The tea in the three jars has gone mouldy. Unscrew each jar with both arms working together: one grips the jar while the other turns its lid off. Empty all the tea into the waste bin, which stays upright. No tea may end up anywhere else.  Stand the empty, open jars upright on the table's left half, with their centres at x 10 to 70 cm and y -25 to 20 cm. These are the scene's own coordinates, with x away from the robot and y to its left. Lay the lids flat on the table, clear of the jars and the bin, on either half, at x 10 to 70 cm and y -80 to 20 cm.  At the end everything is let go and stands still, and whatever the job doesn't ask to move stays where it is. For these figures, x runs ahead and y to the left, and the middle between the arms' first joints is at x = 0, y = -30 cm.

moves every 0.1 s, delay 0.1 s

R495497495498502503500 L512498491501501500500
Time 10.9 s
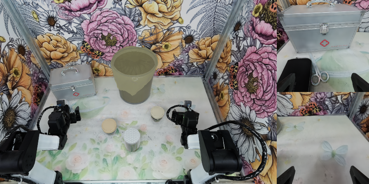C550 R563699386512537592599496488095 L399694389489529595599502511095

R490494490496505507500 L524496482503502501500
R485489486496507510500 L533493475504503501500
R490487490498507509500 L523489482506501500500
R493490489496508509500 L519485483507499500500
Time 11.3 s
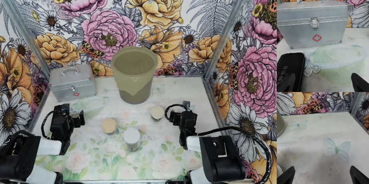C550 R558697383511541590599502487095 L409695382495529596600503504095

R494493488494509510500 L520486481507499499500
R489488486495509511500 L527487474507501499500
R492486491497508508500 L518487482506500499500
R489486487495509510500 L516489483505499499500
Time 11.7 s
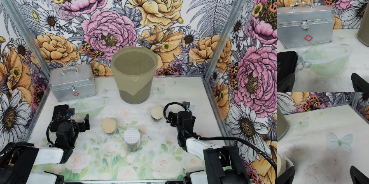C550 R554696379512547587598510481095 L418693375499525597600502500095

R485486482492511513500 L517490482505500499500
R478482476490511516500 L524493476503502499500
R476480474488511518500 L526494475502503498500
R477485471485511518500 L525495476501502498500
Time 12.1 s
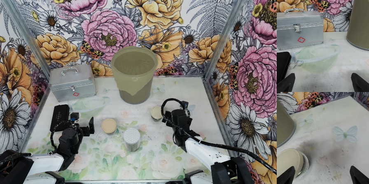C550 R546690374509556583595522476095 L427689369505519598600500495095

R476491468481511517500 L524499476499502499500
R475493467479510516500 L522502475498502501500
R475491467478510516500 L521502476498503501500
R476492468477509515500 L521502476497503502500
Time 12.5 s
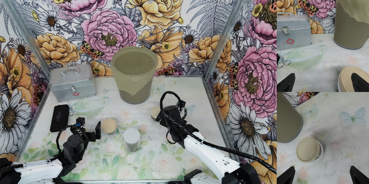C550 R536685367502569572588533466095 L438686361514517597599498486095

R474495468475508514500 L521502476497503502500
R473498467474508513500 L522500475497504503500
R472498467474507512500 L523496477497504502500
R472497467474508511500 L524491478498504502500
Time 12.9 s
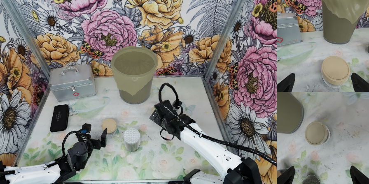C550 R526683360494583555581536454095 L448687351524520595597499476095

R472496468473508510500 L524488478498505502500
R471496469473508509500 L523489477498505502500
R471496469473508508500 L523490477497505503500
R471497469473507507500 L524491477497505504500
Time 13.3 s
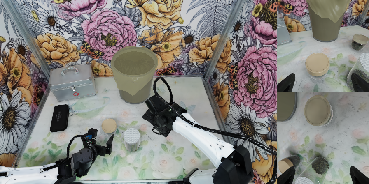C550 R515681354488593534574532441095 L458684343534522591594499465095

R471497470472507506500 L524491477497506504500
R470498472472507506500 L525494478496506505500
R469498473472507505500 L527497479496506505500
R470499474473506504500 L527501483495505505500
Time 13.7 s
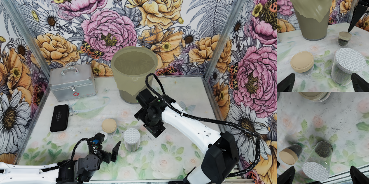C550 R504680349481598511569521430095 L468681335543526586590499456095

R473499476476506504500 L525504488495503505500
R479499479479505503500 L520505492495502504500
R488498482485504501500 L513503495497501503500
R490497485487503501500 L511503496497501502500
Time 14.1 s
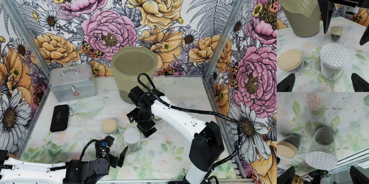C550 R496681346476597494564511424095 L475683331545532583588501452095

R491498486489502500500 L512503496497501501500
R490498488489502500500 L514503496497502501500
R491499489490502499500 L513502496497502501500
R492499490490501499500 L512501497497502500500
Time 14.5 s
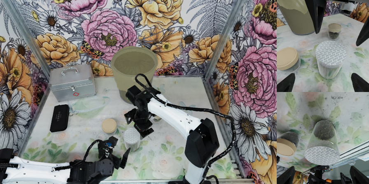C550 R492681344474596487563507422095 L478685331545535582587502451095

R493499490491501499500 L512501497497502500500
R494499490491501499500 L512501497498502501500
R495499490492501499500 L511501497
R497498490493501499500 L509499497
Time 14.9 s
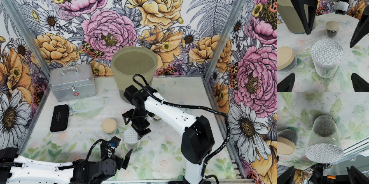C550 R490682344473595482562503421095 L480687330546537581587501450095

R499498491495501498500 L507498498
R501497492496500498500 L505496499
R501498492496500498500 L505495499
R502498493496500498500 L505495499
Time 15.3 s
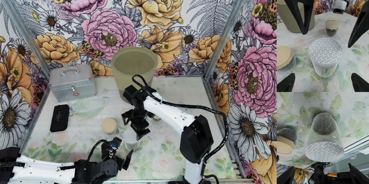C550 R489681343472594481561502421095 L480687330546538580586502450095

R502498493497500497500 L505495499
R502498494497500497500 L504496499
R502499495 L502499499
R502500498
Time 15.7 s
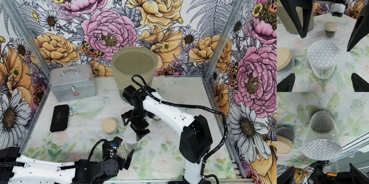C550 R489681342473594478562499421095 L482686330547537580586500449095

hold
hold
hold
hold
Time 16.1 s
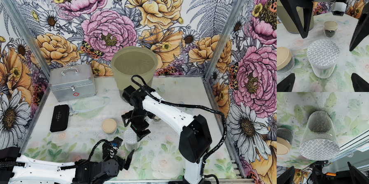C550 R489681341474594477561498421095 L482686330547538580586501449095

hold
R499502501 L507509509502495498500
R498505501 L514518517505490497500
R496509501501499501500 L517524525507486495500
R495512502 L514516527509485492500
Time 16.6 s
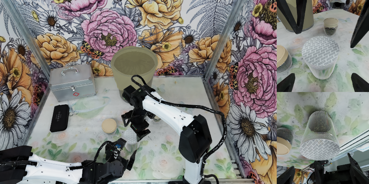C550 R489681342474594478561498421095 L486695331542539582588507453095

R495514501 L511503528510485488500
R497518500 L508495526510486487500
R498519499 L505494522509488489500
R499519499 L501495520508489492500
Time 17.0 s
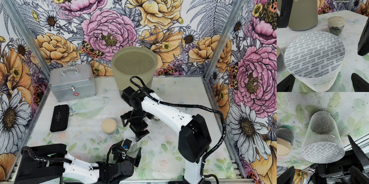C550 R488684342474594478562499421095 L490700337534531589593504463095

R499517500 L498496517507491494500
R499515501 L497497515505492496500
R499514500 L497499514505493497500
R499514500 L497500513504493498500
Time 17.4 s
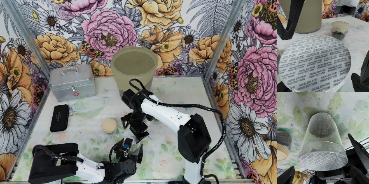C550 R488688342474594478562499421095 L491700340530525592595501469095

R500514499 L497502513504494498500
R500512499 L496501511504494499500
R500510499 L495500509503496499500
R500508499 L495498507502496499500
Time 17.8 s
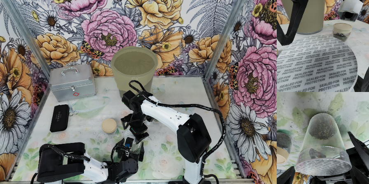C550 R488690342474594479562499421095 L492702342527523593596501472095

R501507498 L494498507502497500500
R501507498 L494498506502497500500
R501507498 L494499506502497500500
R501505498 L494500505
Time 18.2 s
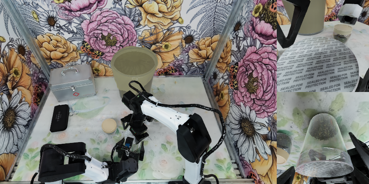C550 R488691342474594478562499421095 L491701343527522594596499473095

R500503499 L495501503
L496502501
L497502500
L497503499
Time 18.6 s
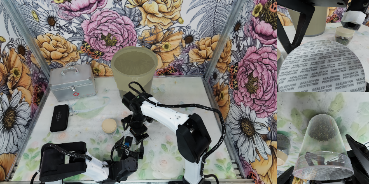C550 R488691342474594478562499422095 L491700344525520595597499474095

L498503499
L498503499
L499502500
hold
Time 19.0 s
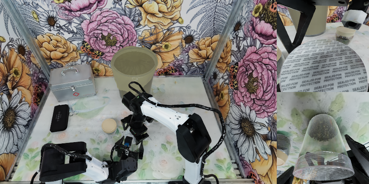C550 R488691342474594478562499422095 L490701344525521595597500475095

hold
hold
hold
R500500500500499500460 L500500500500500500460
R500500500499499500460 L500500500500500500460
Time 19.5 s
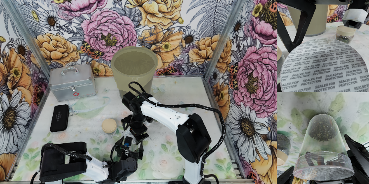C550 R488691342474594478562499422080 L490701344525521595597500475080

R500500500500499500460 L500500500500500500460
R500500500500500499460 L500500500500500500460
R500500500500500499460 L500500500499500500460
R502497498501492501490 L501498499501501502490
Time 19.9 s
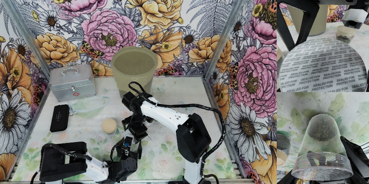C550 R488691342474594478562499422081 L490701344525521595597500475080

R504495496503485503490 L502496497503501504490
R505493494504479504490 L503494496504501505490
R507491493505475504490 L505492495505502506490
R508489492506473504490 L506490495506502506490
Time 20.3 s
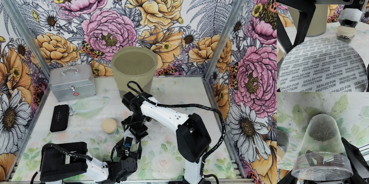C550 R488691341474594477573503432081 L490701344524520595597504475080

R509488491507472504490 L506489495506502506490
R509487490508472504490 L507488494506502506490
R510486489508472504490 L508487493507503506490
R510486489510472504490 L508487493507503506490
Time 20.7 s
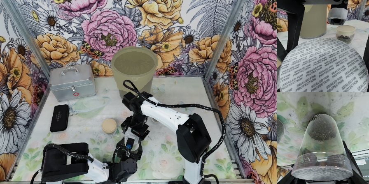C550 R490690340476594476587510452081 L490700343524517596596511474080

R510486489510472503490 L509487493507503506490
R510487488511472503490 L509487492507503506490
R510488488511472503490 L509489492507503506490
R510488489511472502490 L509489492507503506490
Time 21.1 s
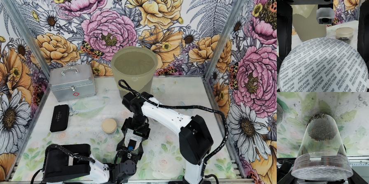C550 R491689338479595478596516477081 L491698342523513596595518474080

R510489489511472502490 L509490492507504506490
R510489490512472502490 L509491492506504506490
R510490490512473502490 L510491492506504507490
R509490490513473502490 L509491492506504507490
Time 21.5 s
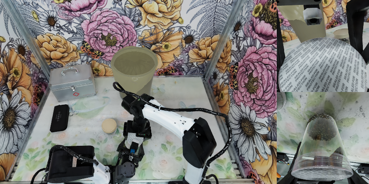C550 R494688336484597483599517504081 L492697341525509597593524474080

R508491491513473502490 L508492493507503507490
R507491491513473501490 L508493493507503507490
R507492491514474501490 L508494494506503507490
R505488493510481502490 L507493495505503504490
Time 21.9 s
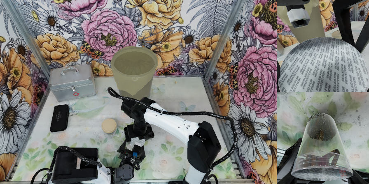C550 R496688334490599490594513530081 L493697339526506596590534474080

R503484494507488503490 L507491496503502500490
R502482494503494504490 L506491496502502499490
R502481494502497504490 L506493496
R503478493502498504490 L506493497
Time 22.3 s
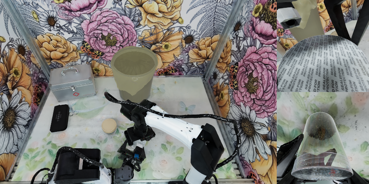C550 R497687333490599493591512539081 L493696339526504596590536474080

R503476493502499504490 L505494498
R502478494502499504490 L504495498
R501481495502499504490 L504495499500501496490
R500484496502499504490 L504495499500501496490
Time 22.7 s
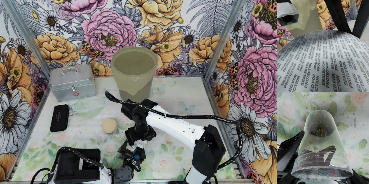C550 R498685332491599493591511539081 L494696339527504596589538474080

R499485497502499504490 L503496499500501497490
R499485497502499504490 L502496500
R499486498502499504490 L502496500
R499487498502499504490 L501497500
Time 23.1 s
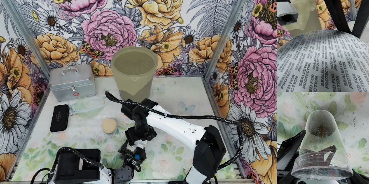C550 R498683332490599493591512540081 L495695338528503596589536473080

R498491499502500503490
R497495502
R497499503
R498500503
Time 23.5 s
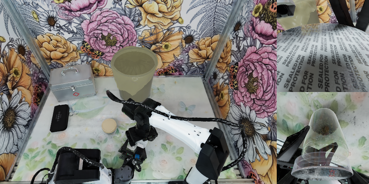C550 R498681331489599493590513541081 L495695338528503596590535473080

R498501503
R499501503
R499501503
R499501502
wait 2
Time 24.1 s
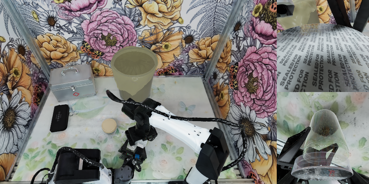C550 R498681331488599494590514541081 L495694338528503596590535473080

hold
hold
hold
hold
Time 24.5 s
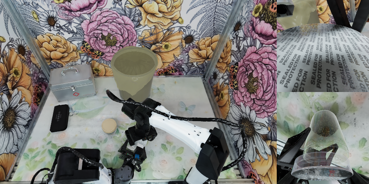C550 R498681331488599494590514540081 L495695338528503596590535473080

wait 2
R508495512500502500490
R514489524500505500490
R518485531500506500490
R522486530500510498490 L488495506499500495490
R526492524499513496490 L475490512498501491490
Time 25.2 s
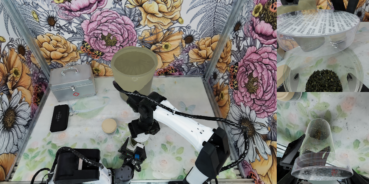C550 R502676340484599499593516532081 L494695338528504596589535472080

R523498514498511495490 L476488512498501490490
R525499514497514495490 L480480521498503484490
R528499514497516495490 L487476526498507480490
R526499514497516496490 L489479524499508481490
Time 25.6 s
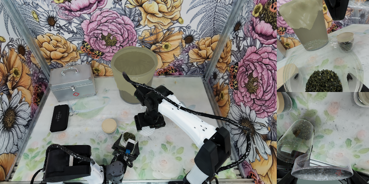C550 R509674345486599499597514519081 L485691344529504596592526471080

R530503512496517496490 L498472523501510481490
R531506510494517496490 L508466521503514481490
R528506507494515496490 L511466518504514483490
R527512502491514497490 L513461517506514484490
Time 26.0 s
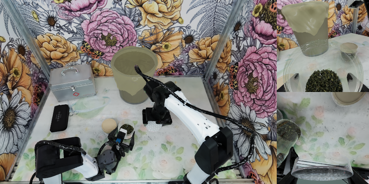C550 R518674350488599500599512500081 L482683353536498593593511465080

R525518497488512498490 L518460515507515486490
R527523495486513498490 L522455517508515486490
R519519494488509498490 L519461512507512488490
R513523491487507499490 L520461511508512490490
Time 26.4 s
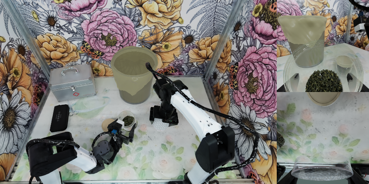C550 R526677351488599495598511486081 L486673358544488589590502456080

R511528487485507501490 L521462512509512492490
R513534485482508502490 L522455518510512492490
R511528490486507501490 L518462513509509493490
R505521493489504501490 L518462512509509495490
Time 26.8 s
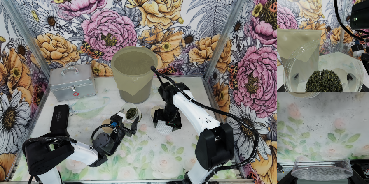C550 R530685348487598483597509477081 L490663363550479584586499448080

R501515493492502502490 L519461512510510496490
R501516492492502502490 L519453518512510496490
R501514492492502501490 L515460514510508496490
R502515492492502501490 L515462513511507498490
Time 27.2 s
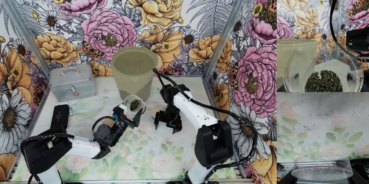C550 R530688347485597480596510475081 L494653368555471578582500442080

R502516492492502501490 L516463514511507500490
R503518490491503501490 L517456519513507500490
R503515492492502500490 L513465516511505500490
R502515492492503500490 L513470516510505502490
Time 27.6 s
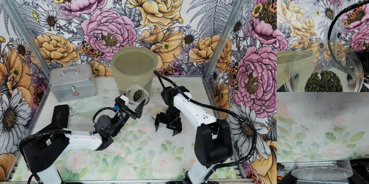C550 R530691346484596477596510473081 L497640373558461572579503438080

R501516492493503500490 L515474519510505504490
R502518490492504500490 L516468525511505504490
R502516491492503500490 L513477521509504503490
R502516492492504500490 L513481522509503505490
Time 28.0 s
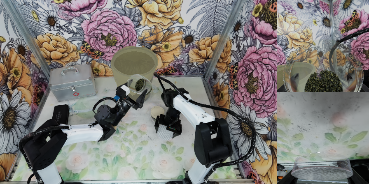C550 R530694345483595475595509470081 L499629379560455566576509436080

R501516491492504500490 L514482525509503506490
R502518490492504500490 L514476531510502507490
R502515491492503500490 L510481525508501505490
R501516491493504500490 L508483526508501506490
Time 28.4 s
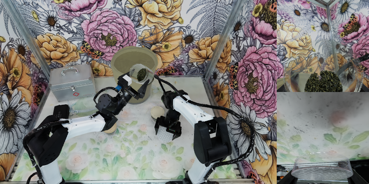C550 R531697344482594472594509468081 L501621386563452561575517436080

R501517491493505499490 L508485530508501507490
R501518490492505499490 L508482539509500508490
R501514492493504499490 L505489531507500507490
R501515492494504499490 L503492532506499507490
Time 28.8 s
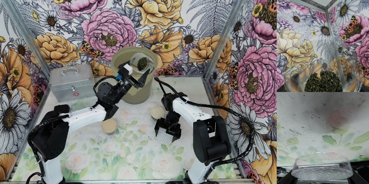C550 R530700343481594471593507464081 L502613395565449557574524438080

R501516491494505498490 L503494535506499508490
R501517490493505498490 L501490543507498508490
R501514492494504498490 L499496536505498507490
R501514493494504498490 L496500537504497508490
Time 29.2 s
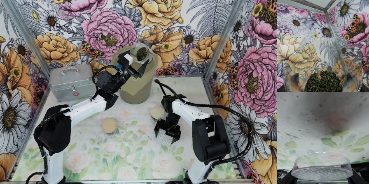C550 R531703343481594471592506460081 L501607404566449555574532440080

R501515492495505498490 L495503539503497508490
R501516492494505497490 L493501545504497509490
R502514492494504497490 L493505538503497507490
R501513493495504497490 L490510538502496507490
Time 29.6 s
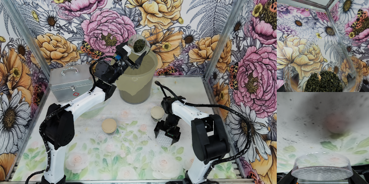C550 R531706343481594471590505456081 L498604415568451555573538444080

R502514492495504497490 L489512539501496508490
R502516492495504496490 L486511544502496508490
R502513492495503497490 L488511537501496507490
R501515493495502497490 L484515537500495507490
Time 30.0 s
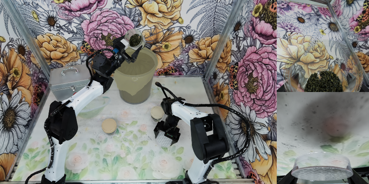C550 R530708343481594472588504452081 L493604425568453556573543447080

R502517492496502497490 L483518537500495507490
R502519491495501497490 L482517539501495507490
R502516491495501497490 L483517534500496506490
R501515492495500497490 L483519531499496505490
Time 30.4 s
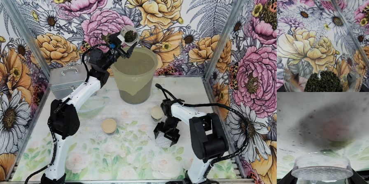C550 R530711343481594473587503450081 L487606434568457559573547450080

R501514492496500498490 L486518526499497505490
R502514491495499498490 L488515522501497504490
R503513490495499498490 L489514520501497504490
R503512490495499498490 L489514519501497503490
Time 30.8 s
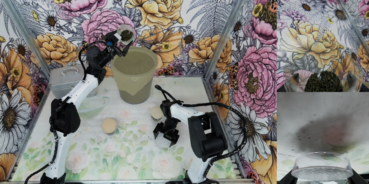C550 R530713344481594473586503450081 L483609439568460561573549451080

R503511490495499498490 L491512517501498503490
R503510490495499498490 L491512516501498503490
R503510490495499497490 L492512515501498503490
R503510489495499497490 L492512515501498502490
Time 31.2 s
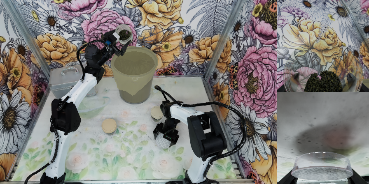C550 R530714344481595474586504450081 L481610442568461562572550452080

R503510489494499497490 L492512515501497502490
R503509489494499498490 L493512513501498502490
R503508489494499498490 L495511511517488517490
R503507489495499498490 L496510509533479531490
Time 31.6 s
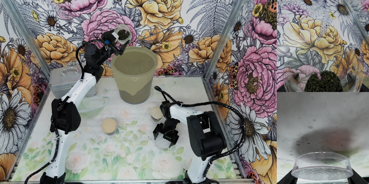C550 R530715344481595474586503450081 L479611444568462563572553455080

R503507489495499498490 L497508508546472543490
R503506490495499498490 L497508508553468549490
R502504493497499498490 L497508508556466552490
R501501496 L497508508558465554490
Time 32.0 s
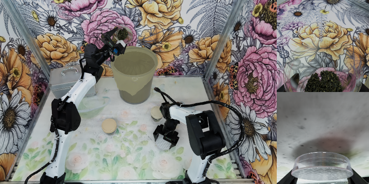C550 R531717342482594470587500450081 L479611444568462563546589504080

R501499497 L497508508559465555490
R501499498 L497508508559465555490
L497508508544474540490
L497508508528483525490
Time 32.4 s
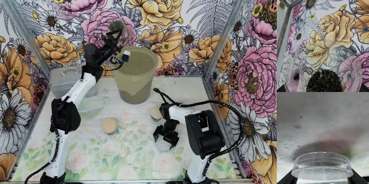C550 R531717341483594470587499451081 L480610443568462563492582557080

L497508508515491513490
L497508508508495507490
L497508508505496504490
L497508509503497502490
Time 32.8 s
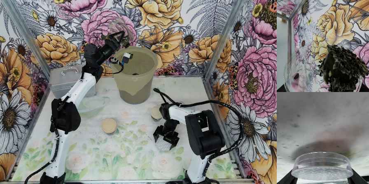C550 R531717341484594469587499451081 L480610443568462562480573566080

L497509508
L497508507
L498503503
L498498500
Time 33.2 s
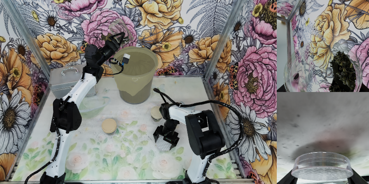C550 R531717341484594469587499451081 L479614446568463563478572566080

L499495498
L499496498
L499496499
L500497499
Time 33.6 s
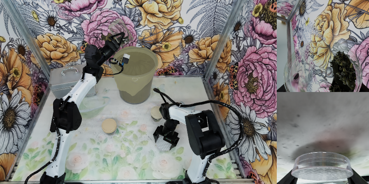C550 R531717341484594469587499451081 L479613446568462563478571567080

L500498499
L500498499
hold
hold
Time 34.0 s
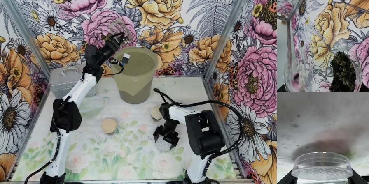C550 R531717341484594469587499451081 L479613446567462563478572566080

hold
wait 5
L507495491504506502490
L513492482508512504490
L513492482507512504490
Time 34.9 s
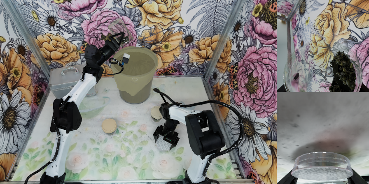C550 R531717341484594469587499451081 L480613445569462561480571568080

L514491479509513505490
L515496480509513506490
L515498480509514506490
L512500485507511505490
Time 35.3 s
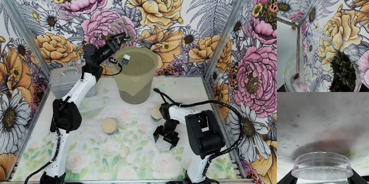C550 R531717341484594469587499451081 L483608438577459549486564575080

L511507489505509505490
L510514493503508505490
L510516495502508505490
L509516495502508505490
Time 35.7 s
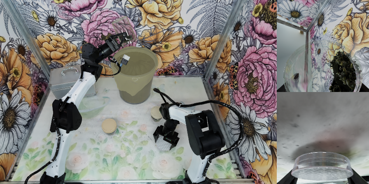C550 R531717341484594469587499451081 L484605433581458541490558581080

L509515496502508505490
L509515496502507505490
L508514497502506504490
L506514500500504504490
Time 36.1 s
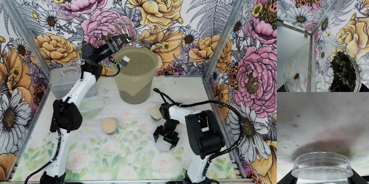C550 R531717341484594469587499451081 L486605431585459534493555583080

L505514502500503503490
L504514504499502503490
L504514505499502502490
L503514505
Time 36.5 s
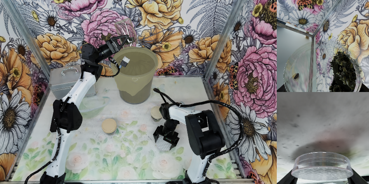C550 R531717341484594469587499451081 L486605430585459532494554584080

L503514506
L503515506498501502490
L502511505
L501505503
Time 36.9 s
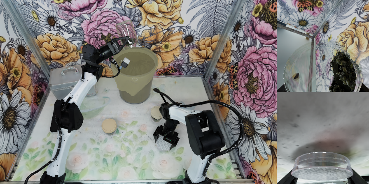C550 R531717341484594469587499451081 L487609431586461532494555584080

hold
hold
hold
hold
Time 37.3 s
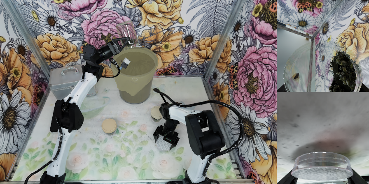C550 R531717341484594469587499451081 L488609431587461531494555583080

hold
hold
hold
hold
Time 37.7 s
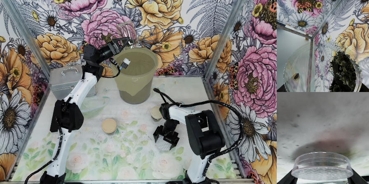C550 R531717341484594469587499451081 L488609431587461532494555583080

L499499500479509492490
L499499500459518484490
L499499500442526478490
L499500500433530475490
L499499500428533473490
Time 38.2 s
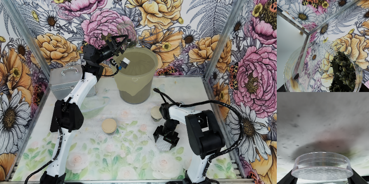C550 R531717341484594469587499451081 L487609431587461532518583552080

L499499500425534472490
L499499500424534471490
L499500500424535471490
L499500500424535471490
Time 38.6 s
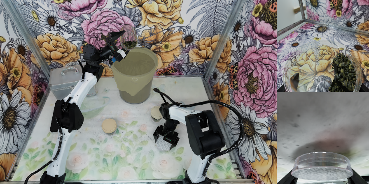C550 R531717341484594469587499451081 L487609432587461532546586478080

L499500500424535471490
L499500500444525479490
L499500500465516487490
L499500500481508493490
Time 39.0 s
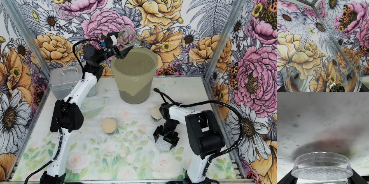C550 R531717341484594469587499451081 L487609432587461532548546426080

L499500500490504496490
L499500500494502498490
L499500500496501499490
hold
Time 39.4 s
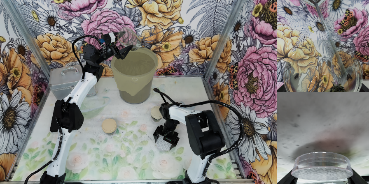C550 R531717341484594469587499451081 L487609432587462532547539421080

L499498499
L498494498
L498492497
L498492497
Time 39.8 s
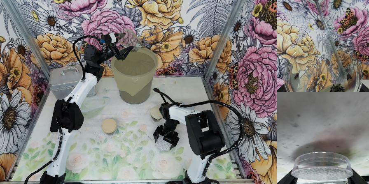C550 R531717341484594469587499451081 L488611433587463533546536419080

L498492496
L499492496523490507490
L499492496543481515490
L499491496560474521490
L499491496569470525490
L499491496574468526490
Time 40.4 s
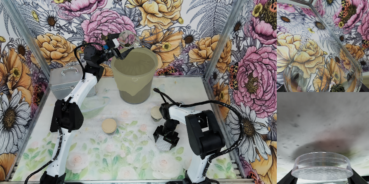C550 R531717341484594469587499451081 L488611433587463533549573452080

L499491496576467527490
L499491496577466528490
L499491496578466528490
L498491496578466528490
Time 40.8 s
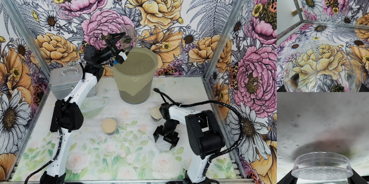C550 R531717341484594469587499451081 L488611432587463533529592526080

L499491496578466528490
L499490492560476520490
L499489489541487513490
L499489487526496507490
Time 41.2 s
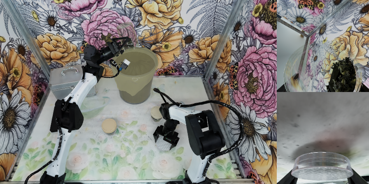C550 R531717341484594469587499451081 L488611432587463532498563578080

L500489485519500504490
L500488483516503503490
L501488482514504502490
L501490486511504501490
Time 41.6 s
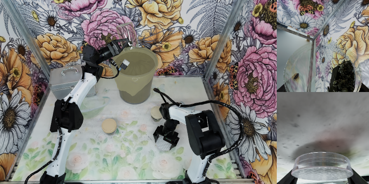C550 R531717341484594469587499451081 L487609429588462527497552585080

L501494490507503501490
L501498494505502501490
L502505499
L502506501
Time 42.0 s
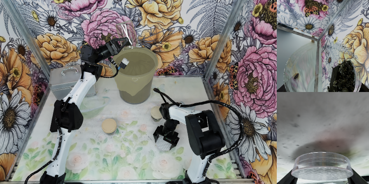C550 R531717341484594469587499451081 L487606426589460523498547588080

L501506501
L501506502
L502510504
L502510505
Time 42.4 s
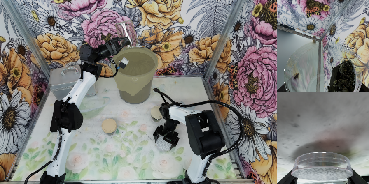C550 R531717341484594469587499451081 L487605425589460521499545589080

L502510505
L502508504
L501505503
hold
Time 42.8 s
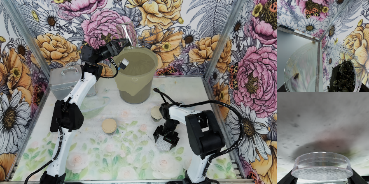C550 R531717341484594469587499451081 L487607426589461522499546589080

hold
hold
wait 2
L500499499479509494490
L500499500458519489490
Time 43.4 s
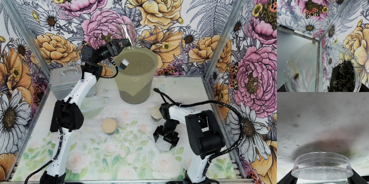C550 R531717341484594469587499451081 L487607426589461522500548587080

L500500500440527484490
L500500500430531482490
L500500500425533481490
L501501501423534481490
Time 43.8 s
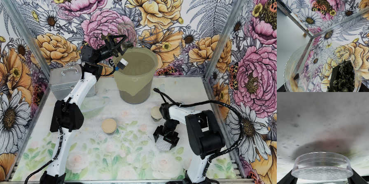C550 R531717341484594469587499451081 L487607426589460521528586543080

L500501501422535480490
L500500500421535480490
L500500500421535480490
L500501501420535480490
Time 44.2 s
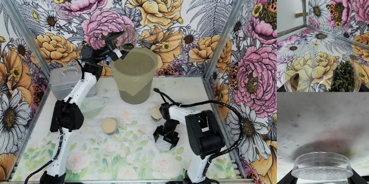C550 R531717341484594469587499451081 L487607427589460521544586475080

L504496505435522482490
L506490509449509486490
L508486511460497490490
L507476506467491492490
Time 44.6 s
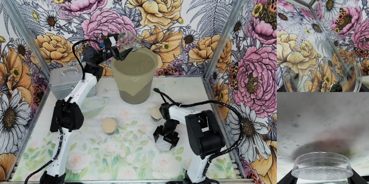C550 R531717341484594469587499451081 L488613433588464532546542422080

L507470497473488494490
L505470494476486496490
L502481494477485499490
L499492496476484501490
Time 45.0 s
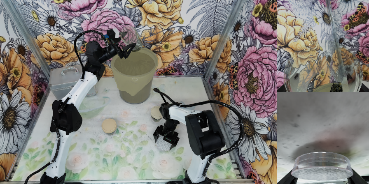C550 R531717341484594469587499451081 L490608434582471550556520420080

L496504495476483503490
L495509493476483505490
L493510486478483506490
L490508481480483507490
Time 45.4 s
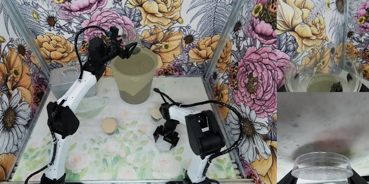C550 R531717341484594469587499451081 L490614435573491568568504427080

L486508475481483509490
L484507472482483510490
L480509468483483512490
L477514465484484514490
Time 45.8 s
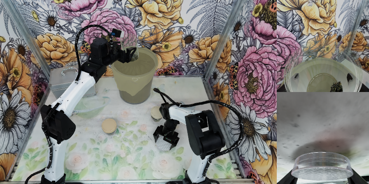C550 R531717341484594469587499451081 L486620430560513579580497439080

L482509471476484491490
L488501479469483467490
L493493487464481447490
L496490489461480437490
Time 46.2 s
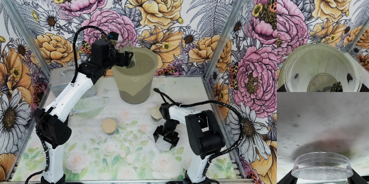C550 R531717341484594469587499451081 L482625425550527582585469458080

L504480498480483451490
L510471507499486468490
L516463514515487483490
L520459519524487490490
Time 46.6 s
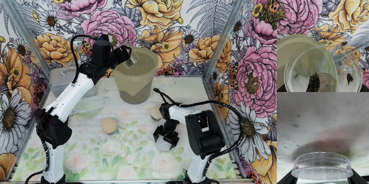C550 R531717341484594469587499451081 L483623427545522586573435479080

L518461518526486493490
L514461516527484494490
L510458510528483494490
L508455505529482494490
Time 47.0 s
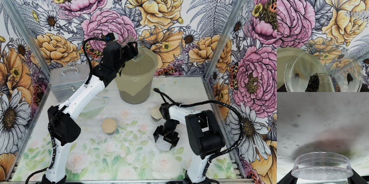C550 R531717341484594469587499451081 L490619434533503594574437476080

L505457498528480492490
L504460494526479491490
L501467488524479489490
L499473484522479488490
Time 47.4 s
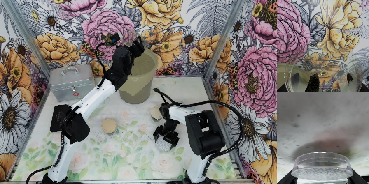C550 R531717341484594469587499451081 L493613435514480597575439476080

L495478485516484490490
L494481485512487491490
L493484485510490491490
L494486484509490491490
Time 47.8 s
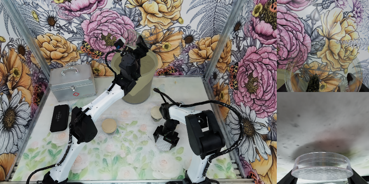C550 R531717341484594469587499451081 L492611433497468595574435481080

L498491484508491492490
L502496485507493493490
L504498487507505474490
L504497491510516454490
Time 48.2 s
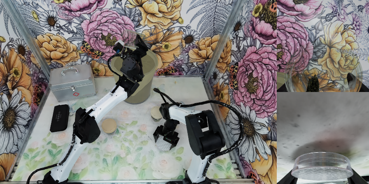C550 R531717341484594469587499451081 L491611430486464592568429482080

L503494493512525438490
L503495494513530429490
L506497495514533425490
L507498496514535423490
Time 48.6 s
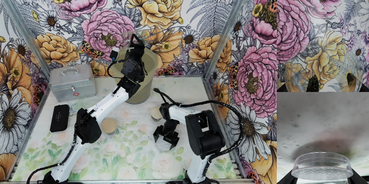C550 R531717341484594469587499451081 L490610430483463591509407464080

L507498496514536422490
L507498496515536422490
L508498496511527443490
L508498496507518465490
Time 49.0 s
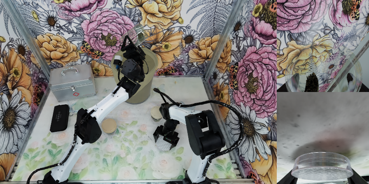C550 R531717341484594469587499451081 L490610430483463591437433461080

L508498496504511482490
L508498496503507491490
L508498496502505495490
L508498496502504498490
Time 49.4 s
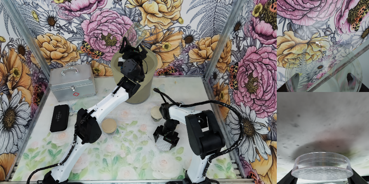C550 R531717341484594469587499451081 L490610430483463591426444463080

L507498496501503499490
L507498496501503500490
L505499498
L503499499
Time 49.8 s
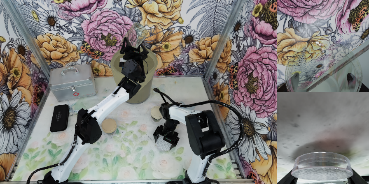C550 R531717341484594469587499451081 L492610429485462591424446465080

hold
L499497499
L498496499
L497495499
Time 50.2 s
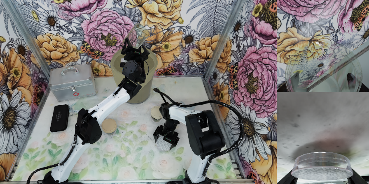C550 R531717341484594469587499451081 L493611429486463592424444466080

L497494498
L497494498
L496494498
L497494498
L497494498
L497492497
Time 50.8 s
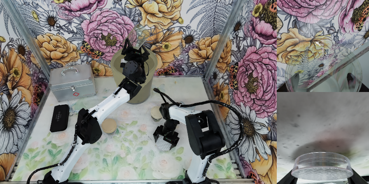C550 R531717341484594469587499451081 L493612429486463592424444466080

L497492498
L497493498
L498495498
L499496499
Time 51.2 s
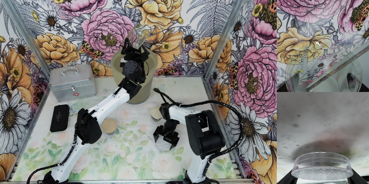C550 R531717341484594469587499451081 L493610429486462592424444466080

L499497499
hold
hold
hold
R500499500500500500514 L500500500497490522490
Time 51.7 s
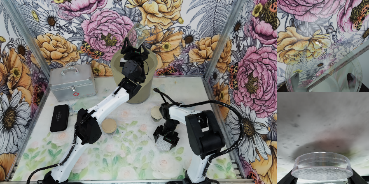C550 R531717341484594469587499451081 L493610429486462591424445466080

R500498500500500500514 L500500500493481543490
R499483500500500501513 L500500500491476554490
R498468501 L500503501490475557490
R498457501 L501504502491476554490
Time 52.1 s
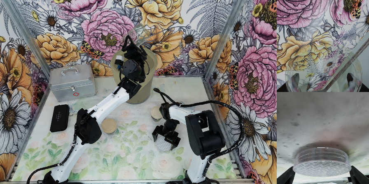C550 R531714342483594470587500451094 L492608428486461591460418459080

R490455504500501502500 L501506502490476554490
R483459502498501503500 L501506502491477554490
R477463502497501504500 L501507503490477553490
R478472499497501504500 L488505510493483544490
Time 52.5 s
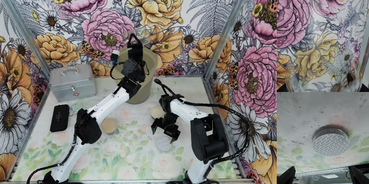C550 R526701346480595475587505451094 L492608428486461591513408463080

R482481498496502503500 L476503516495490534490
R486488496496502502500 L465500521498495526490
R490492497496502501500 L468496518501497516490
R489493499497501502500 L467498514501499513490
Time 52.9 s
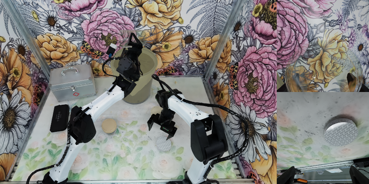C550 R522695347478594475586507449094 L483607432489461591542415469080

R488493501497501502500 L471506511500501514490
R485492502497500502500 L470512511498503516490
R484492503497500502500 L465510507500503516490
R483494503497500502500 L458510504500502515490
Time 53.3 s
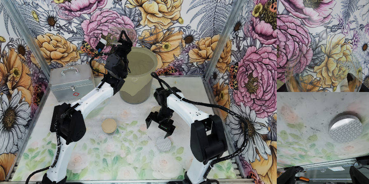C550 R519692348475594477586510449094 L472608435495462592553421470080

R484496502496501502500 L458510500501502515490
R484496502496501502500 L462512494501503514490
R484496503496500502500 L465516490501504514490
R483496503497500502500 L466519488501504515490
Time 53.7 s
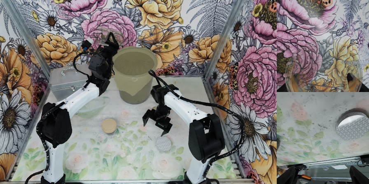C550 R515689350473594477585512449094 L457610434502463593564429470080

R483496503497500502500 L467522485501504515490
R483496503497500502500 L469524482502504515490
R483497504496500502500 L471525480502504515490
R487500502496500502500 L482518486502503511490
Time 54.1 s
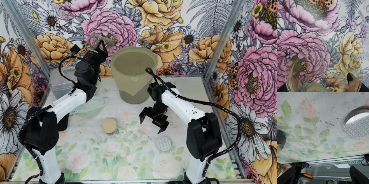C550 R510686352471593478585514449094 L446617428510465593573439469080

R487500502496500502500 L484520485502503512490
R486499502496500502500 L484525482502503514490
R483497504497500502500 L480534478501503516490
R480497505497500502500 L479537479501503519490
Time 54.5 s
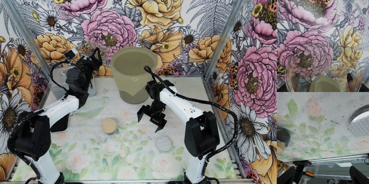C550 R507685353469592478585516449094 L440623422518467593579449466080

R479497504497500502500 L482537480502504520490
R482499504497500502500 L489531484502504518490
R481499504497500502500 L492535486501505519490
R480498505497500502500 L494539487501506521490
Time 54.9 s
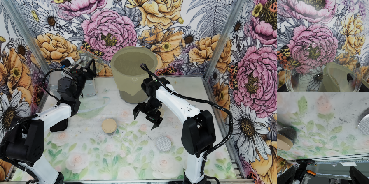C550 R502682355467592478584518449094 L435633417528472592586463463080

R483500504497500502500 L494533490500504517490
R481500504497499502500 L494537494499505518490
R480499504497500502500 L495540495499506519490
R482500505498499502500 L495537496498505516490
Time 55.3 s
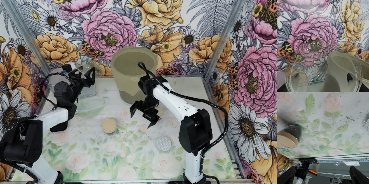C550 R498680357465591479584521450094 L433642414538479590588479458080

R481500504498500503500 L494545498496506516490
R481500504497500503500 L495552501495507517490
R482501505497500502500 L495553502493506515490
R481501505498499502500 L493564504490507515490
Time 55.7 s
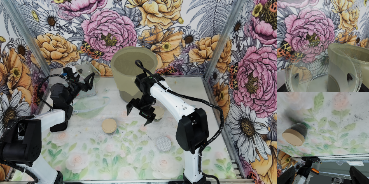C550 R493678359462591480583524450094 L432648413547484587588493452080

R481501504498499502500 L493571504488508516490
R482501504498500502500 L492569504488508514490
R481500504498500503500 L491572503486509513490
R481501504498500503500 L491572501486510512490
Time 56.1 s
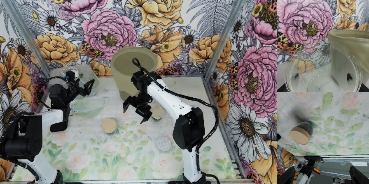C550 R489676361461590481583526451094 L430660414555497583584502445080

R480501504498500503500 L490570500487511511490
R480501504498500503500 L488568498487512509490
R480501504498500503500 L487565497488512507490
R480501504498500502500 L487560496488512506490
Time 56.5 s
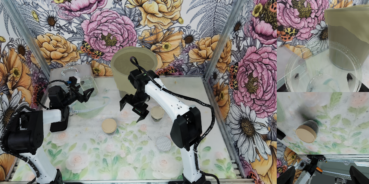C550 R485674362458589483582529451094 L426676413563511576577504436080

R484503503497499502500 L491550496490510504490
R485504502497499502500 L495546496492507502490
R487505501497499501500 L497543496494505501490
R488505501 L497542497494504500490
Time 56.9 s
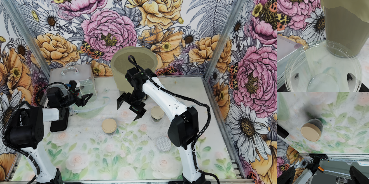C550 R482672363456588482581530450094 L424685412569518570571503429080

R487505501498499501500 L495539498495502500490
R489506501 L494534499496501500490
R490507501 L495529499
R490507501498500501500 L495528499
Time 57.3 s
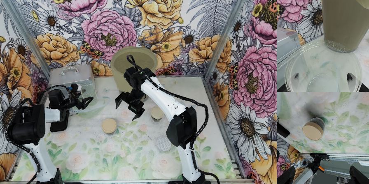C550 R480671363456588483581531451094 L424692412571520568569501427080

R490507501 L494527499
R490507501 L494529499497500500490
R489506502 L494529499496500500490
R490506502 L495527498496500500490
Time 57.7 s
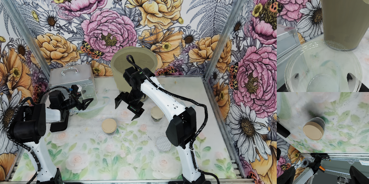C550 R479671363456588483581531450094 L424694412571520567568501427080

R491507502 L496523499497500499490
R492509501497499501500 L496521499497499499490
R493509501 L495520500497499499490
R493509501 L495520499497499499490
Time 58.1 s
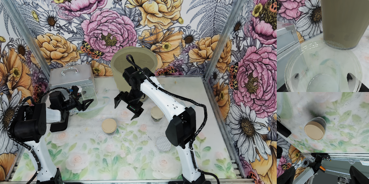C550 R479671363455588483581532450094 L424695412572520567568502426080

R494507501 L495520499496499499490
R495504501 L496518499496499499490
R497500501 L498510499
R499498501 L500504499
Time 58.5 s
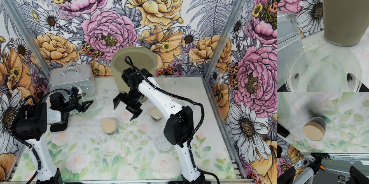C550 R477673363455587480581530450094 L423700412572522566568499427080

R499498501
hold
L500502499
L500502499
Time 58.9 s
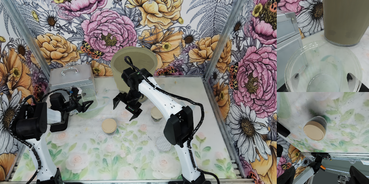C550 R477673363455587480581531450094 L423700412572521567568499427080

L500502499
L500502499
L500502499
L500502499
L500502499
L500502499
L500502499
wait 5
L499499499500500501515
L499498498499500501516
L493491493497500504514
L489483489495500506500
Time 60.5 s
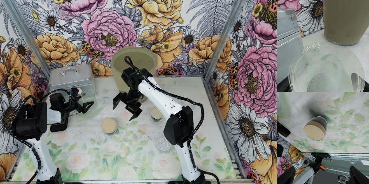C550 R477673363455587480581531450094 L422701411571523566568497427094

L484472485495500509500
L482463483496501510500
L485461479494499511500
L488463476491497511500
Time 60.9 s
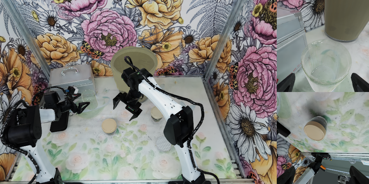C550 R477673363455587480581531450094 L416694406569532565570497428094

L499469473488490510500
L506474473487484510500
L513482473487478509500
L519491473486475507500
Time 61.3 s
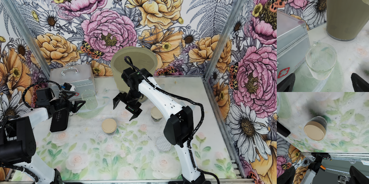C550 R477673363455587480581531450094 L417683398558544569577497437094

L520497475488472504500
L516497477491469503500
L517496477494467502500
L518493478497466501500
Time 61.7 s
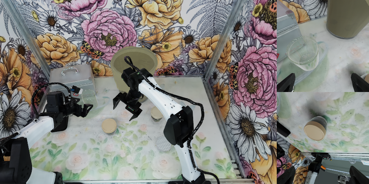C550 R477673363455587480581531450094 L428684388541555573589493455094

L507491487500472501500
L505493486502473500500
L506495484503473500500
L509494483503477500500
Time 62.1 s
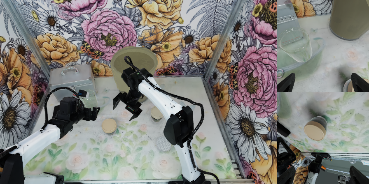C550 R477673363455587480581531450094 L435685381525557578596493474094

L513490481505480500500
L511490480506479500500
L510493479506479501500
L514497475506481502500
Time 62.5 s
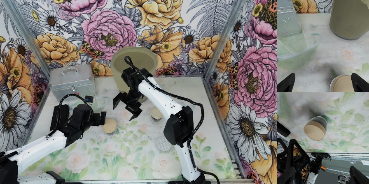C550 R477673363455587480581531450094 L446686373517556581598493484094

L511498475506480503500
L512503473506481504500
L503502482505484504500
L501500483507483504500
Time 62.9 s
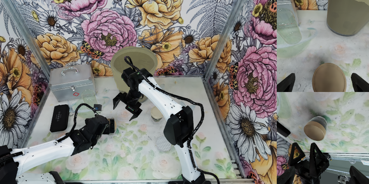C550 R477673363455587480581531450094 L455690364508556583600495493094

L503498483509483504500
L510499479510485505500
L509496482510486505500
L502493487512485503500
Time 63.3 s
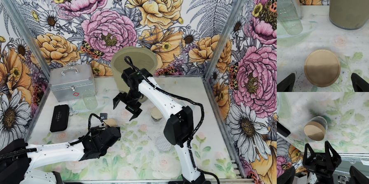C550 R477673363455587480581531450094 L459695357498554584600501502094

L498492491513486501500
L496493492513487501500
L496491494512489501500
L498489496512491501500
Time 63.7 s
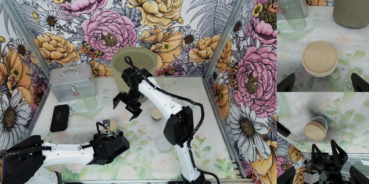C550 R477673363455587480581531450094 L460698353489549586599501512094

L499487496511492501500
L499488496511493502500
L499489496510494503500
L499489496510495503500
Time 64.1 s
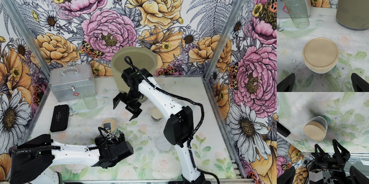C550 R477673363455587480581531450094 L461700351485545588598499517094

L498487498509496503500
L498485499508497503500
L498484500508498503500
L499484501507498503500
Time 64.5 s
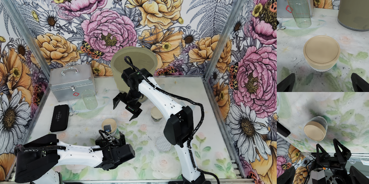C550 R477673363455587480581531450094 L461700350482544588598498520094

L500484501507499503500
L500485501506499504500
L499487501506500503500
L498490501504500503500
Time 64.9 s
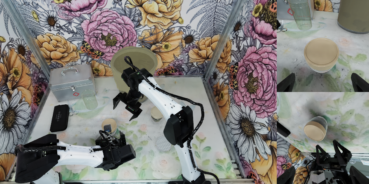C550 R477673363455587480581531450094 L461698351482540590598499521094

L498494500503500502500
L499496500
L500498500
hold
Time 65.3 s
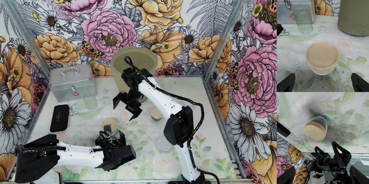C550 R477673363455587480581531450094 L461697351480537591598500521094

hold
hold
L498510510503495500500
L496520520506491501500
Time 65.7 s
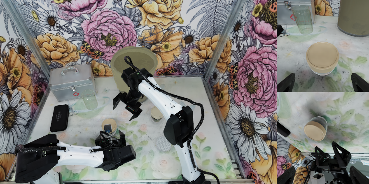C550 R477673363455587480581531450094 L461697351480537591598501521094

L496528526508488502500
L496523523507489500500
L498515521508491497500
L498510518508492496500
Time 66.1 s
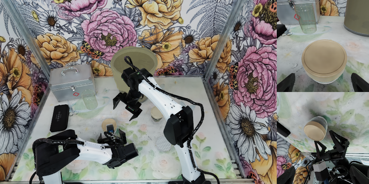C550 R477673363455587480581531450094 L459705357470531590595505530094

L496513518508492498500
L495514516506493499500
L495513513505494499500
L496510511505494499500
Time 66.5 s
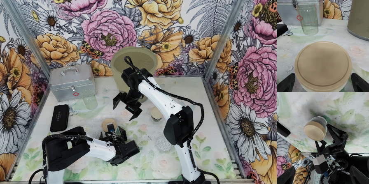C550 R477673363455587480581531450094 L458708361465526590593503536094

L497509511504495499500
L496510510504495499500
L494510509503495500500
L495511509503495500500
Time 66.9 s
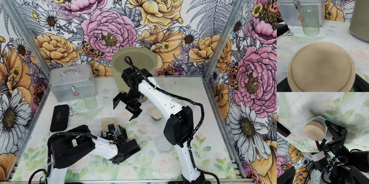C550 R477673363455587480581531450094 L458709363461523589592501539094

L496509507502496500500
L496507504501497500500
L496506503
L495506502
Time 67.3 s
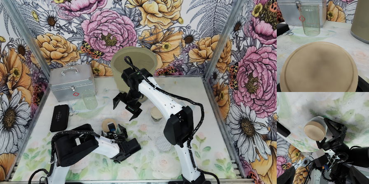C550 R477673363455587480581531450094 L458710365460522589591500541094

L495506502
L495506502
L496506502
L497504501
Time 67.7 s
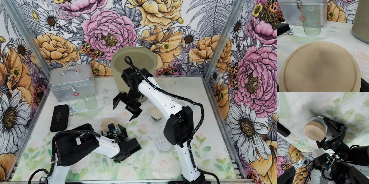C550 R477673363455587480581531450094 L457711365459521589591500542094

L498502500
hold
hold
R497512493 L500500500500500500460
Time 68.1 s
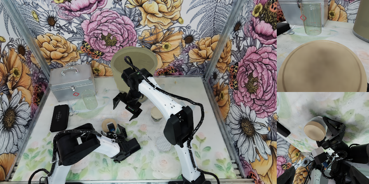C550 R477673363455587480581531450094 L457712365458521588590500543094

R494525486 L500500500500500500460
R494524486 L500500500500500500460
R493513494 L500500500500500500460
R493503504504500503500 L505492498501505504460
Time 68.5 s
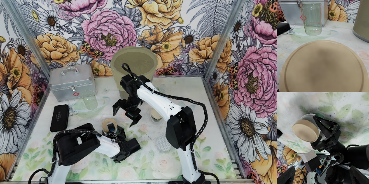C550 R476680358457587477582528450094 L457712365458521588590500543080

R497501504504501502500 L511483496502509509490
R499502500 L514480494502511511490
R500504498 L518478494503512510490
R499504497 L521478495504511508490
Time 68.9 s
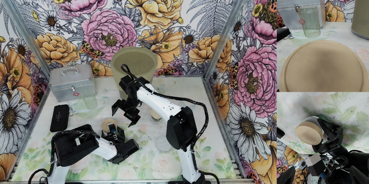C550 R475681358456587480581530450094 L457711364463518591593512535080

R499505498 L521478496505510506490
R499505497 L521477497506510504490
R499505497 L520477497506510503490
R499504497 L520478496507510504490
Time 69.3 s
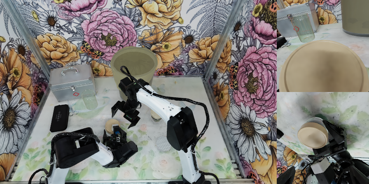C550 R475683357456587480582530450094 L461709363471514595594522526080

R500504497 L521481496506510504490
R500502498 L517484497505508502490
R500502498 L516483496505507500490
R500502499 L516483496505508499490
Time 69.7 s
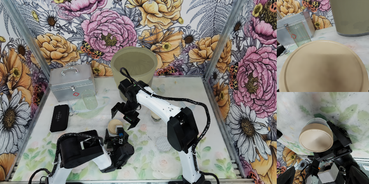C550 R474684357455587480581530450094 L464707362476509597593530520080

R501503498 L516485495504509500490
R501502498 L515487494504510501490
R501503497 L514487496503508498490
R500504496 L513488497503507496490
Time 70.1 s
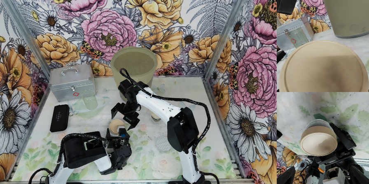C550 R474685356455587480581530450094 L466705361479506598592535517080

R500503497 L511489498503506495490
L511490498503506494490
L510492498502506494490
L510492497502506494490
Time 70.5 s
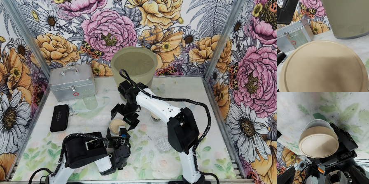C550 R474686356455587480581531451094 L467704361481505598592536516080

L508493498502505494490
L506493498502504495490
L504494500501502496490
L502496500
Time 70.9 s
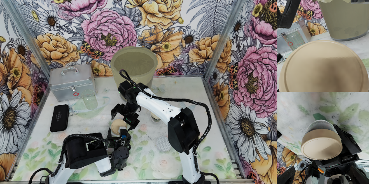C550 R474686356455587481581531450094 L468703361485505599594532513080

L501497500
L500497500
L500497500
L500497500
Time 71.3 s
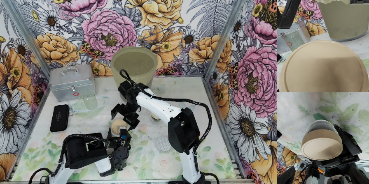C550 R474686356455587481581531451094 L469703361485505599594532512080

hold
hold
hold
hold
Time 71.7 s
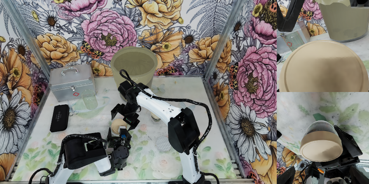C550 R474686356455587481581531451094 L469703361485505599594531512080

hold
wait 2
R499504502
R497508505
R496513506
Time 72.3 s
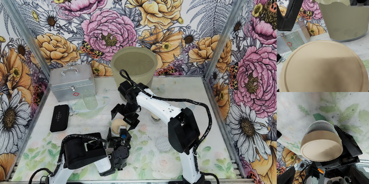C550 R474686356455587481581531451094 L469703361485505599594531512080

R495517506
R495520505
R495521504
R494522504
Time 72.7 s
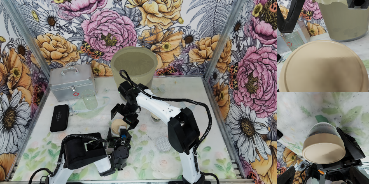C550 R473687357454587483581533451094 L469703361485505599594531512080

R494523503
R494525502497499498500
R495526502497500498500
R496523502497500498500
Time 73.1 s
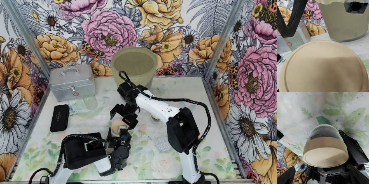C550 R472689357453587483581534451094 L469703361485505599594531512080

R497520501497500498500
R497517502497500498500
R498517501497500498500
R498517500497499498500
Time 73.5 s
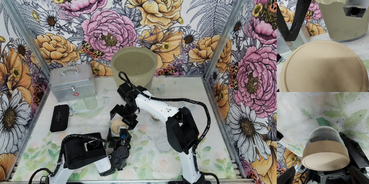C550 R472690358453587483580534451094 L469703361485505599594531512080

R498517500497499498500
R499515500497500498500
R499509499
R499502499
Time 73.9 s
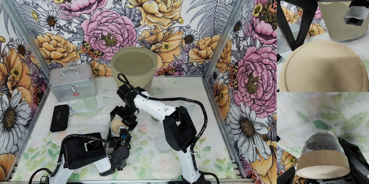C550 R472694358455587481581531450094 L469703361485505599594531512080

hold
hold
hold
hold
R500499500500500500460
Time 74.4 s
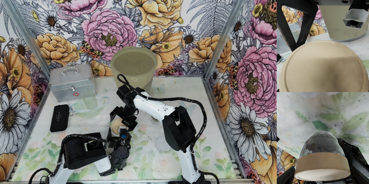C550 R471694358455587481581531451094 L469703361485505599594531512080

R500499500500500500460
R500499500500500500460
R500499500500500500460
R500499500500500500460
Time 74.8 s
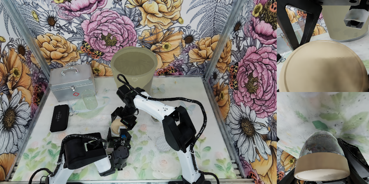C550 R471694358455587481581531451080 L469703361485505599594531513080

R502499499502492500490 L501500499
R503499499505484500490 L503500499500501501490
R505499498508478500490 L504500498500502502490
R506499498509474499490 L505501498500502503490
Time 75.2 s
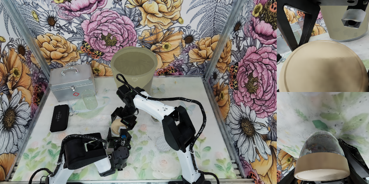C550 R472694357456588479585533459080 L469703360485505599594532513080

R508499497510473499490 L506501498500503503490
R508500497511472499490 L506502498500503503490
R509500497511471499490 L507503498499503503490
R509501498512471498490 L508504498499504503490
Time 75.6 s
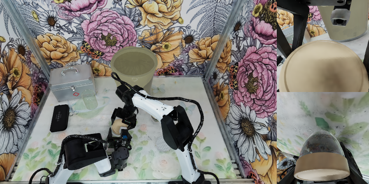C550 R473694356461589477592536484080 L470702359486504599593536511080

R509501498512471498490 L508504498499503503490
R510501498512471498490 L508504498499504503490
R510501499512471498490 L508504498499504503490
R509501500513471498490 L508504499499504503490
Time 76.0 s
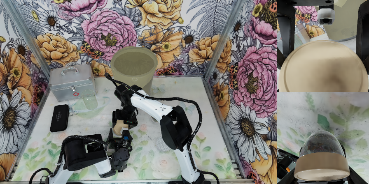C550 R474694355466592478593536508080 L471702359488504599592538510080

R509501500513471498490 L508504499499504503490
R510500500513471497490 L509504499499504503490
R510500499513472497490 L509504498499504503490
R511499499514472497490 L509503498499504502490
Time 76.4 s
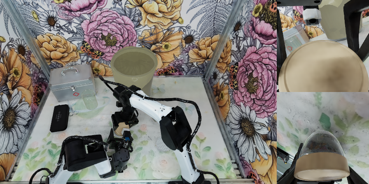C550 R476695355473594480586533539080 L472702358489505599591542508080

R511499499514472497490 L510503498500504502490
R512498498514471497490 L511502498500504502490
R513494498511479498490 L510502499500504501490
R512492498508486498490 L508502500500503500490
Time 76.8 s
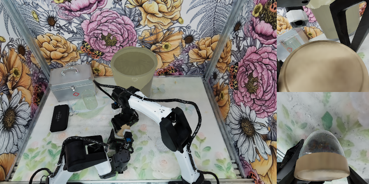C550 R477695354478596484576528559080 L473703357491505599589545506080

R512489499505492498490 L507502501
R512486499504495498490 L506502501
R512484499503497499490 L506502501
R512482499503498499490 L505502501
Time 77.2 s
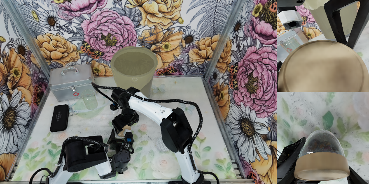C550 R478694354479597486571525566080 L474702357492505600589544505080

R512483498502498499490 L504503501
R510484498 L502504501
R509484499 L501504501
R508484499 L500503501
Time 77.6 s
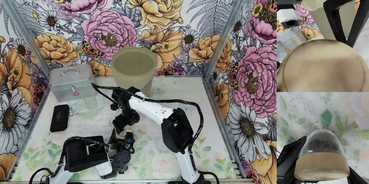C550 R479694354481597486571523567080 L475703357493504600590543504080

R507484499
R506484499
R504485498
R502489498
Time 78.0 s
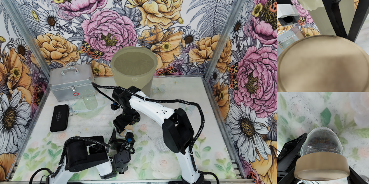C550 R481691353482597487570523568080 L475703357494505600590543504080

R500494500
R499499502
R497502503
R497502503
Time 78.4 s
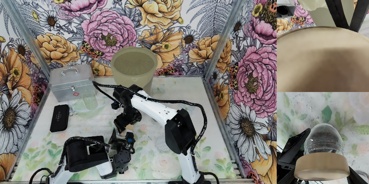C550 R481689353481597486569523568080 L475703357494505600590543504080

R498502503
R499502502
R499502502
R499502502
R499502502
R499502501
R499502501
R500502501
hold
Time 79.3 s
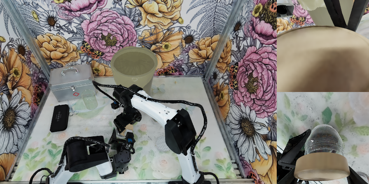C550 R481689353481597487569523568080 L475703357494505600590544504080

R500502500
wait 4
R505496513501502499490
R510491526501504499490
R513490530501505499490
R528494520500509497490 L497494497499505498490
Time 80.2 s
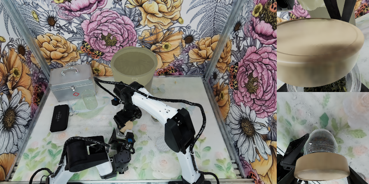C550 R481686361477597491572523566080 L475703357494505600590544504080

R540499506500513495490 L495488495499510495490
R537500497500512495490 L497485495499511494490
R540495495502514496490 L507475502500513488490
R539490498505516499490 L513471508501516485490
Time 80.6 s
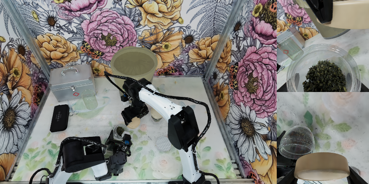C550 R492688362481598490580521556080 L473703355502508600589546495080

R540493498504516499490 L512473510501516486490
R543498498502517498490 L516471511503517486490
R543502498501517498490 L523466510504518485490
R544506495500517497490 L526462510505519484490
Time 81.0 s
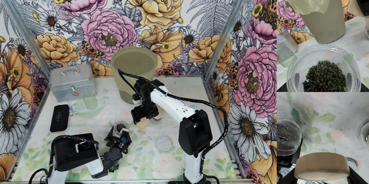C550 R505687361480598494589520542080 L475700359516509598590539482080

R545506495498517497490 L530454511507520484490
R545506495497517498490 L533449513509520484490
R539505496497515498490 L533450512510519485490
R535506494495514499490 L536444513512518485490
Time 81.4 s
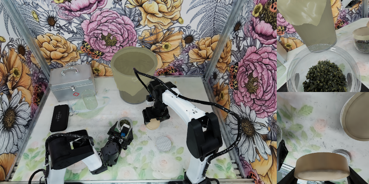C550 R519690361481598493595520524080 L481694363531505595589533469080

R530504494494513500490 L536439513513518485490
R529505492493513500490 L536434513514518484490
R526504492492513500490 L534431514514517485490
R522505490492512500490 L533431513515517487490
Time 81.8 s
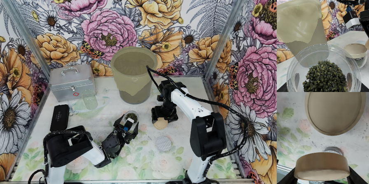C550 R529692363480598492597521509080 L491684368544495590587528459080

R519505489491512500490 L532431513515516488490
R513505488492508500490 L523444507512513490490
R512506488491509500490 L521444507512512492490
R512508489490509500490 L521443509513512492490
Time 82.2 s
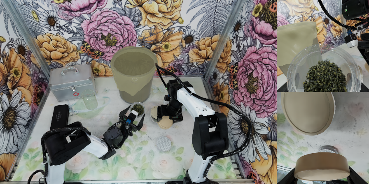C550 R533692363478597491598522498080 L498674372553487584583527452080

R515510489489511500490 L523433514515512491490
R512510490490509500490 L517440510513510491490
R511509490490509500490 L516443509513510493490
R510508490490510500490 L516446509513510495490
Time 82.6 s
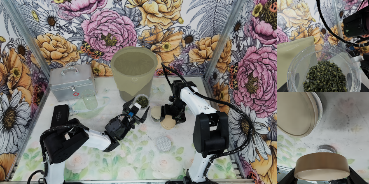C550 R537694363476596489597523488080 L504664377558478578581527447080

R512509491489512500490 L518439513514510494490
R509508491491509499490 L513447510513508494490
R508507491491509499490 L511451510512508495490
R508506492491510499490 L512455512512508498490
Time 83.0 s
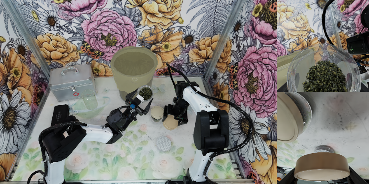C550 R541695363475596486595522477080 L508651382562469572578529445080

R511507492490512500490 L514450518513508498490
R509506493492510500490 L509456513511507497490
R508506493492510499490 L507455512511507498490
R507506493492510499490 L507456514511507499490
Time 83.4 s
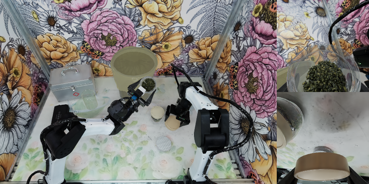C550 R544697364473595485592521467080 L511642388565463566576533444080

R508507493491512499490 L507450519513507499490
R507506493492510499490 L503457514511505498490
R507506493492510499490 L500458514511505499490
R506506493492511499490 L500459517510505500490
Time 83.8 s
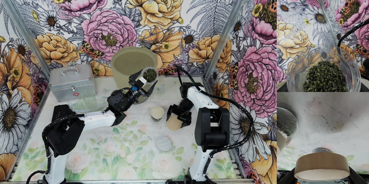C550 R546698364472595484588519457080 L512632394567459561574537444080

R508508493491513499490 L500453523512506500490
R506507493492510499490 L497460516510504500490
R506508493492510499490 L493463517509503501490
R506508493493511499490 L492465519509503502490
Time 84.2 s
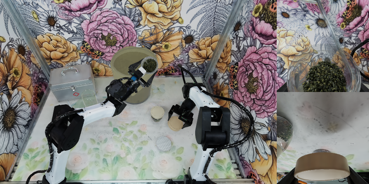C550 R548699364471594483584516447080 L512624402569456557572542445080

R507509493492513498490 L490460526510504502490
R506509493493510498490 L489466519508503501490
R505511491492510498490 L484471520507502501490
R505512491492511498490 L484474521506502502490
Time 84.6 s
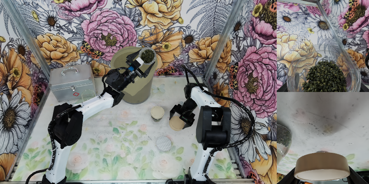C550 R550700365470594484578514439080 L509617411571454554571546447080

R507514490491513498490 L482471527507502503490
R505512490492510498490 L484475520506501502490
R505513489492510498490 L479479520505500502490
R504514489492511498490 L478482521504501503490
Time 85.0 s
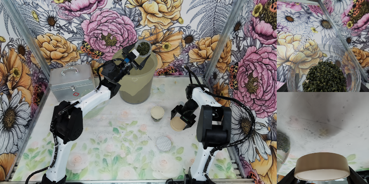C550 R552702365470594484571511431080 L504614421572455553569550448080

R506515489491513497490 L475481525504501503490
R505513489492510498490 L479482518504500502490
R505514490492511497490 L475485519502500502490
R505515489492511497490 L474487518502500502490
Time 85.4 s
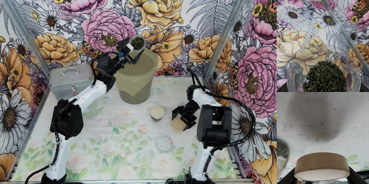C550 R553704365469594484565508424080 L498613429573458554568552449080

R505517488492512497490 L473487519503500502490
R505515488492510497490 L475487515
R504518489493508497490 L476488513502500501490
R503519490494506498490 L480487508
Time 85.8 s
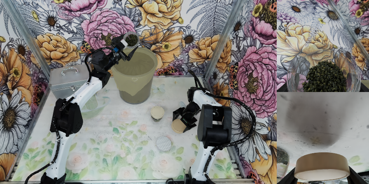C550 R554707365469594485556505417080 L489614438573461557568554451080

R503521489494504498490 L483486505502501500490
R503520489494504498490 L484485503
R502517490495503498490 L485484502503501499490
R502515490495502498490 L487483501503501499490
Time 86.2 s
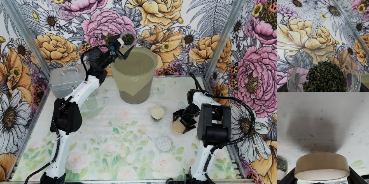C550 R554711364469594485553504415080 L485616441573463558567555450080

R502514489495502498490 L488483500504501499490
R502514489495502498490 L488483500503501499490
R502514488494502498490 L488483500504501499490
R502514488494502498490 L487483500504501498490
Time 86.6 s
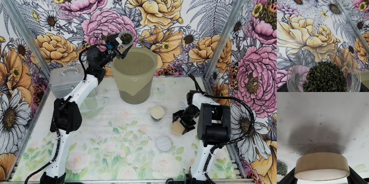C550 R554713365469594486552504415080 L483616443573464558566555450080

R502512488494501498490 L489483498521492512490
R502510487494501498490 L492483496538482525490
R502508487494501498490 L494481494553475537490
R502507487494501499490 L496481493561471543490
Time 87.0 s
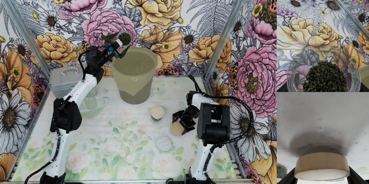C550 R554715365469594486551504414080 L482617444573465558559576471080

R502507486494500499490 L496480493564469546490
R502507486494500499490 L496480493566468547490
R501506488495500499490 L496481493567468548490
R501503492496500499490 L496480493568468548490
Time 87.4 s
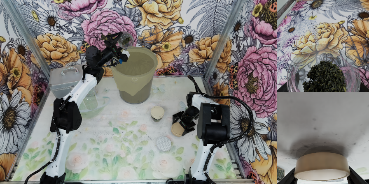C550 R555716363469594483551501414080 L482617444573465558517593534080

R501501495 L496480493551477535490
R501500497 L496480493534486521490
R500499498 L495480493520493510490
L495480493513497504490
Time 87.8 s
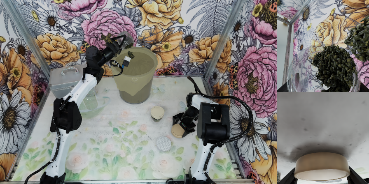C550 R555716362470594481551499414080 L482617444574465558483574565080

L495480493509498501490
L495480494507499500490
L495482494506500499490
L496484495504500498490
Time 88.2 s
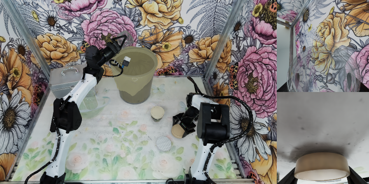C550 R555716361470593481551499414080 L482614443574463557481569569080

L497492497
L499497499
L499498499
hold
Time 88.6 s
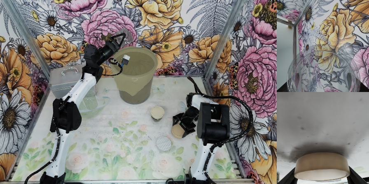C550 R555716361470593481551498414080 L481612442573462556481568571080

hold
hold
hold
hold
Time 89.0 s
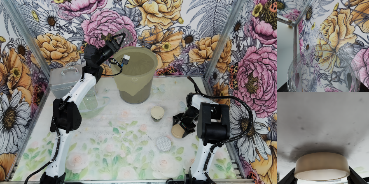C550 R555716361470593481551498414080 L481612442573461556482568571080

R500498501501500500516 L500500500483509487490
R500497501501500500516 L500500500466519474490
R499482503501501501514 L500499500455525465490
R499468504502502502500 L499499500452527462490
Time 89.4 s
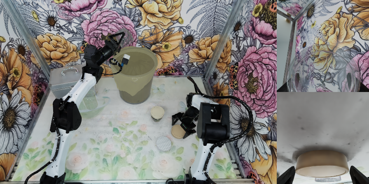C550 R555716361470593480551498414094 L481612442573461556503584554080

R499462506502502502500 L499499500457523467490
R495465515504508506500 L500499500454525464490
R491471522505513511500 L500499500449528460490
R490479522505514512500 L492496499457517464490
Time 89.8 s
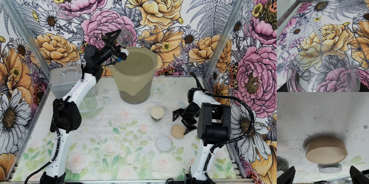C550 R554708366466593484546501411094 L481612442573461556542590507080

R490485519504512511500 L484493499467505470490
R490489516503510509500 L475490494477493476490
R490490516503509509500 L470475485485487479490
R491490517503509508500 L468467474491483480490
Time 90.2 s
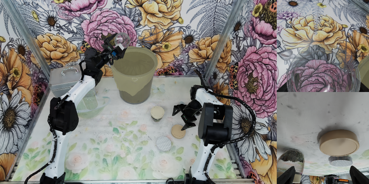C550 R552704370457590490536507407094 L475620445564468570563574477080

R491491518502509508500 L466464467495482480490
R491491518502508507500 L468473462495482481490
R491491517502508507500 L471484461495483483490
R492492513502506506500 L480490470497487487490
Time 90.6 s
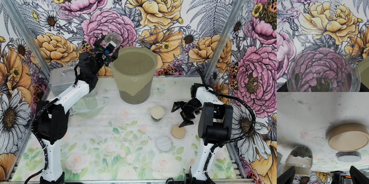C550 R550701374452588495528510405094 L464616435544468584577561483080

R491491512501506505500 L481497472496488488490
R490490513501506504500 L480503471496488488490
R491490513501506504500 L481507470495490489490
R489490511500506504500 L482506468496490489490
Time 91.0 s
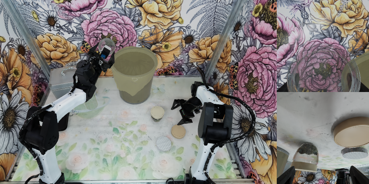C550 R549699376450586498521511403094 L457622427530474592585552488080

R486490510499506503500 L483505468497490488490
R484489509499506503500 L483508467496490488490
R483488508498505502500 L485513469496490488490
R483488507498505502500 L486517471495490488490
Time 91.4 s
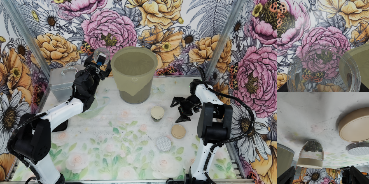C550 R546697378449586500515509402094 L451629418517479596590543493080

R484488507498505501500 L486521472495490488490
R484489505498505500500 L488525475494491489490
R484490504498505499500 L489526477494491489490
R485490504498505498500 L490527478495491488490
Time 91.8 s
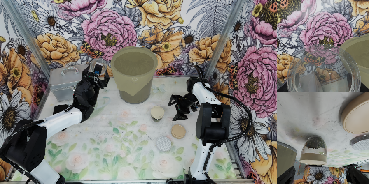C550 R542694379449586499511505401094 L446641411505488599594534499080

R486490505498505497500 L493529480495491488490
R488490506499505497500 L495531483495491488490
R488491505499505496500 L497532485494491488490
R488493505499505496500 L499534489495491488490
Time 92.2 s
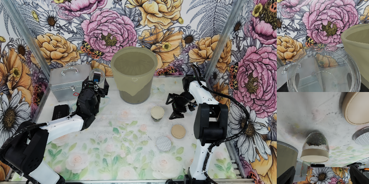C550 R539692380451587499506502400094 L443653406494497600597524507080

R488493505499505496500 L502539492494491489490
R488493506500504496500 L505545495493491490490
R489494506500505496500 L508552499492492491490
R488495507500505495500 L510554501492492492490
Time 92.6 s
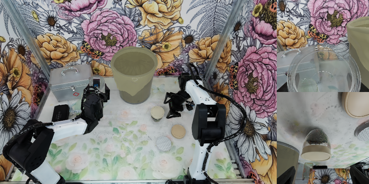C550 R535691381455589499502500400094 L444664404484504599598514515080

R488496507500505495500 L511554502492492492490
R488497508500505496500 L513551503493492493490
R488499508500505496500 L516546505495493493490
R488500509500505496500 L517543508496493493490
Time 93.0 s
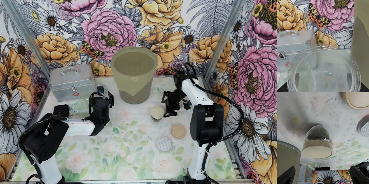C550 R532690382458591500497498400094 L446681404477514596597509522080

R487501510500505495500 L518543509497494493490
R487502511501505496500 L517544509497494494490
R488502511501505496500 L516542507496495496490
R491502510501504497500 L513531505497496497490
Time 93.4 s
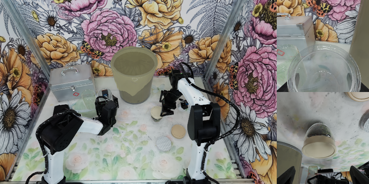C550 R528690383462592499493496400094 L450695407473519594596503527080

R492501511502504497500 L510527502498497499490
R492501510503503498500 L508525501
R492501510503503498500 L508527501
R492501510503502498500 L508525501
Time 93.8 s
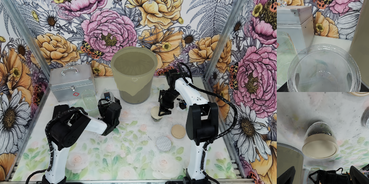C550 R527690384464593500489496401094 L451702408470521593595501530080

R492501510503502498500 L508519501499500501490
R493501510503501499500 L508513501
R493500509503501499500 L508512501
R494500509503501499500 L508513501
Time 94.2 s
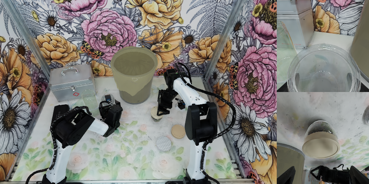C550 R526690384465594501487496401094 L451706408470521593595501530080

R494500509503500499500 L508516501
R494500509503500499500 L508515500499500501490
R494501508503500499500 L508512500
R495501507 L507508500
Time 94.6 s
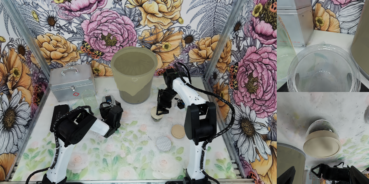C550 R525690385466594501485496401094 L452708408470522593595500531080

R495501507503499500500 L507507500
R496500507503499500500 L506507499
R496500507503499500500 L506508499
R496500506 L506508499
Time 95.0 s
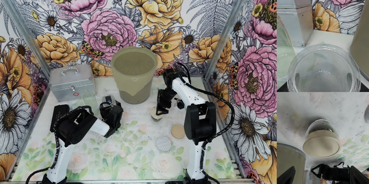C550 R525691385466594501485496401094 L452708408470521593595499531080

R497500505 L505507499
R499500503 L503505499
hold
hold
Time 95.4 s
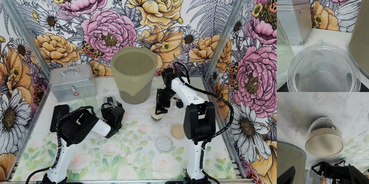C550 R524691387466594503486498401094 L453710408470522593595500530080

hold
hold
hold
L500499499499500501516
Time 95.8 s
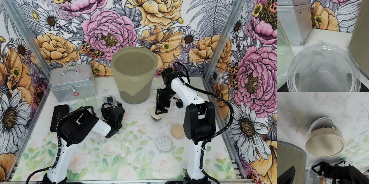C550 R524691387466594503486498401094 L453710408470521593595500531080

L501498497499500500516
L503491490495500499515
L506485483492501498500
L508477477489501497500
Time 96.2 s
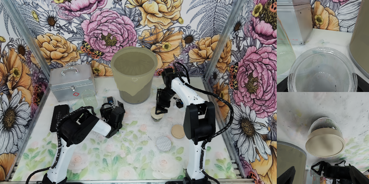C550 R524691387466594503486498401094 L454709407470524592595501531094

L507472473488500496500
L507478467485504497500
L508486463484507499500
L514495464485514500500
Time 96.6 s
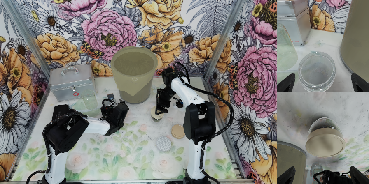C550 R524691387466594503486498401094 L459697400474531592596497528094

L519504464487520500500
L522513467489524501500
L526514470491526502500
L531508475495528500500
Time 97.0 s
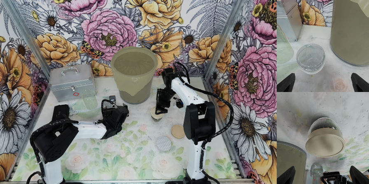C550 R524691387466594503486498401094 L465697391491539592600499510094

L534501478498529498500
L536497480500529497500
L538495481501529496500
L540496482501530496500
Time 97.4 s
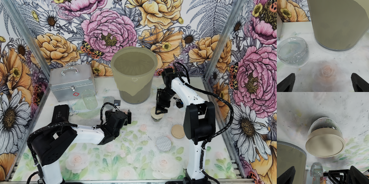C550 R524691387466594503486498401094 L475699386514540591599498485094

L541496482501530497500
L542498484500530497500
L543502484499531498500
L544507486498531500500
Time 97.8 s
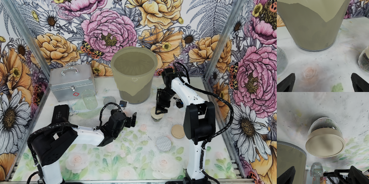C550 R524691387466594503486498401094 L486697384538537585592496460094

L545510488498531501500
L545508489499531501500
L542505488499530501500
L529504490499523501500
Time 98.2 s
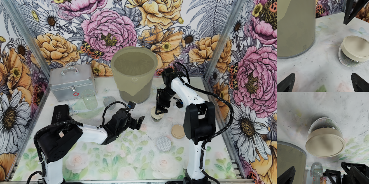C550 R524691387466594503486498401094 L500699381559538571578497437094

L524503491499521501500
L519506491498520502500
L518508491498519503500
L512510491497515503500
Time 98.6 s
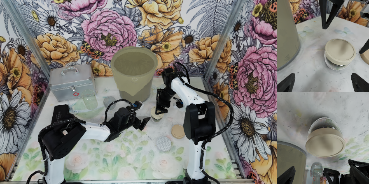C550 R524691387466594503486498401094 L507697381570536561566499425094

L510510490497514503500
L508510491497513503500
L507510492497512503500
L507509492497512502500
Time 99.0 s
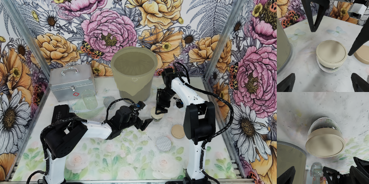C550 R524691387466594503486498401094 L511696379576536554558501419094

L507509492497512502500
L506509492497511502500
L503510493497509502500
L500510494496507502500
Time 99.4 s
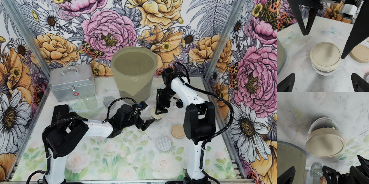C550 R524691387466594503486498401094 L514696378580535549552502414094

L498510495496505502500
L497509496496504502500
L497509496496503502500
L497509496496503502500
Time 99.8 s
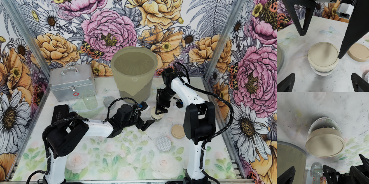C550 R524691387466594503486498401094 L514697378581536547550502413094

L498508497496502502500
L498506498497502501500
L499504498
hold
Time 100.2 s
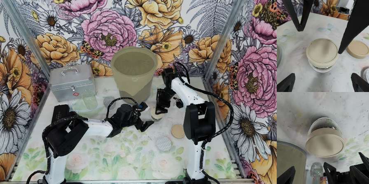C550 R524691387466594503486498401094 L513699377581539544548500412094

hold
hold
hold
R501507498 L510509507502499497500
R503512496 L520517512504499494500
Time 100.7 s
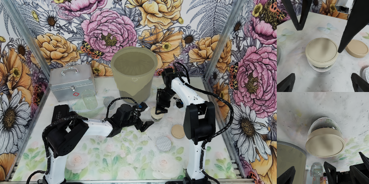C550 R524691387466594503486498401094 L514699377581539544547499412094

R504517493 L526521516505499492500
R503514493 L520511512505499492500
R502510496 L519497511506499490500
R501508499 L520487510507499489500
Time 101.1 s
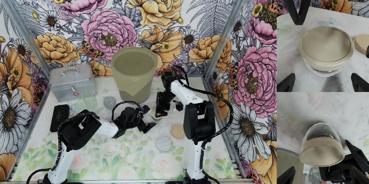C550 R524696385467594501486496401094 L518711381582537544548499412094

R501509498 L521488510507499489500
R501507498 L518495506505499492500
R501506498 L515498503504499493500
R501504498 L514497502504499494500
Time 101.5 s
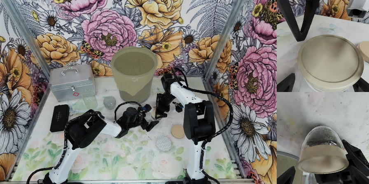C550 R524700385466594501486497401094 L523712385584530545548499412094

R501504498 L513495503504499494500
R501505497 L512495503504499494500
R501505496 L511495502503499494500
R502505496 L510496501503499495500
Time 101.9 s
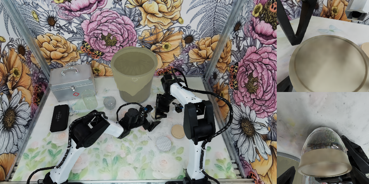C550 R524701386466594502486498401094 L525713386585526546547500412094

R501503496 L509495500502499496500
R501502496 L507493499502499496500
R501502495 L506492499502499497500
R502502495 L505493498502498497500
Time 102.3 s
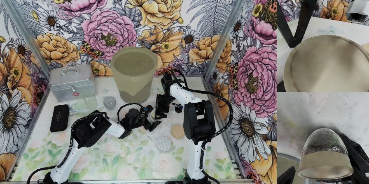C550 R524702386466594503486498401094 L526713386585525546547500412094

R502501495 L505493498502498497500
R502501495 L505493498501499497500
R501500496 L504495498
R501497498 L501497500
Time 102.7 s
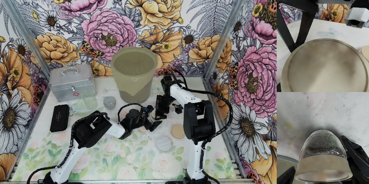C550 R524703385466594501486497401094 L527712386586523546548500412094

R501496500 L500498501
R501495500
R500495500
R500495500
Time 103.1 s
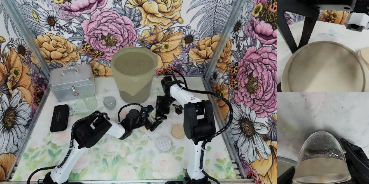C550 R525703384467594501486497401094 L527711386586522547548499412094

R500496501
R500498500
hold
hold
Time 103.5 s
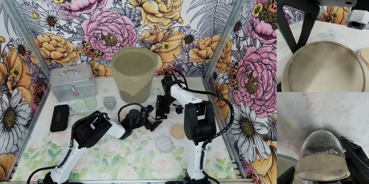C550 R524702385466594502486498401094 L527711386586522547548499412094

hold
R500500500500500500460 L500501500500500500460
R500500500500500500460 L500501500500500500460
R500500500500500500460 L500501501500499501460
R500500500500500500460 L500501501500499501460
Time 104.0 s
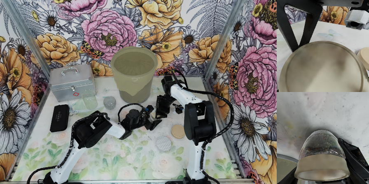C550 R524702385466594503486498401079 L527711386586522547548499412080

R500500500500500500460 L499501501500499501460
R500498498502492500490 L499499500502500501490
R500495496503483500490 L500497498504501501490
R500493495505476500490 L500495497505501502490
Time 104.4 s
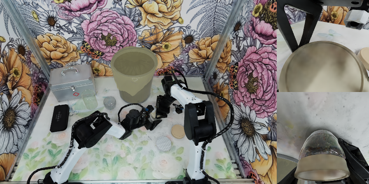C550 R525702385466594503491499400079 L527711386586522547548500412080

R500492494506472500490 L500493496506501502490
R499490494506470500490 L499492496506501502490
R498489494507469500490 L497491497506501502490
R498489494507469500490 L496491497506501502490
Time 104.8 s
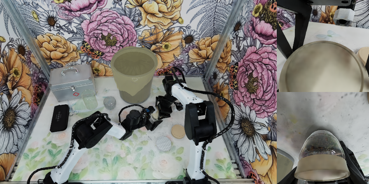C550 R526701383467594500516505401079 L529710385586519547547506412080

R498490494506469500490 L495492496506501503490
R497490493506469500490 L495492495506501503490
R497490493506468499490 L495493494506501503490
R496491493506468499490 L494494494505501504490
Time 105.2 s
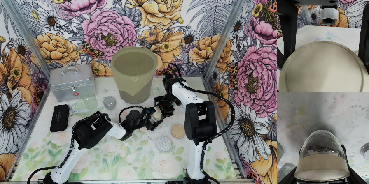C550 R527699381468595497543511410079 L529708384587517546545512411080

R496491494506468498490 L494494494505501504490
R495491494506469498490 L493495494505501504490
R495492495506469497490 L493495494505502504490
R496493494506469497490 L494496493505502504490
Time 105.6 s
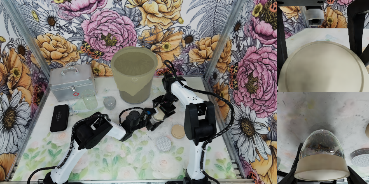C550 R527698380473596494566514426079 L530707383587515546544518412080

R496493494507469496490 L494496493505502504490
R496493494507469496490 L494497493505502504490
R496492493507469495490 L494496493505502504490
R497488494505477497490 L495495494504502503490
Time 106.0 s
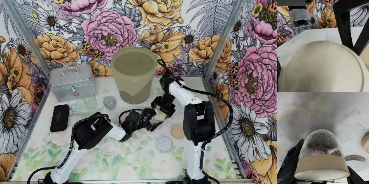C550 R527698378478597492585515449079 L529708382587516546542523412080

R497485495504485498490 L496491495503501502490
R498484498503492499490 L499483498504501499490
R498484500503495499490 L498483498504501499490
R497484500502497499490 L498483498504501499490
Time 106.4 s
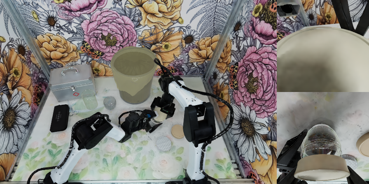C550 R527695376480598492590515459079 L528710381587518546542524412080

R497484499502498500490 L498483498504501499490
R496486499 L499483498503501498490
R496489500 L500484499503501498490
R496492501 L501484500502501497490
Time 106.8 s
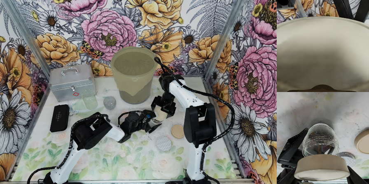C550 R527693375480598492590515459079 L527710381587519546541525412080

R496493502 L502485501502501497490
R496494502 L502488500502501497490
R496494502 L502494500
R496495502 L501497500
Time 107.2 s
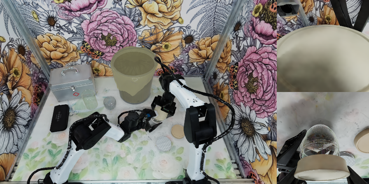C550 R527692376480598493590515459079 L528706381587517546541526412080

R497497501 L501497500
R498498500 L501498500
L501498501
hold
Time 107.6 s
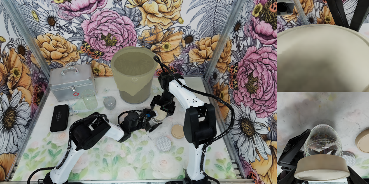C550 R526691376480598493591516461079 L528706381588516545540526412080

hold
hold
hold
hold
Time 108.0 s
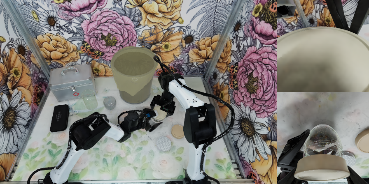C550 R526691376480598493591516461079 L528705381588515545541526413080

L500502501
L500502501
L500502501
hold
L500502501
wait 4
L500503500
L499503500
L499503500
R514496504500501499490 L499503500
R528492507500502499490 L499503500
R540489510499503499490 L499503500
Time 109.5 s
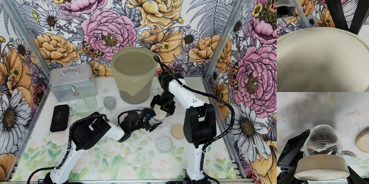C550 R527689377480598494591516461079 L528705381588515545541527413080

R549492504497509498490 L496497500502496503490
R550495497494512497490 L492491501505493505490
R541500490492512497490 L490488501506491506490
R536501490492515498490 L490477503510488508490
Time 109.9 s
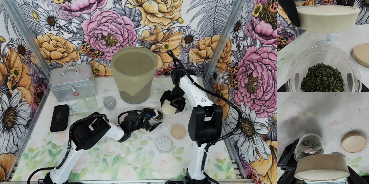C550 R542686379481598495586514450079 L527706382586516549543529415080

R533501492492519499490 L492463506514485509490
R528503496492521500490 L495449505517485509490
R522505498492522501490 L496442504518485509490
R515508500492519502490 L494447504516487508490
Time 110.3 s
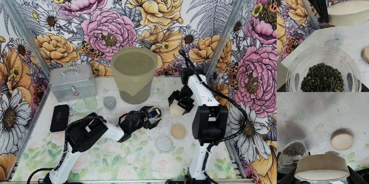C550 R551685378481598494576511436079 L526696383578515561550544425080

R509514502491518503490 L494448505514489506490
R506518505491518504490 L494447505512491504490
R504523507490519505490 L496442504512493503490
R503522505491515504490 L498450501509495501490
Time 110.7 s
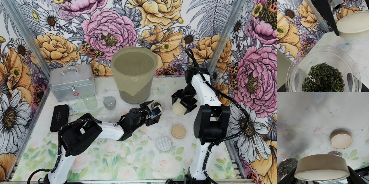C550 R553685379479598494565509424079 L524685385572512568553555435080

R502523508491515504490 L499446499509497499490
R500524512492516504490 L499445499508499498490
R500527515492518505490 L499440499508500497490
R501525511492515504490 L499448498507500497490
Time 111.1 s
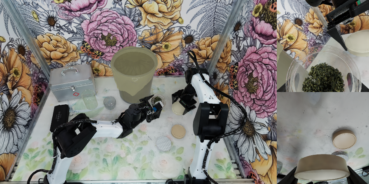C550 R553688382476597493555507416079 L525674386571507570554559440080

R501523509493513504490 L498443499507501495490
R501520509494512504490 L497442500507502495490
R501520509494511504490 L496438501507504494490
R502520507495509503490 L495447501506503495490
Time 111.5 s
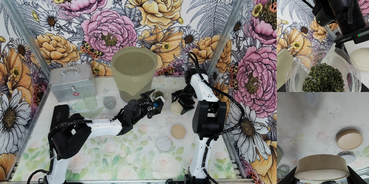C550 R552691384474596493546507411079 L526663387573500568555559441080

R502521506494509503490 L492444504507503494490
R501522506494509503490 L492442505507504493490
R501524507493510503490 L492439507507505493490
R501523506494508503490 L492447503506504494490
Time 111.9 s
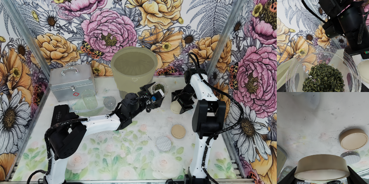C550 R552692386472596494540506409079 L525652390575492566556559443080

R501522507494508503490 L490445505506505493490
R500522507494509503490 L489445506505506493490
R500523508494510503490 L487440510506507492490
R501522506494508503490 L488450507504505493490
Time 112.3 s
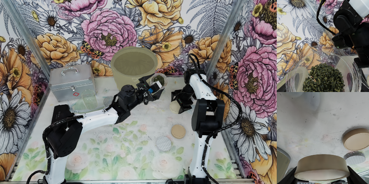C550 R551694388471596494535505406079 L523639395577484562557559443080

R500522506494508503490 L487456509504505494490
R500523507495509503490 L488461512503505495490
R500524508494510503490 L486458517503506494490
R500523506494508503490 L488469515502504495490
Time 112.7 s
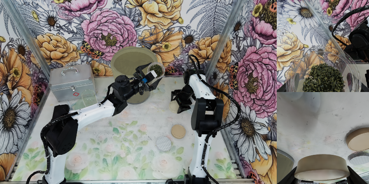C550 R551696390470595496529505404079 L518625399578474557560559445080

R500525505494508503490 L487482520500504497490
R500525506494508502490 L489493524498504499490
R500525507494509502490 L487492531498504499490
R500525504494508502490 L489495524497502499490
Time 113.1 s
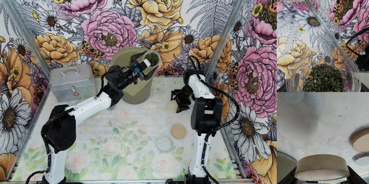C550 R550698392469595497523504403079 L514617407579468553560558446080

R501525505494508503490 L485494524498501499490
R500525505494509503490 L484495525
R500527505494510503490 L482493531498502499490
R500526504494508502490 L484498526497501500490
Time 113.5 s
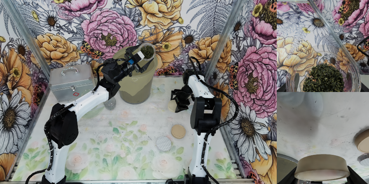C550 R550699394468595498518504402079 L509612413578465551561558447080

R501527503494508502490 L481503528496500500490
R500529502493508502490 L481505529495500500490
R500532503493509503490 L479503533496499499490
R500530501493508503490 L483505527496499500490
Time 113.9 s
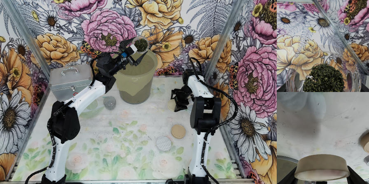C550 R550701396468595501511505401079 L501609423577461551563558449080

R500533500493508503490 L479507527495498500490
R500536499492508502490 L477508528495498500490
R501538499492508502490 L475506530495498499490
R501536498492506502490 L479507526495498500490
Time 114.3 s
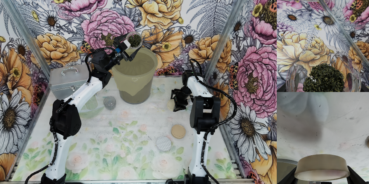C550 R550704398467595503505505400079 L493608431575459552565558451080

R501536495493505502490 L480510523494498500490
R500534494493503502490 L485511519494499500490
R500534493493503502490 L488510517494499500490
R500531494494502502490 L488509517495499500490
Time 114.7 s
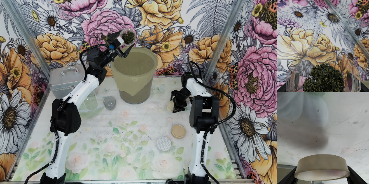C550 R550708398468595503502504400079 L486609436574459553566558452080

R500531493493502502490 L488509516494498500490
R500530493493502502490 L490509514494498500490
R500530492493502502490 L491510513494498500490
R500530492493501502490 L493509512494499500490
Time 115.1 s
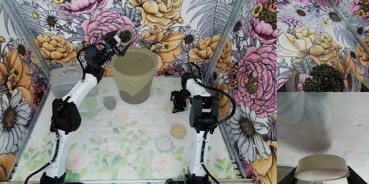C550 R550709399468595504502505400079 L483609439574459554567558453080

R500530491493501502490 L493510513494499500490
R500529491493501502490 L492510514494498500490
R500528491492501502490 L494510512511488513490
R500527491492501502490 L496510511528479526490
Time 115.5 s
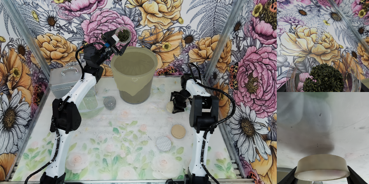C550 R550711399468595504502505400079 L481609440573458554567560456080

R500526491493501502490 L498510509543471537490
R500524491493501502490 L499510508551467543490
R500523491493501502490 L499510508554464546490
R500521492494501502490 L499510508556463548490
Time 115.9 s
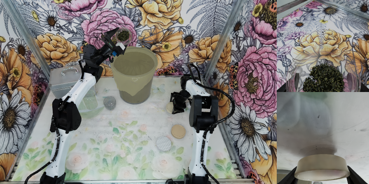C550 R550713399467594502502502400079 L481609440574458553544589509080

R501515494495501501490 L498510509557463548490
R501505497 L499510509558462548490
L499510509540472535490
R501497501 L498510509523482522490
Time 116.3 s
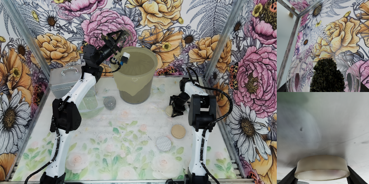C550 R550718397466594497502498400079 L481609440574458553495575566080

R500497501 L498509508509489512490
R500497501 L498509508502493506490
R500497501 L498509509499495504490
R500497501 L498509509497497502490
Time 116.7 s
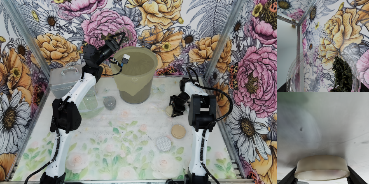C550 R550718397466594497502498400079 L481609440574459553484566573080

R500497501 L498508508496497501490
R501498501 L498506507496498500490
R500498501 L498504505497498499490
L498502503
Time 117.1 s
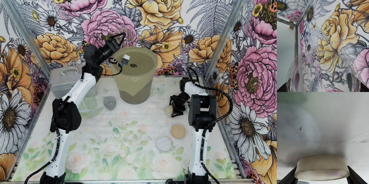C550 R550718397466594497501498400079 L481611442574462556482568571080

L499501502
hold
hold
hold
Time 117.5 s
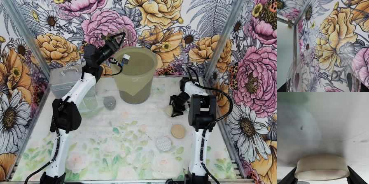C550 R550718397466594497501498400079 L481611442573461557481568571080

hold
hold
hold
hold
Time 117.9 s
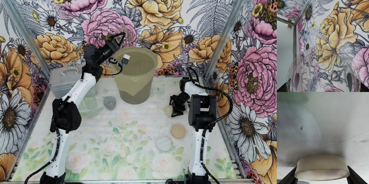C550 R550718397466594497501498400079 L481611442573461557482569570080

hold
hold
hold
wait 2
R501498500501500500516 L500499499484510487490
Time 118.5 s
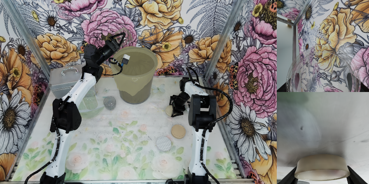C550 R550717397466594497501498400079 L481611442573461557482569570080

R501497500501500500516 L500500499467519473490
R500491500501500500515 L500499499453527462490
R500485500 L500499499445531456490
R500475500 L500500499441533454490
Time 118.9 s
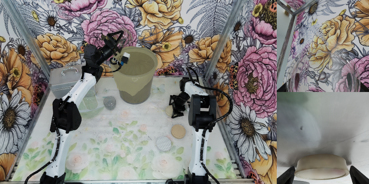C550 R550717397466594497501497400094 L481611442573461557516590541080

R500466501 L500500499440534452490
R500461500 L487499497451523461490
R500458498 L473499495463511470490
R500461495 L461497488473500478490
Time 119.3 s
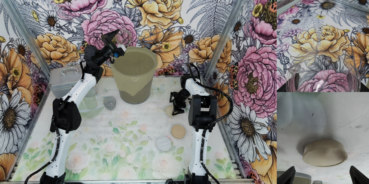C550 R550709399466594498501499400094 L480619444572466560554582482080

R500464494 L452475476484493481490
R500475493 L451457462494490481490
R500483494 L466445463503493485490
R500490494 L468457464503492486490
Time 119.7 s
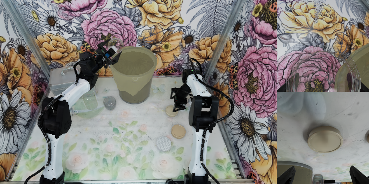C550 R550702398466594498501498400094 L467623440562472574567568470080

R501491496 L477469474504493490490
R501491498 L476488471500491490490
R501491499 L473491468500489489490
R501492499 L474488466501490489490
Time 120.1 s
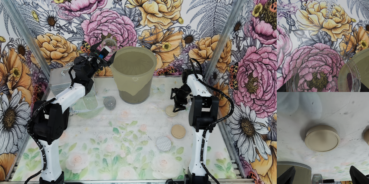C550 R549701397466594497501497400094 L459626435552472581575560473080

R501494499 L475482462503489487490
R501497500 L477480458505488486490
L479483458505488486490
R501503500 L483488459504488486490
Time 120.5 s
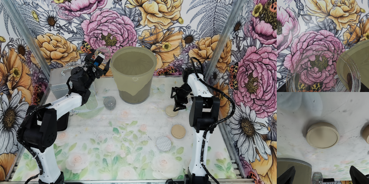C550 R549699397466594498501499400094 L450633427537473589584551481080

R501503500 L486493460504488486490
R501502500 L487494463503489487490
R500502500 L486497464502488486490
R500502500 L485499465502488486490
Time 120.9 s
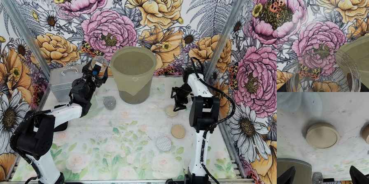C550 R550699397466594498501499400094 L447641419523475594590541489080

R500502500 L487498466502489486490
R500502500 L488502467501489486490
R500502500 L489506468499489486490
R500502500 L490505470499490487490
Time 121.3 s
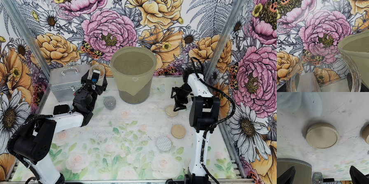C550 R550699397466594498501499400094 L443650411508481598595531499080

R500502500 L491508471498490487490
R500502500 L491511471498490486490
R500502500 L492513472497491487490
R500502500 L493517473496491487490
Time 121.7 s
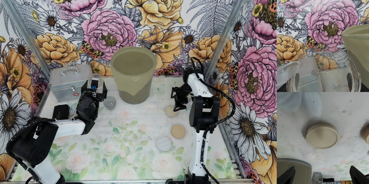C550 R550699397466594498501499400094 L441660404495489599597522508080

L493518474496491487490
L494520474495491487490
L495524474494491488490
L495528474493490489490
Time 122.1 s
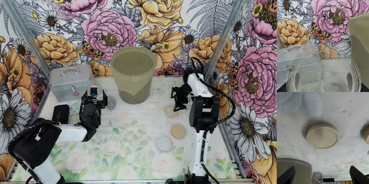C550 R550699397466594499501499400094 L439669398485497599598513515080

L494532474492490490490
L495523481494493493490
L495527482494493494490
L495532481493493495490
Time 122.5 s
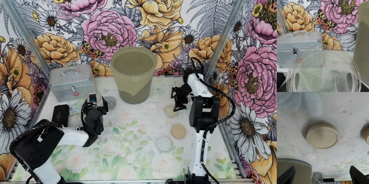C550 R550699397466594499501499400094 L437677392476505597597505524080

L496542477491493495490
L498536481491495497490
L496538483492495498490
L495539483493494498490
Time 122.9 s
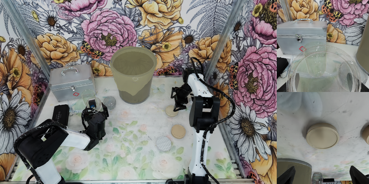C550 R550699397466594499501499400094 L436687387469513594595500531080

L495545481492494498490
L496536483493495499490
L497529488495497500490
L498525491497498500490
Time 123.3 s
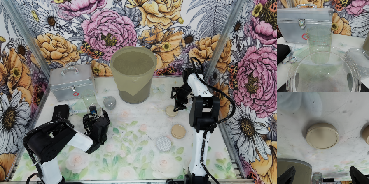C550 R550699397466594499501499400094 L435698384465519592593499536080

L499526492498499501490
L499521493
L500514494
L501508495
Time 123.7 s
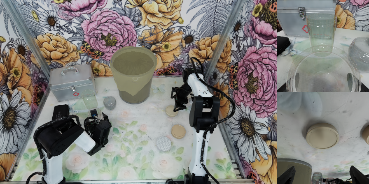C550 R550699397466594499501499400094 L434707383463522591593501537080

L501507495
L501508495
L500509494499500502490
L500509494
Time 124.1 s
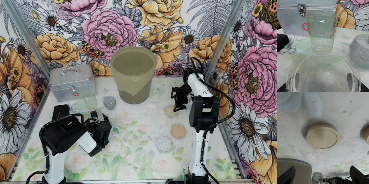C550 R550699397466594499501499400094 L434709383463521591593499538080

L501506494
L501504495
L501502495
L501501495
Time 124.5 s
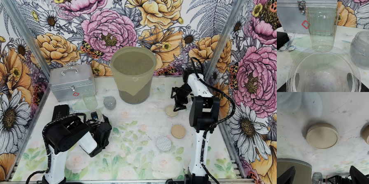C550 R550699397466594499501499400094 L434710383463521591593499538080

L501501495
L501501495
L500502495
L499501497
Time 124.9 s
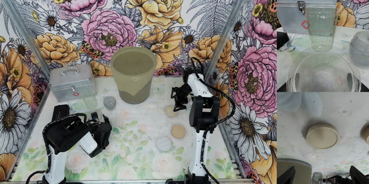C550 R550699397466594499501499400094 L435711382463521591593500537080

L499501498
hold
hold
hold
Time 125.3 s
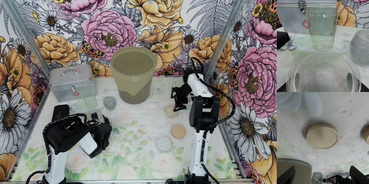C550 R550699397466594499501499400094 L435711382463521591593500538080

L500499499499500500516
L501497497498500500516
L502494494497500499514
L504491491495501498500
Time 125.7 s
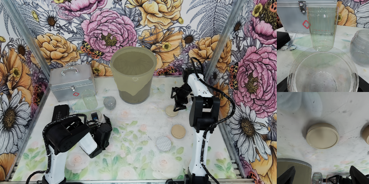C550 R550699397466594499501499400094 L435710381463521590593501538094

L505489488493501497500
L504491485491500498500
L504494483489500499500
L503496482488499499500
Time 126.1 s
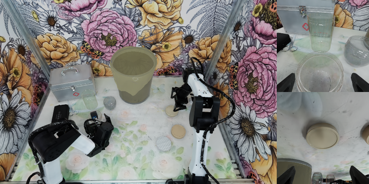C550 R550699397466594499501499400094 L437704378465526590593498537094

L503494483488499499500
L502492482489499499500
L502491480489499499500
L503492478489499499500
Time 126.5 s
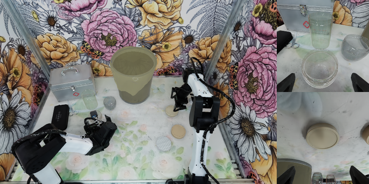C550 R550700397466594498501499400094 L440699373466533588593498537094

L502495481490499500500
L500498484491499500500
L498501486491499501500
L499500488492499500500
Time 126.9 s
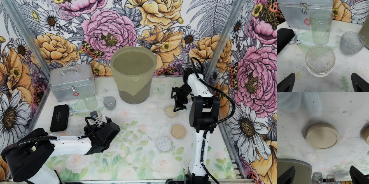C550 R550700397466594498501499400094 L441697368466539586593500537094

L501497489494500499500
L502496491495500498500
L501497493495500498500
L501498496496500498500
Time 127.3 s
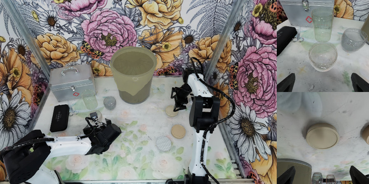C550 R550700397466594498501499400094 L441697366465541584593501538094

L501499498497500498500
L501499498497500499500
L502499499497500498500
L502498499497501499500
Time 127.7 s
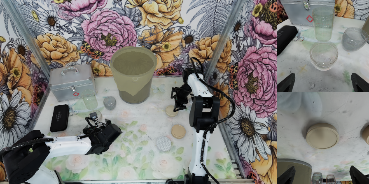C550 R550700397466594498501499400094 L441697365465542584592501538094

L502498499
hold
hold
hold
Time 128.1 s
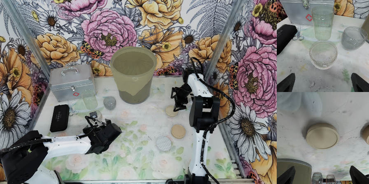C550 R550700397466594498501499400094 L441696365466544583593501537094

hold
hold
hold
hold
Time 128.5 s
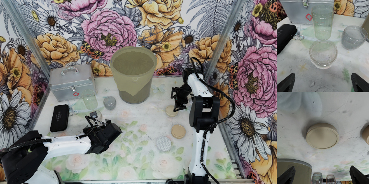C550 R550700397466594498501499400094 L441696365466545583593502537094

hold
hold
hold
hold
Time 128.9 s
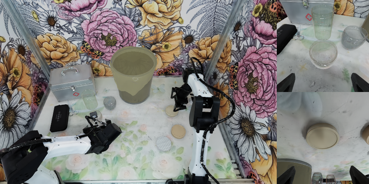C550 R550700397466594498501499400094 L441696365466545583593502537094

hold
hold
hold
hold
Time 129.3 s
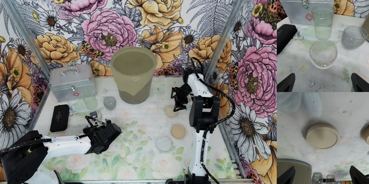C550 R550700397466594498501499400094 L441696365466545583593502537094

done
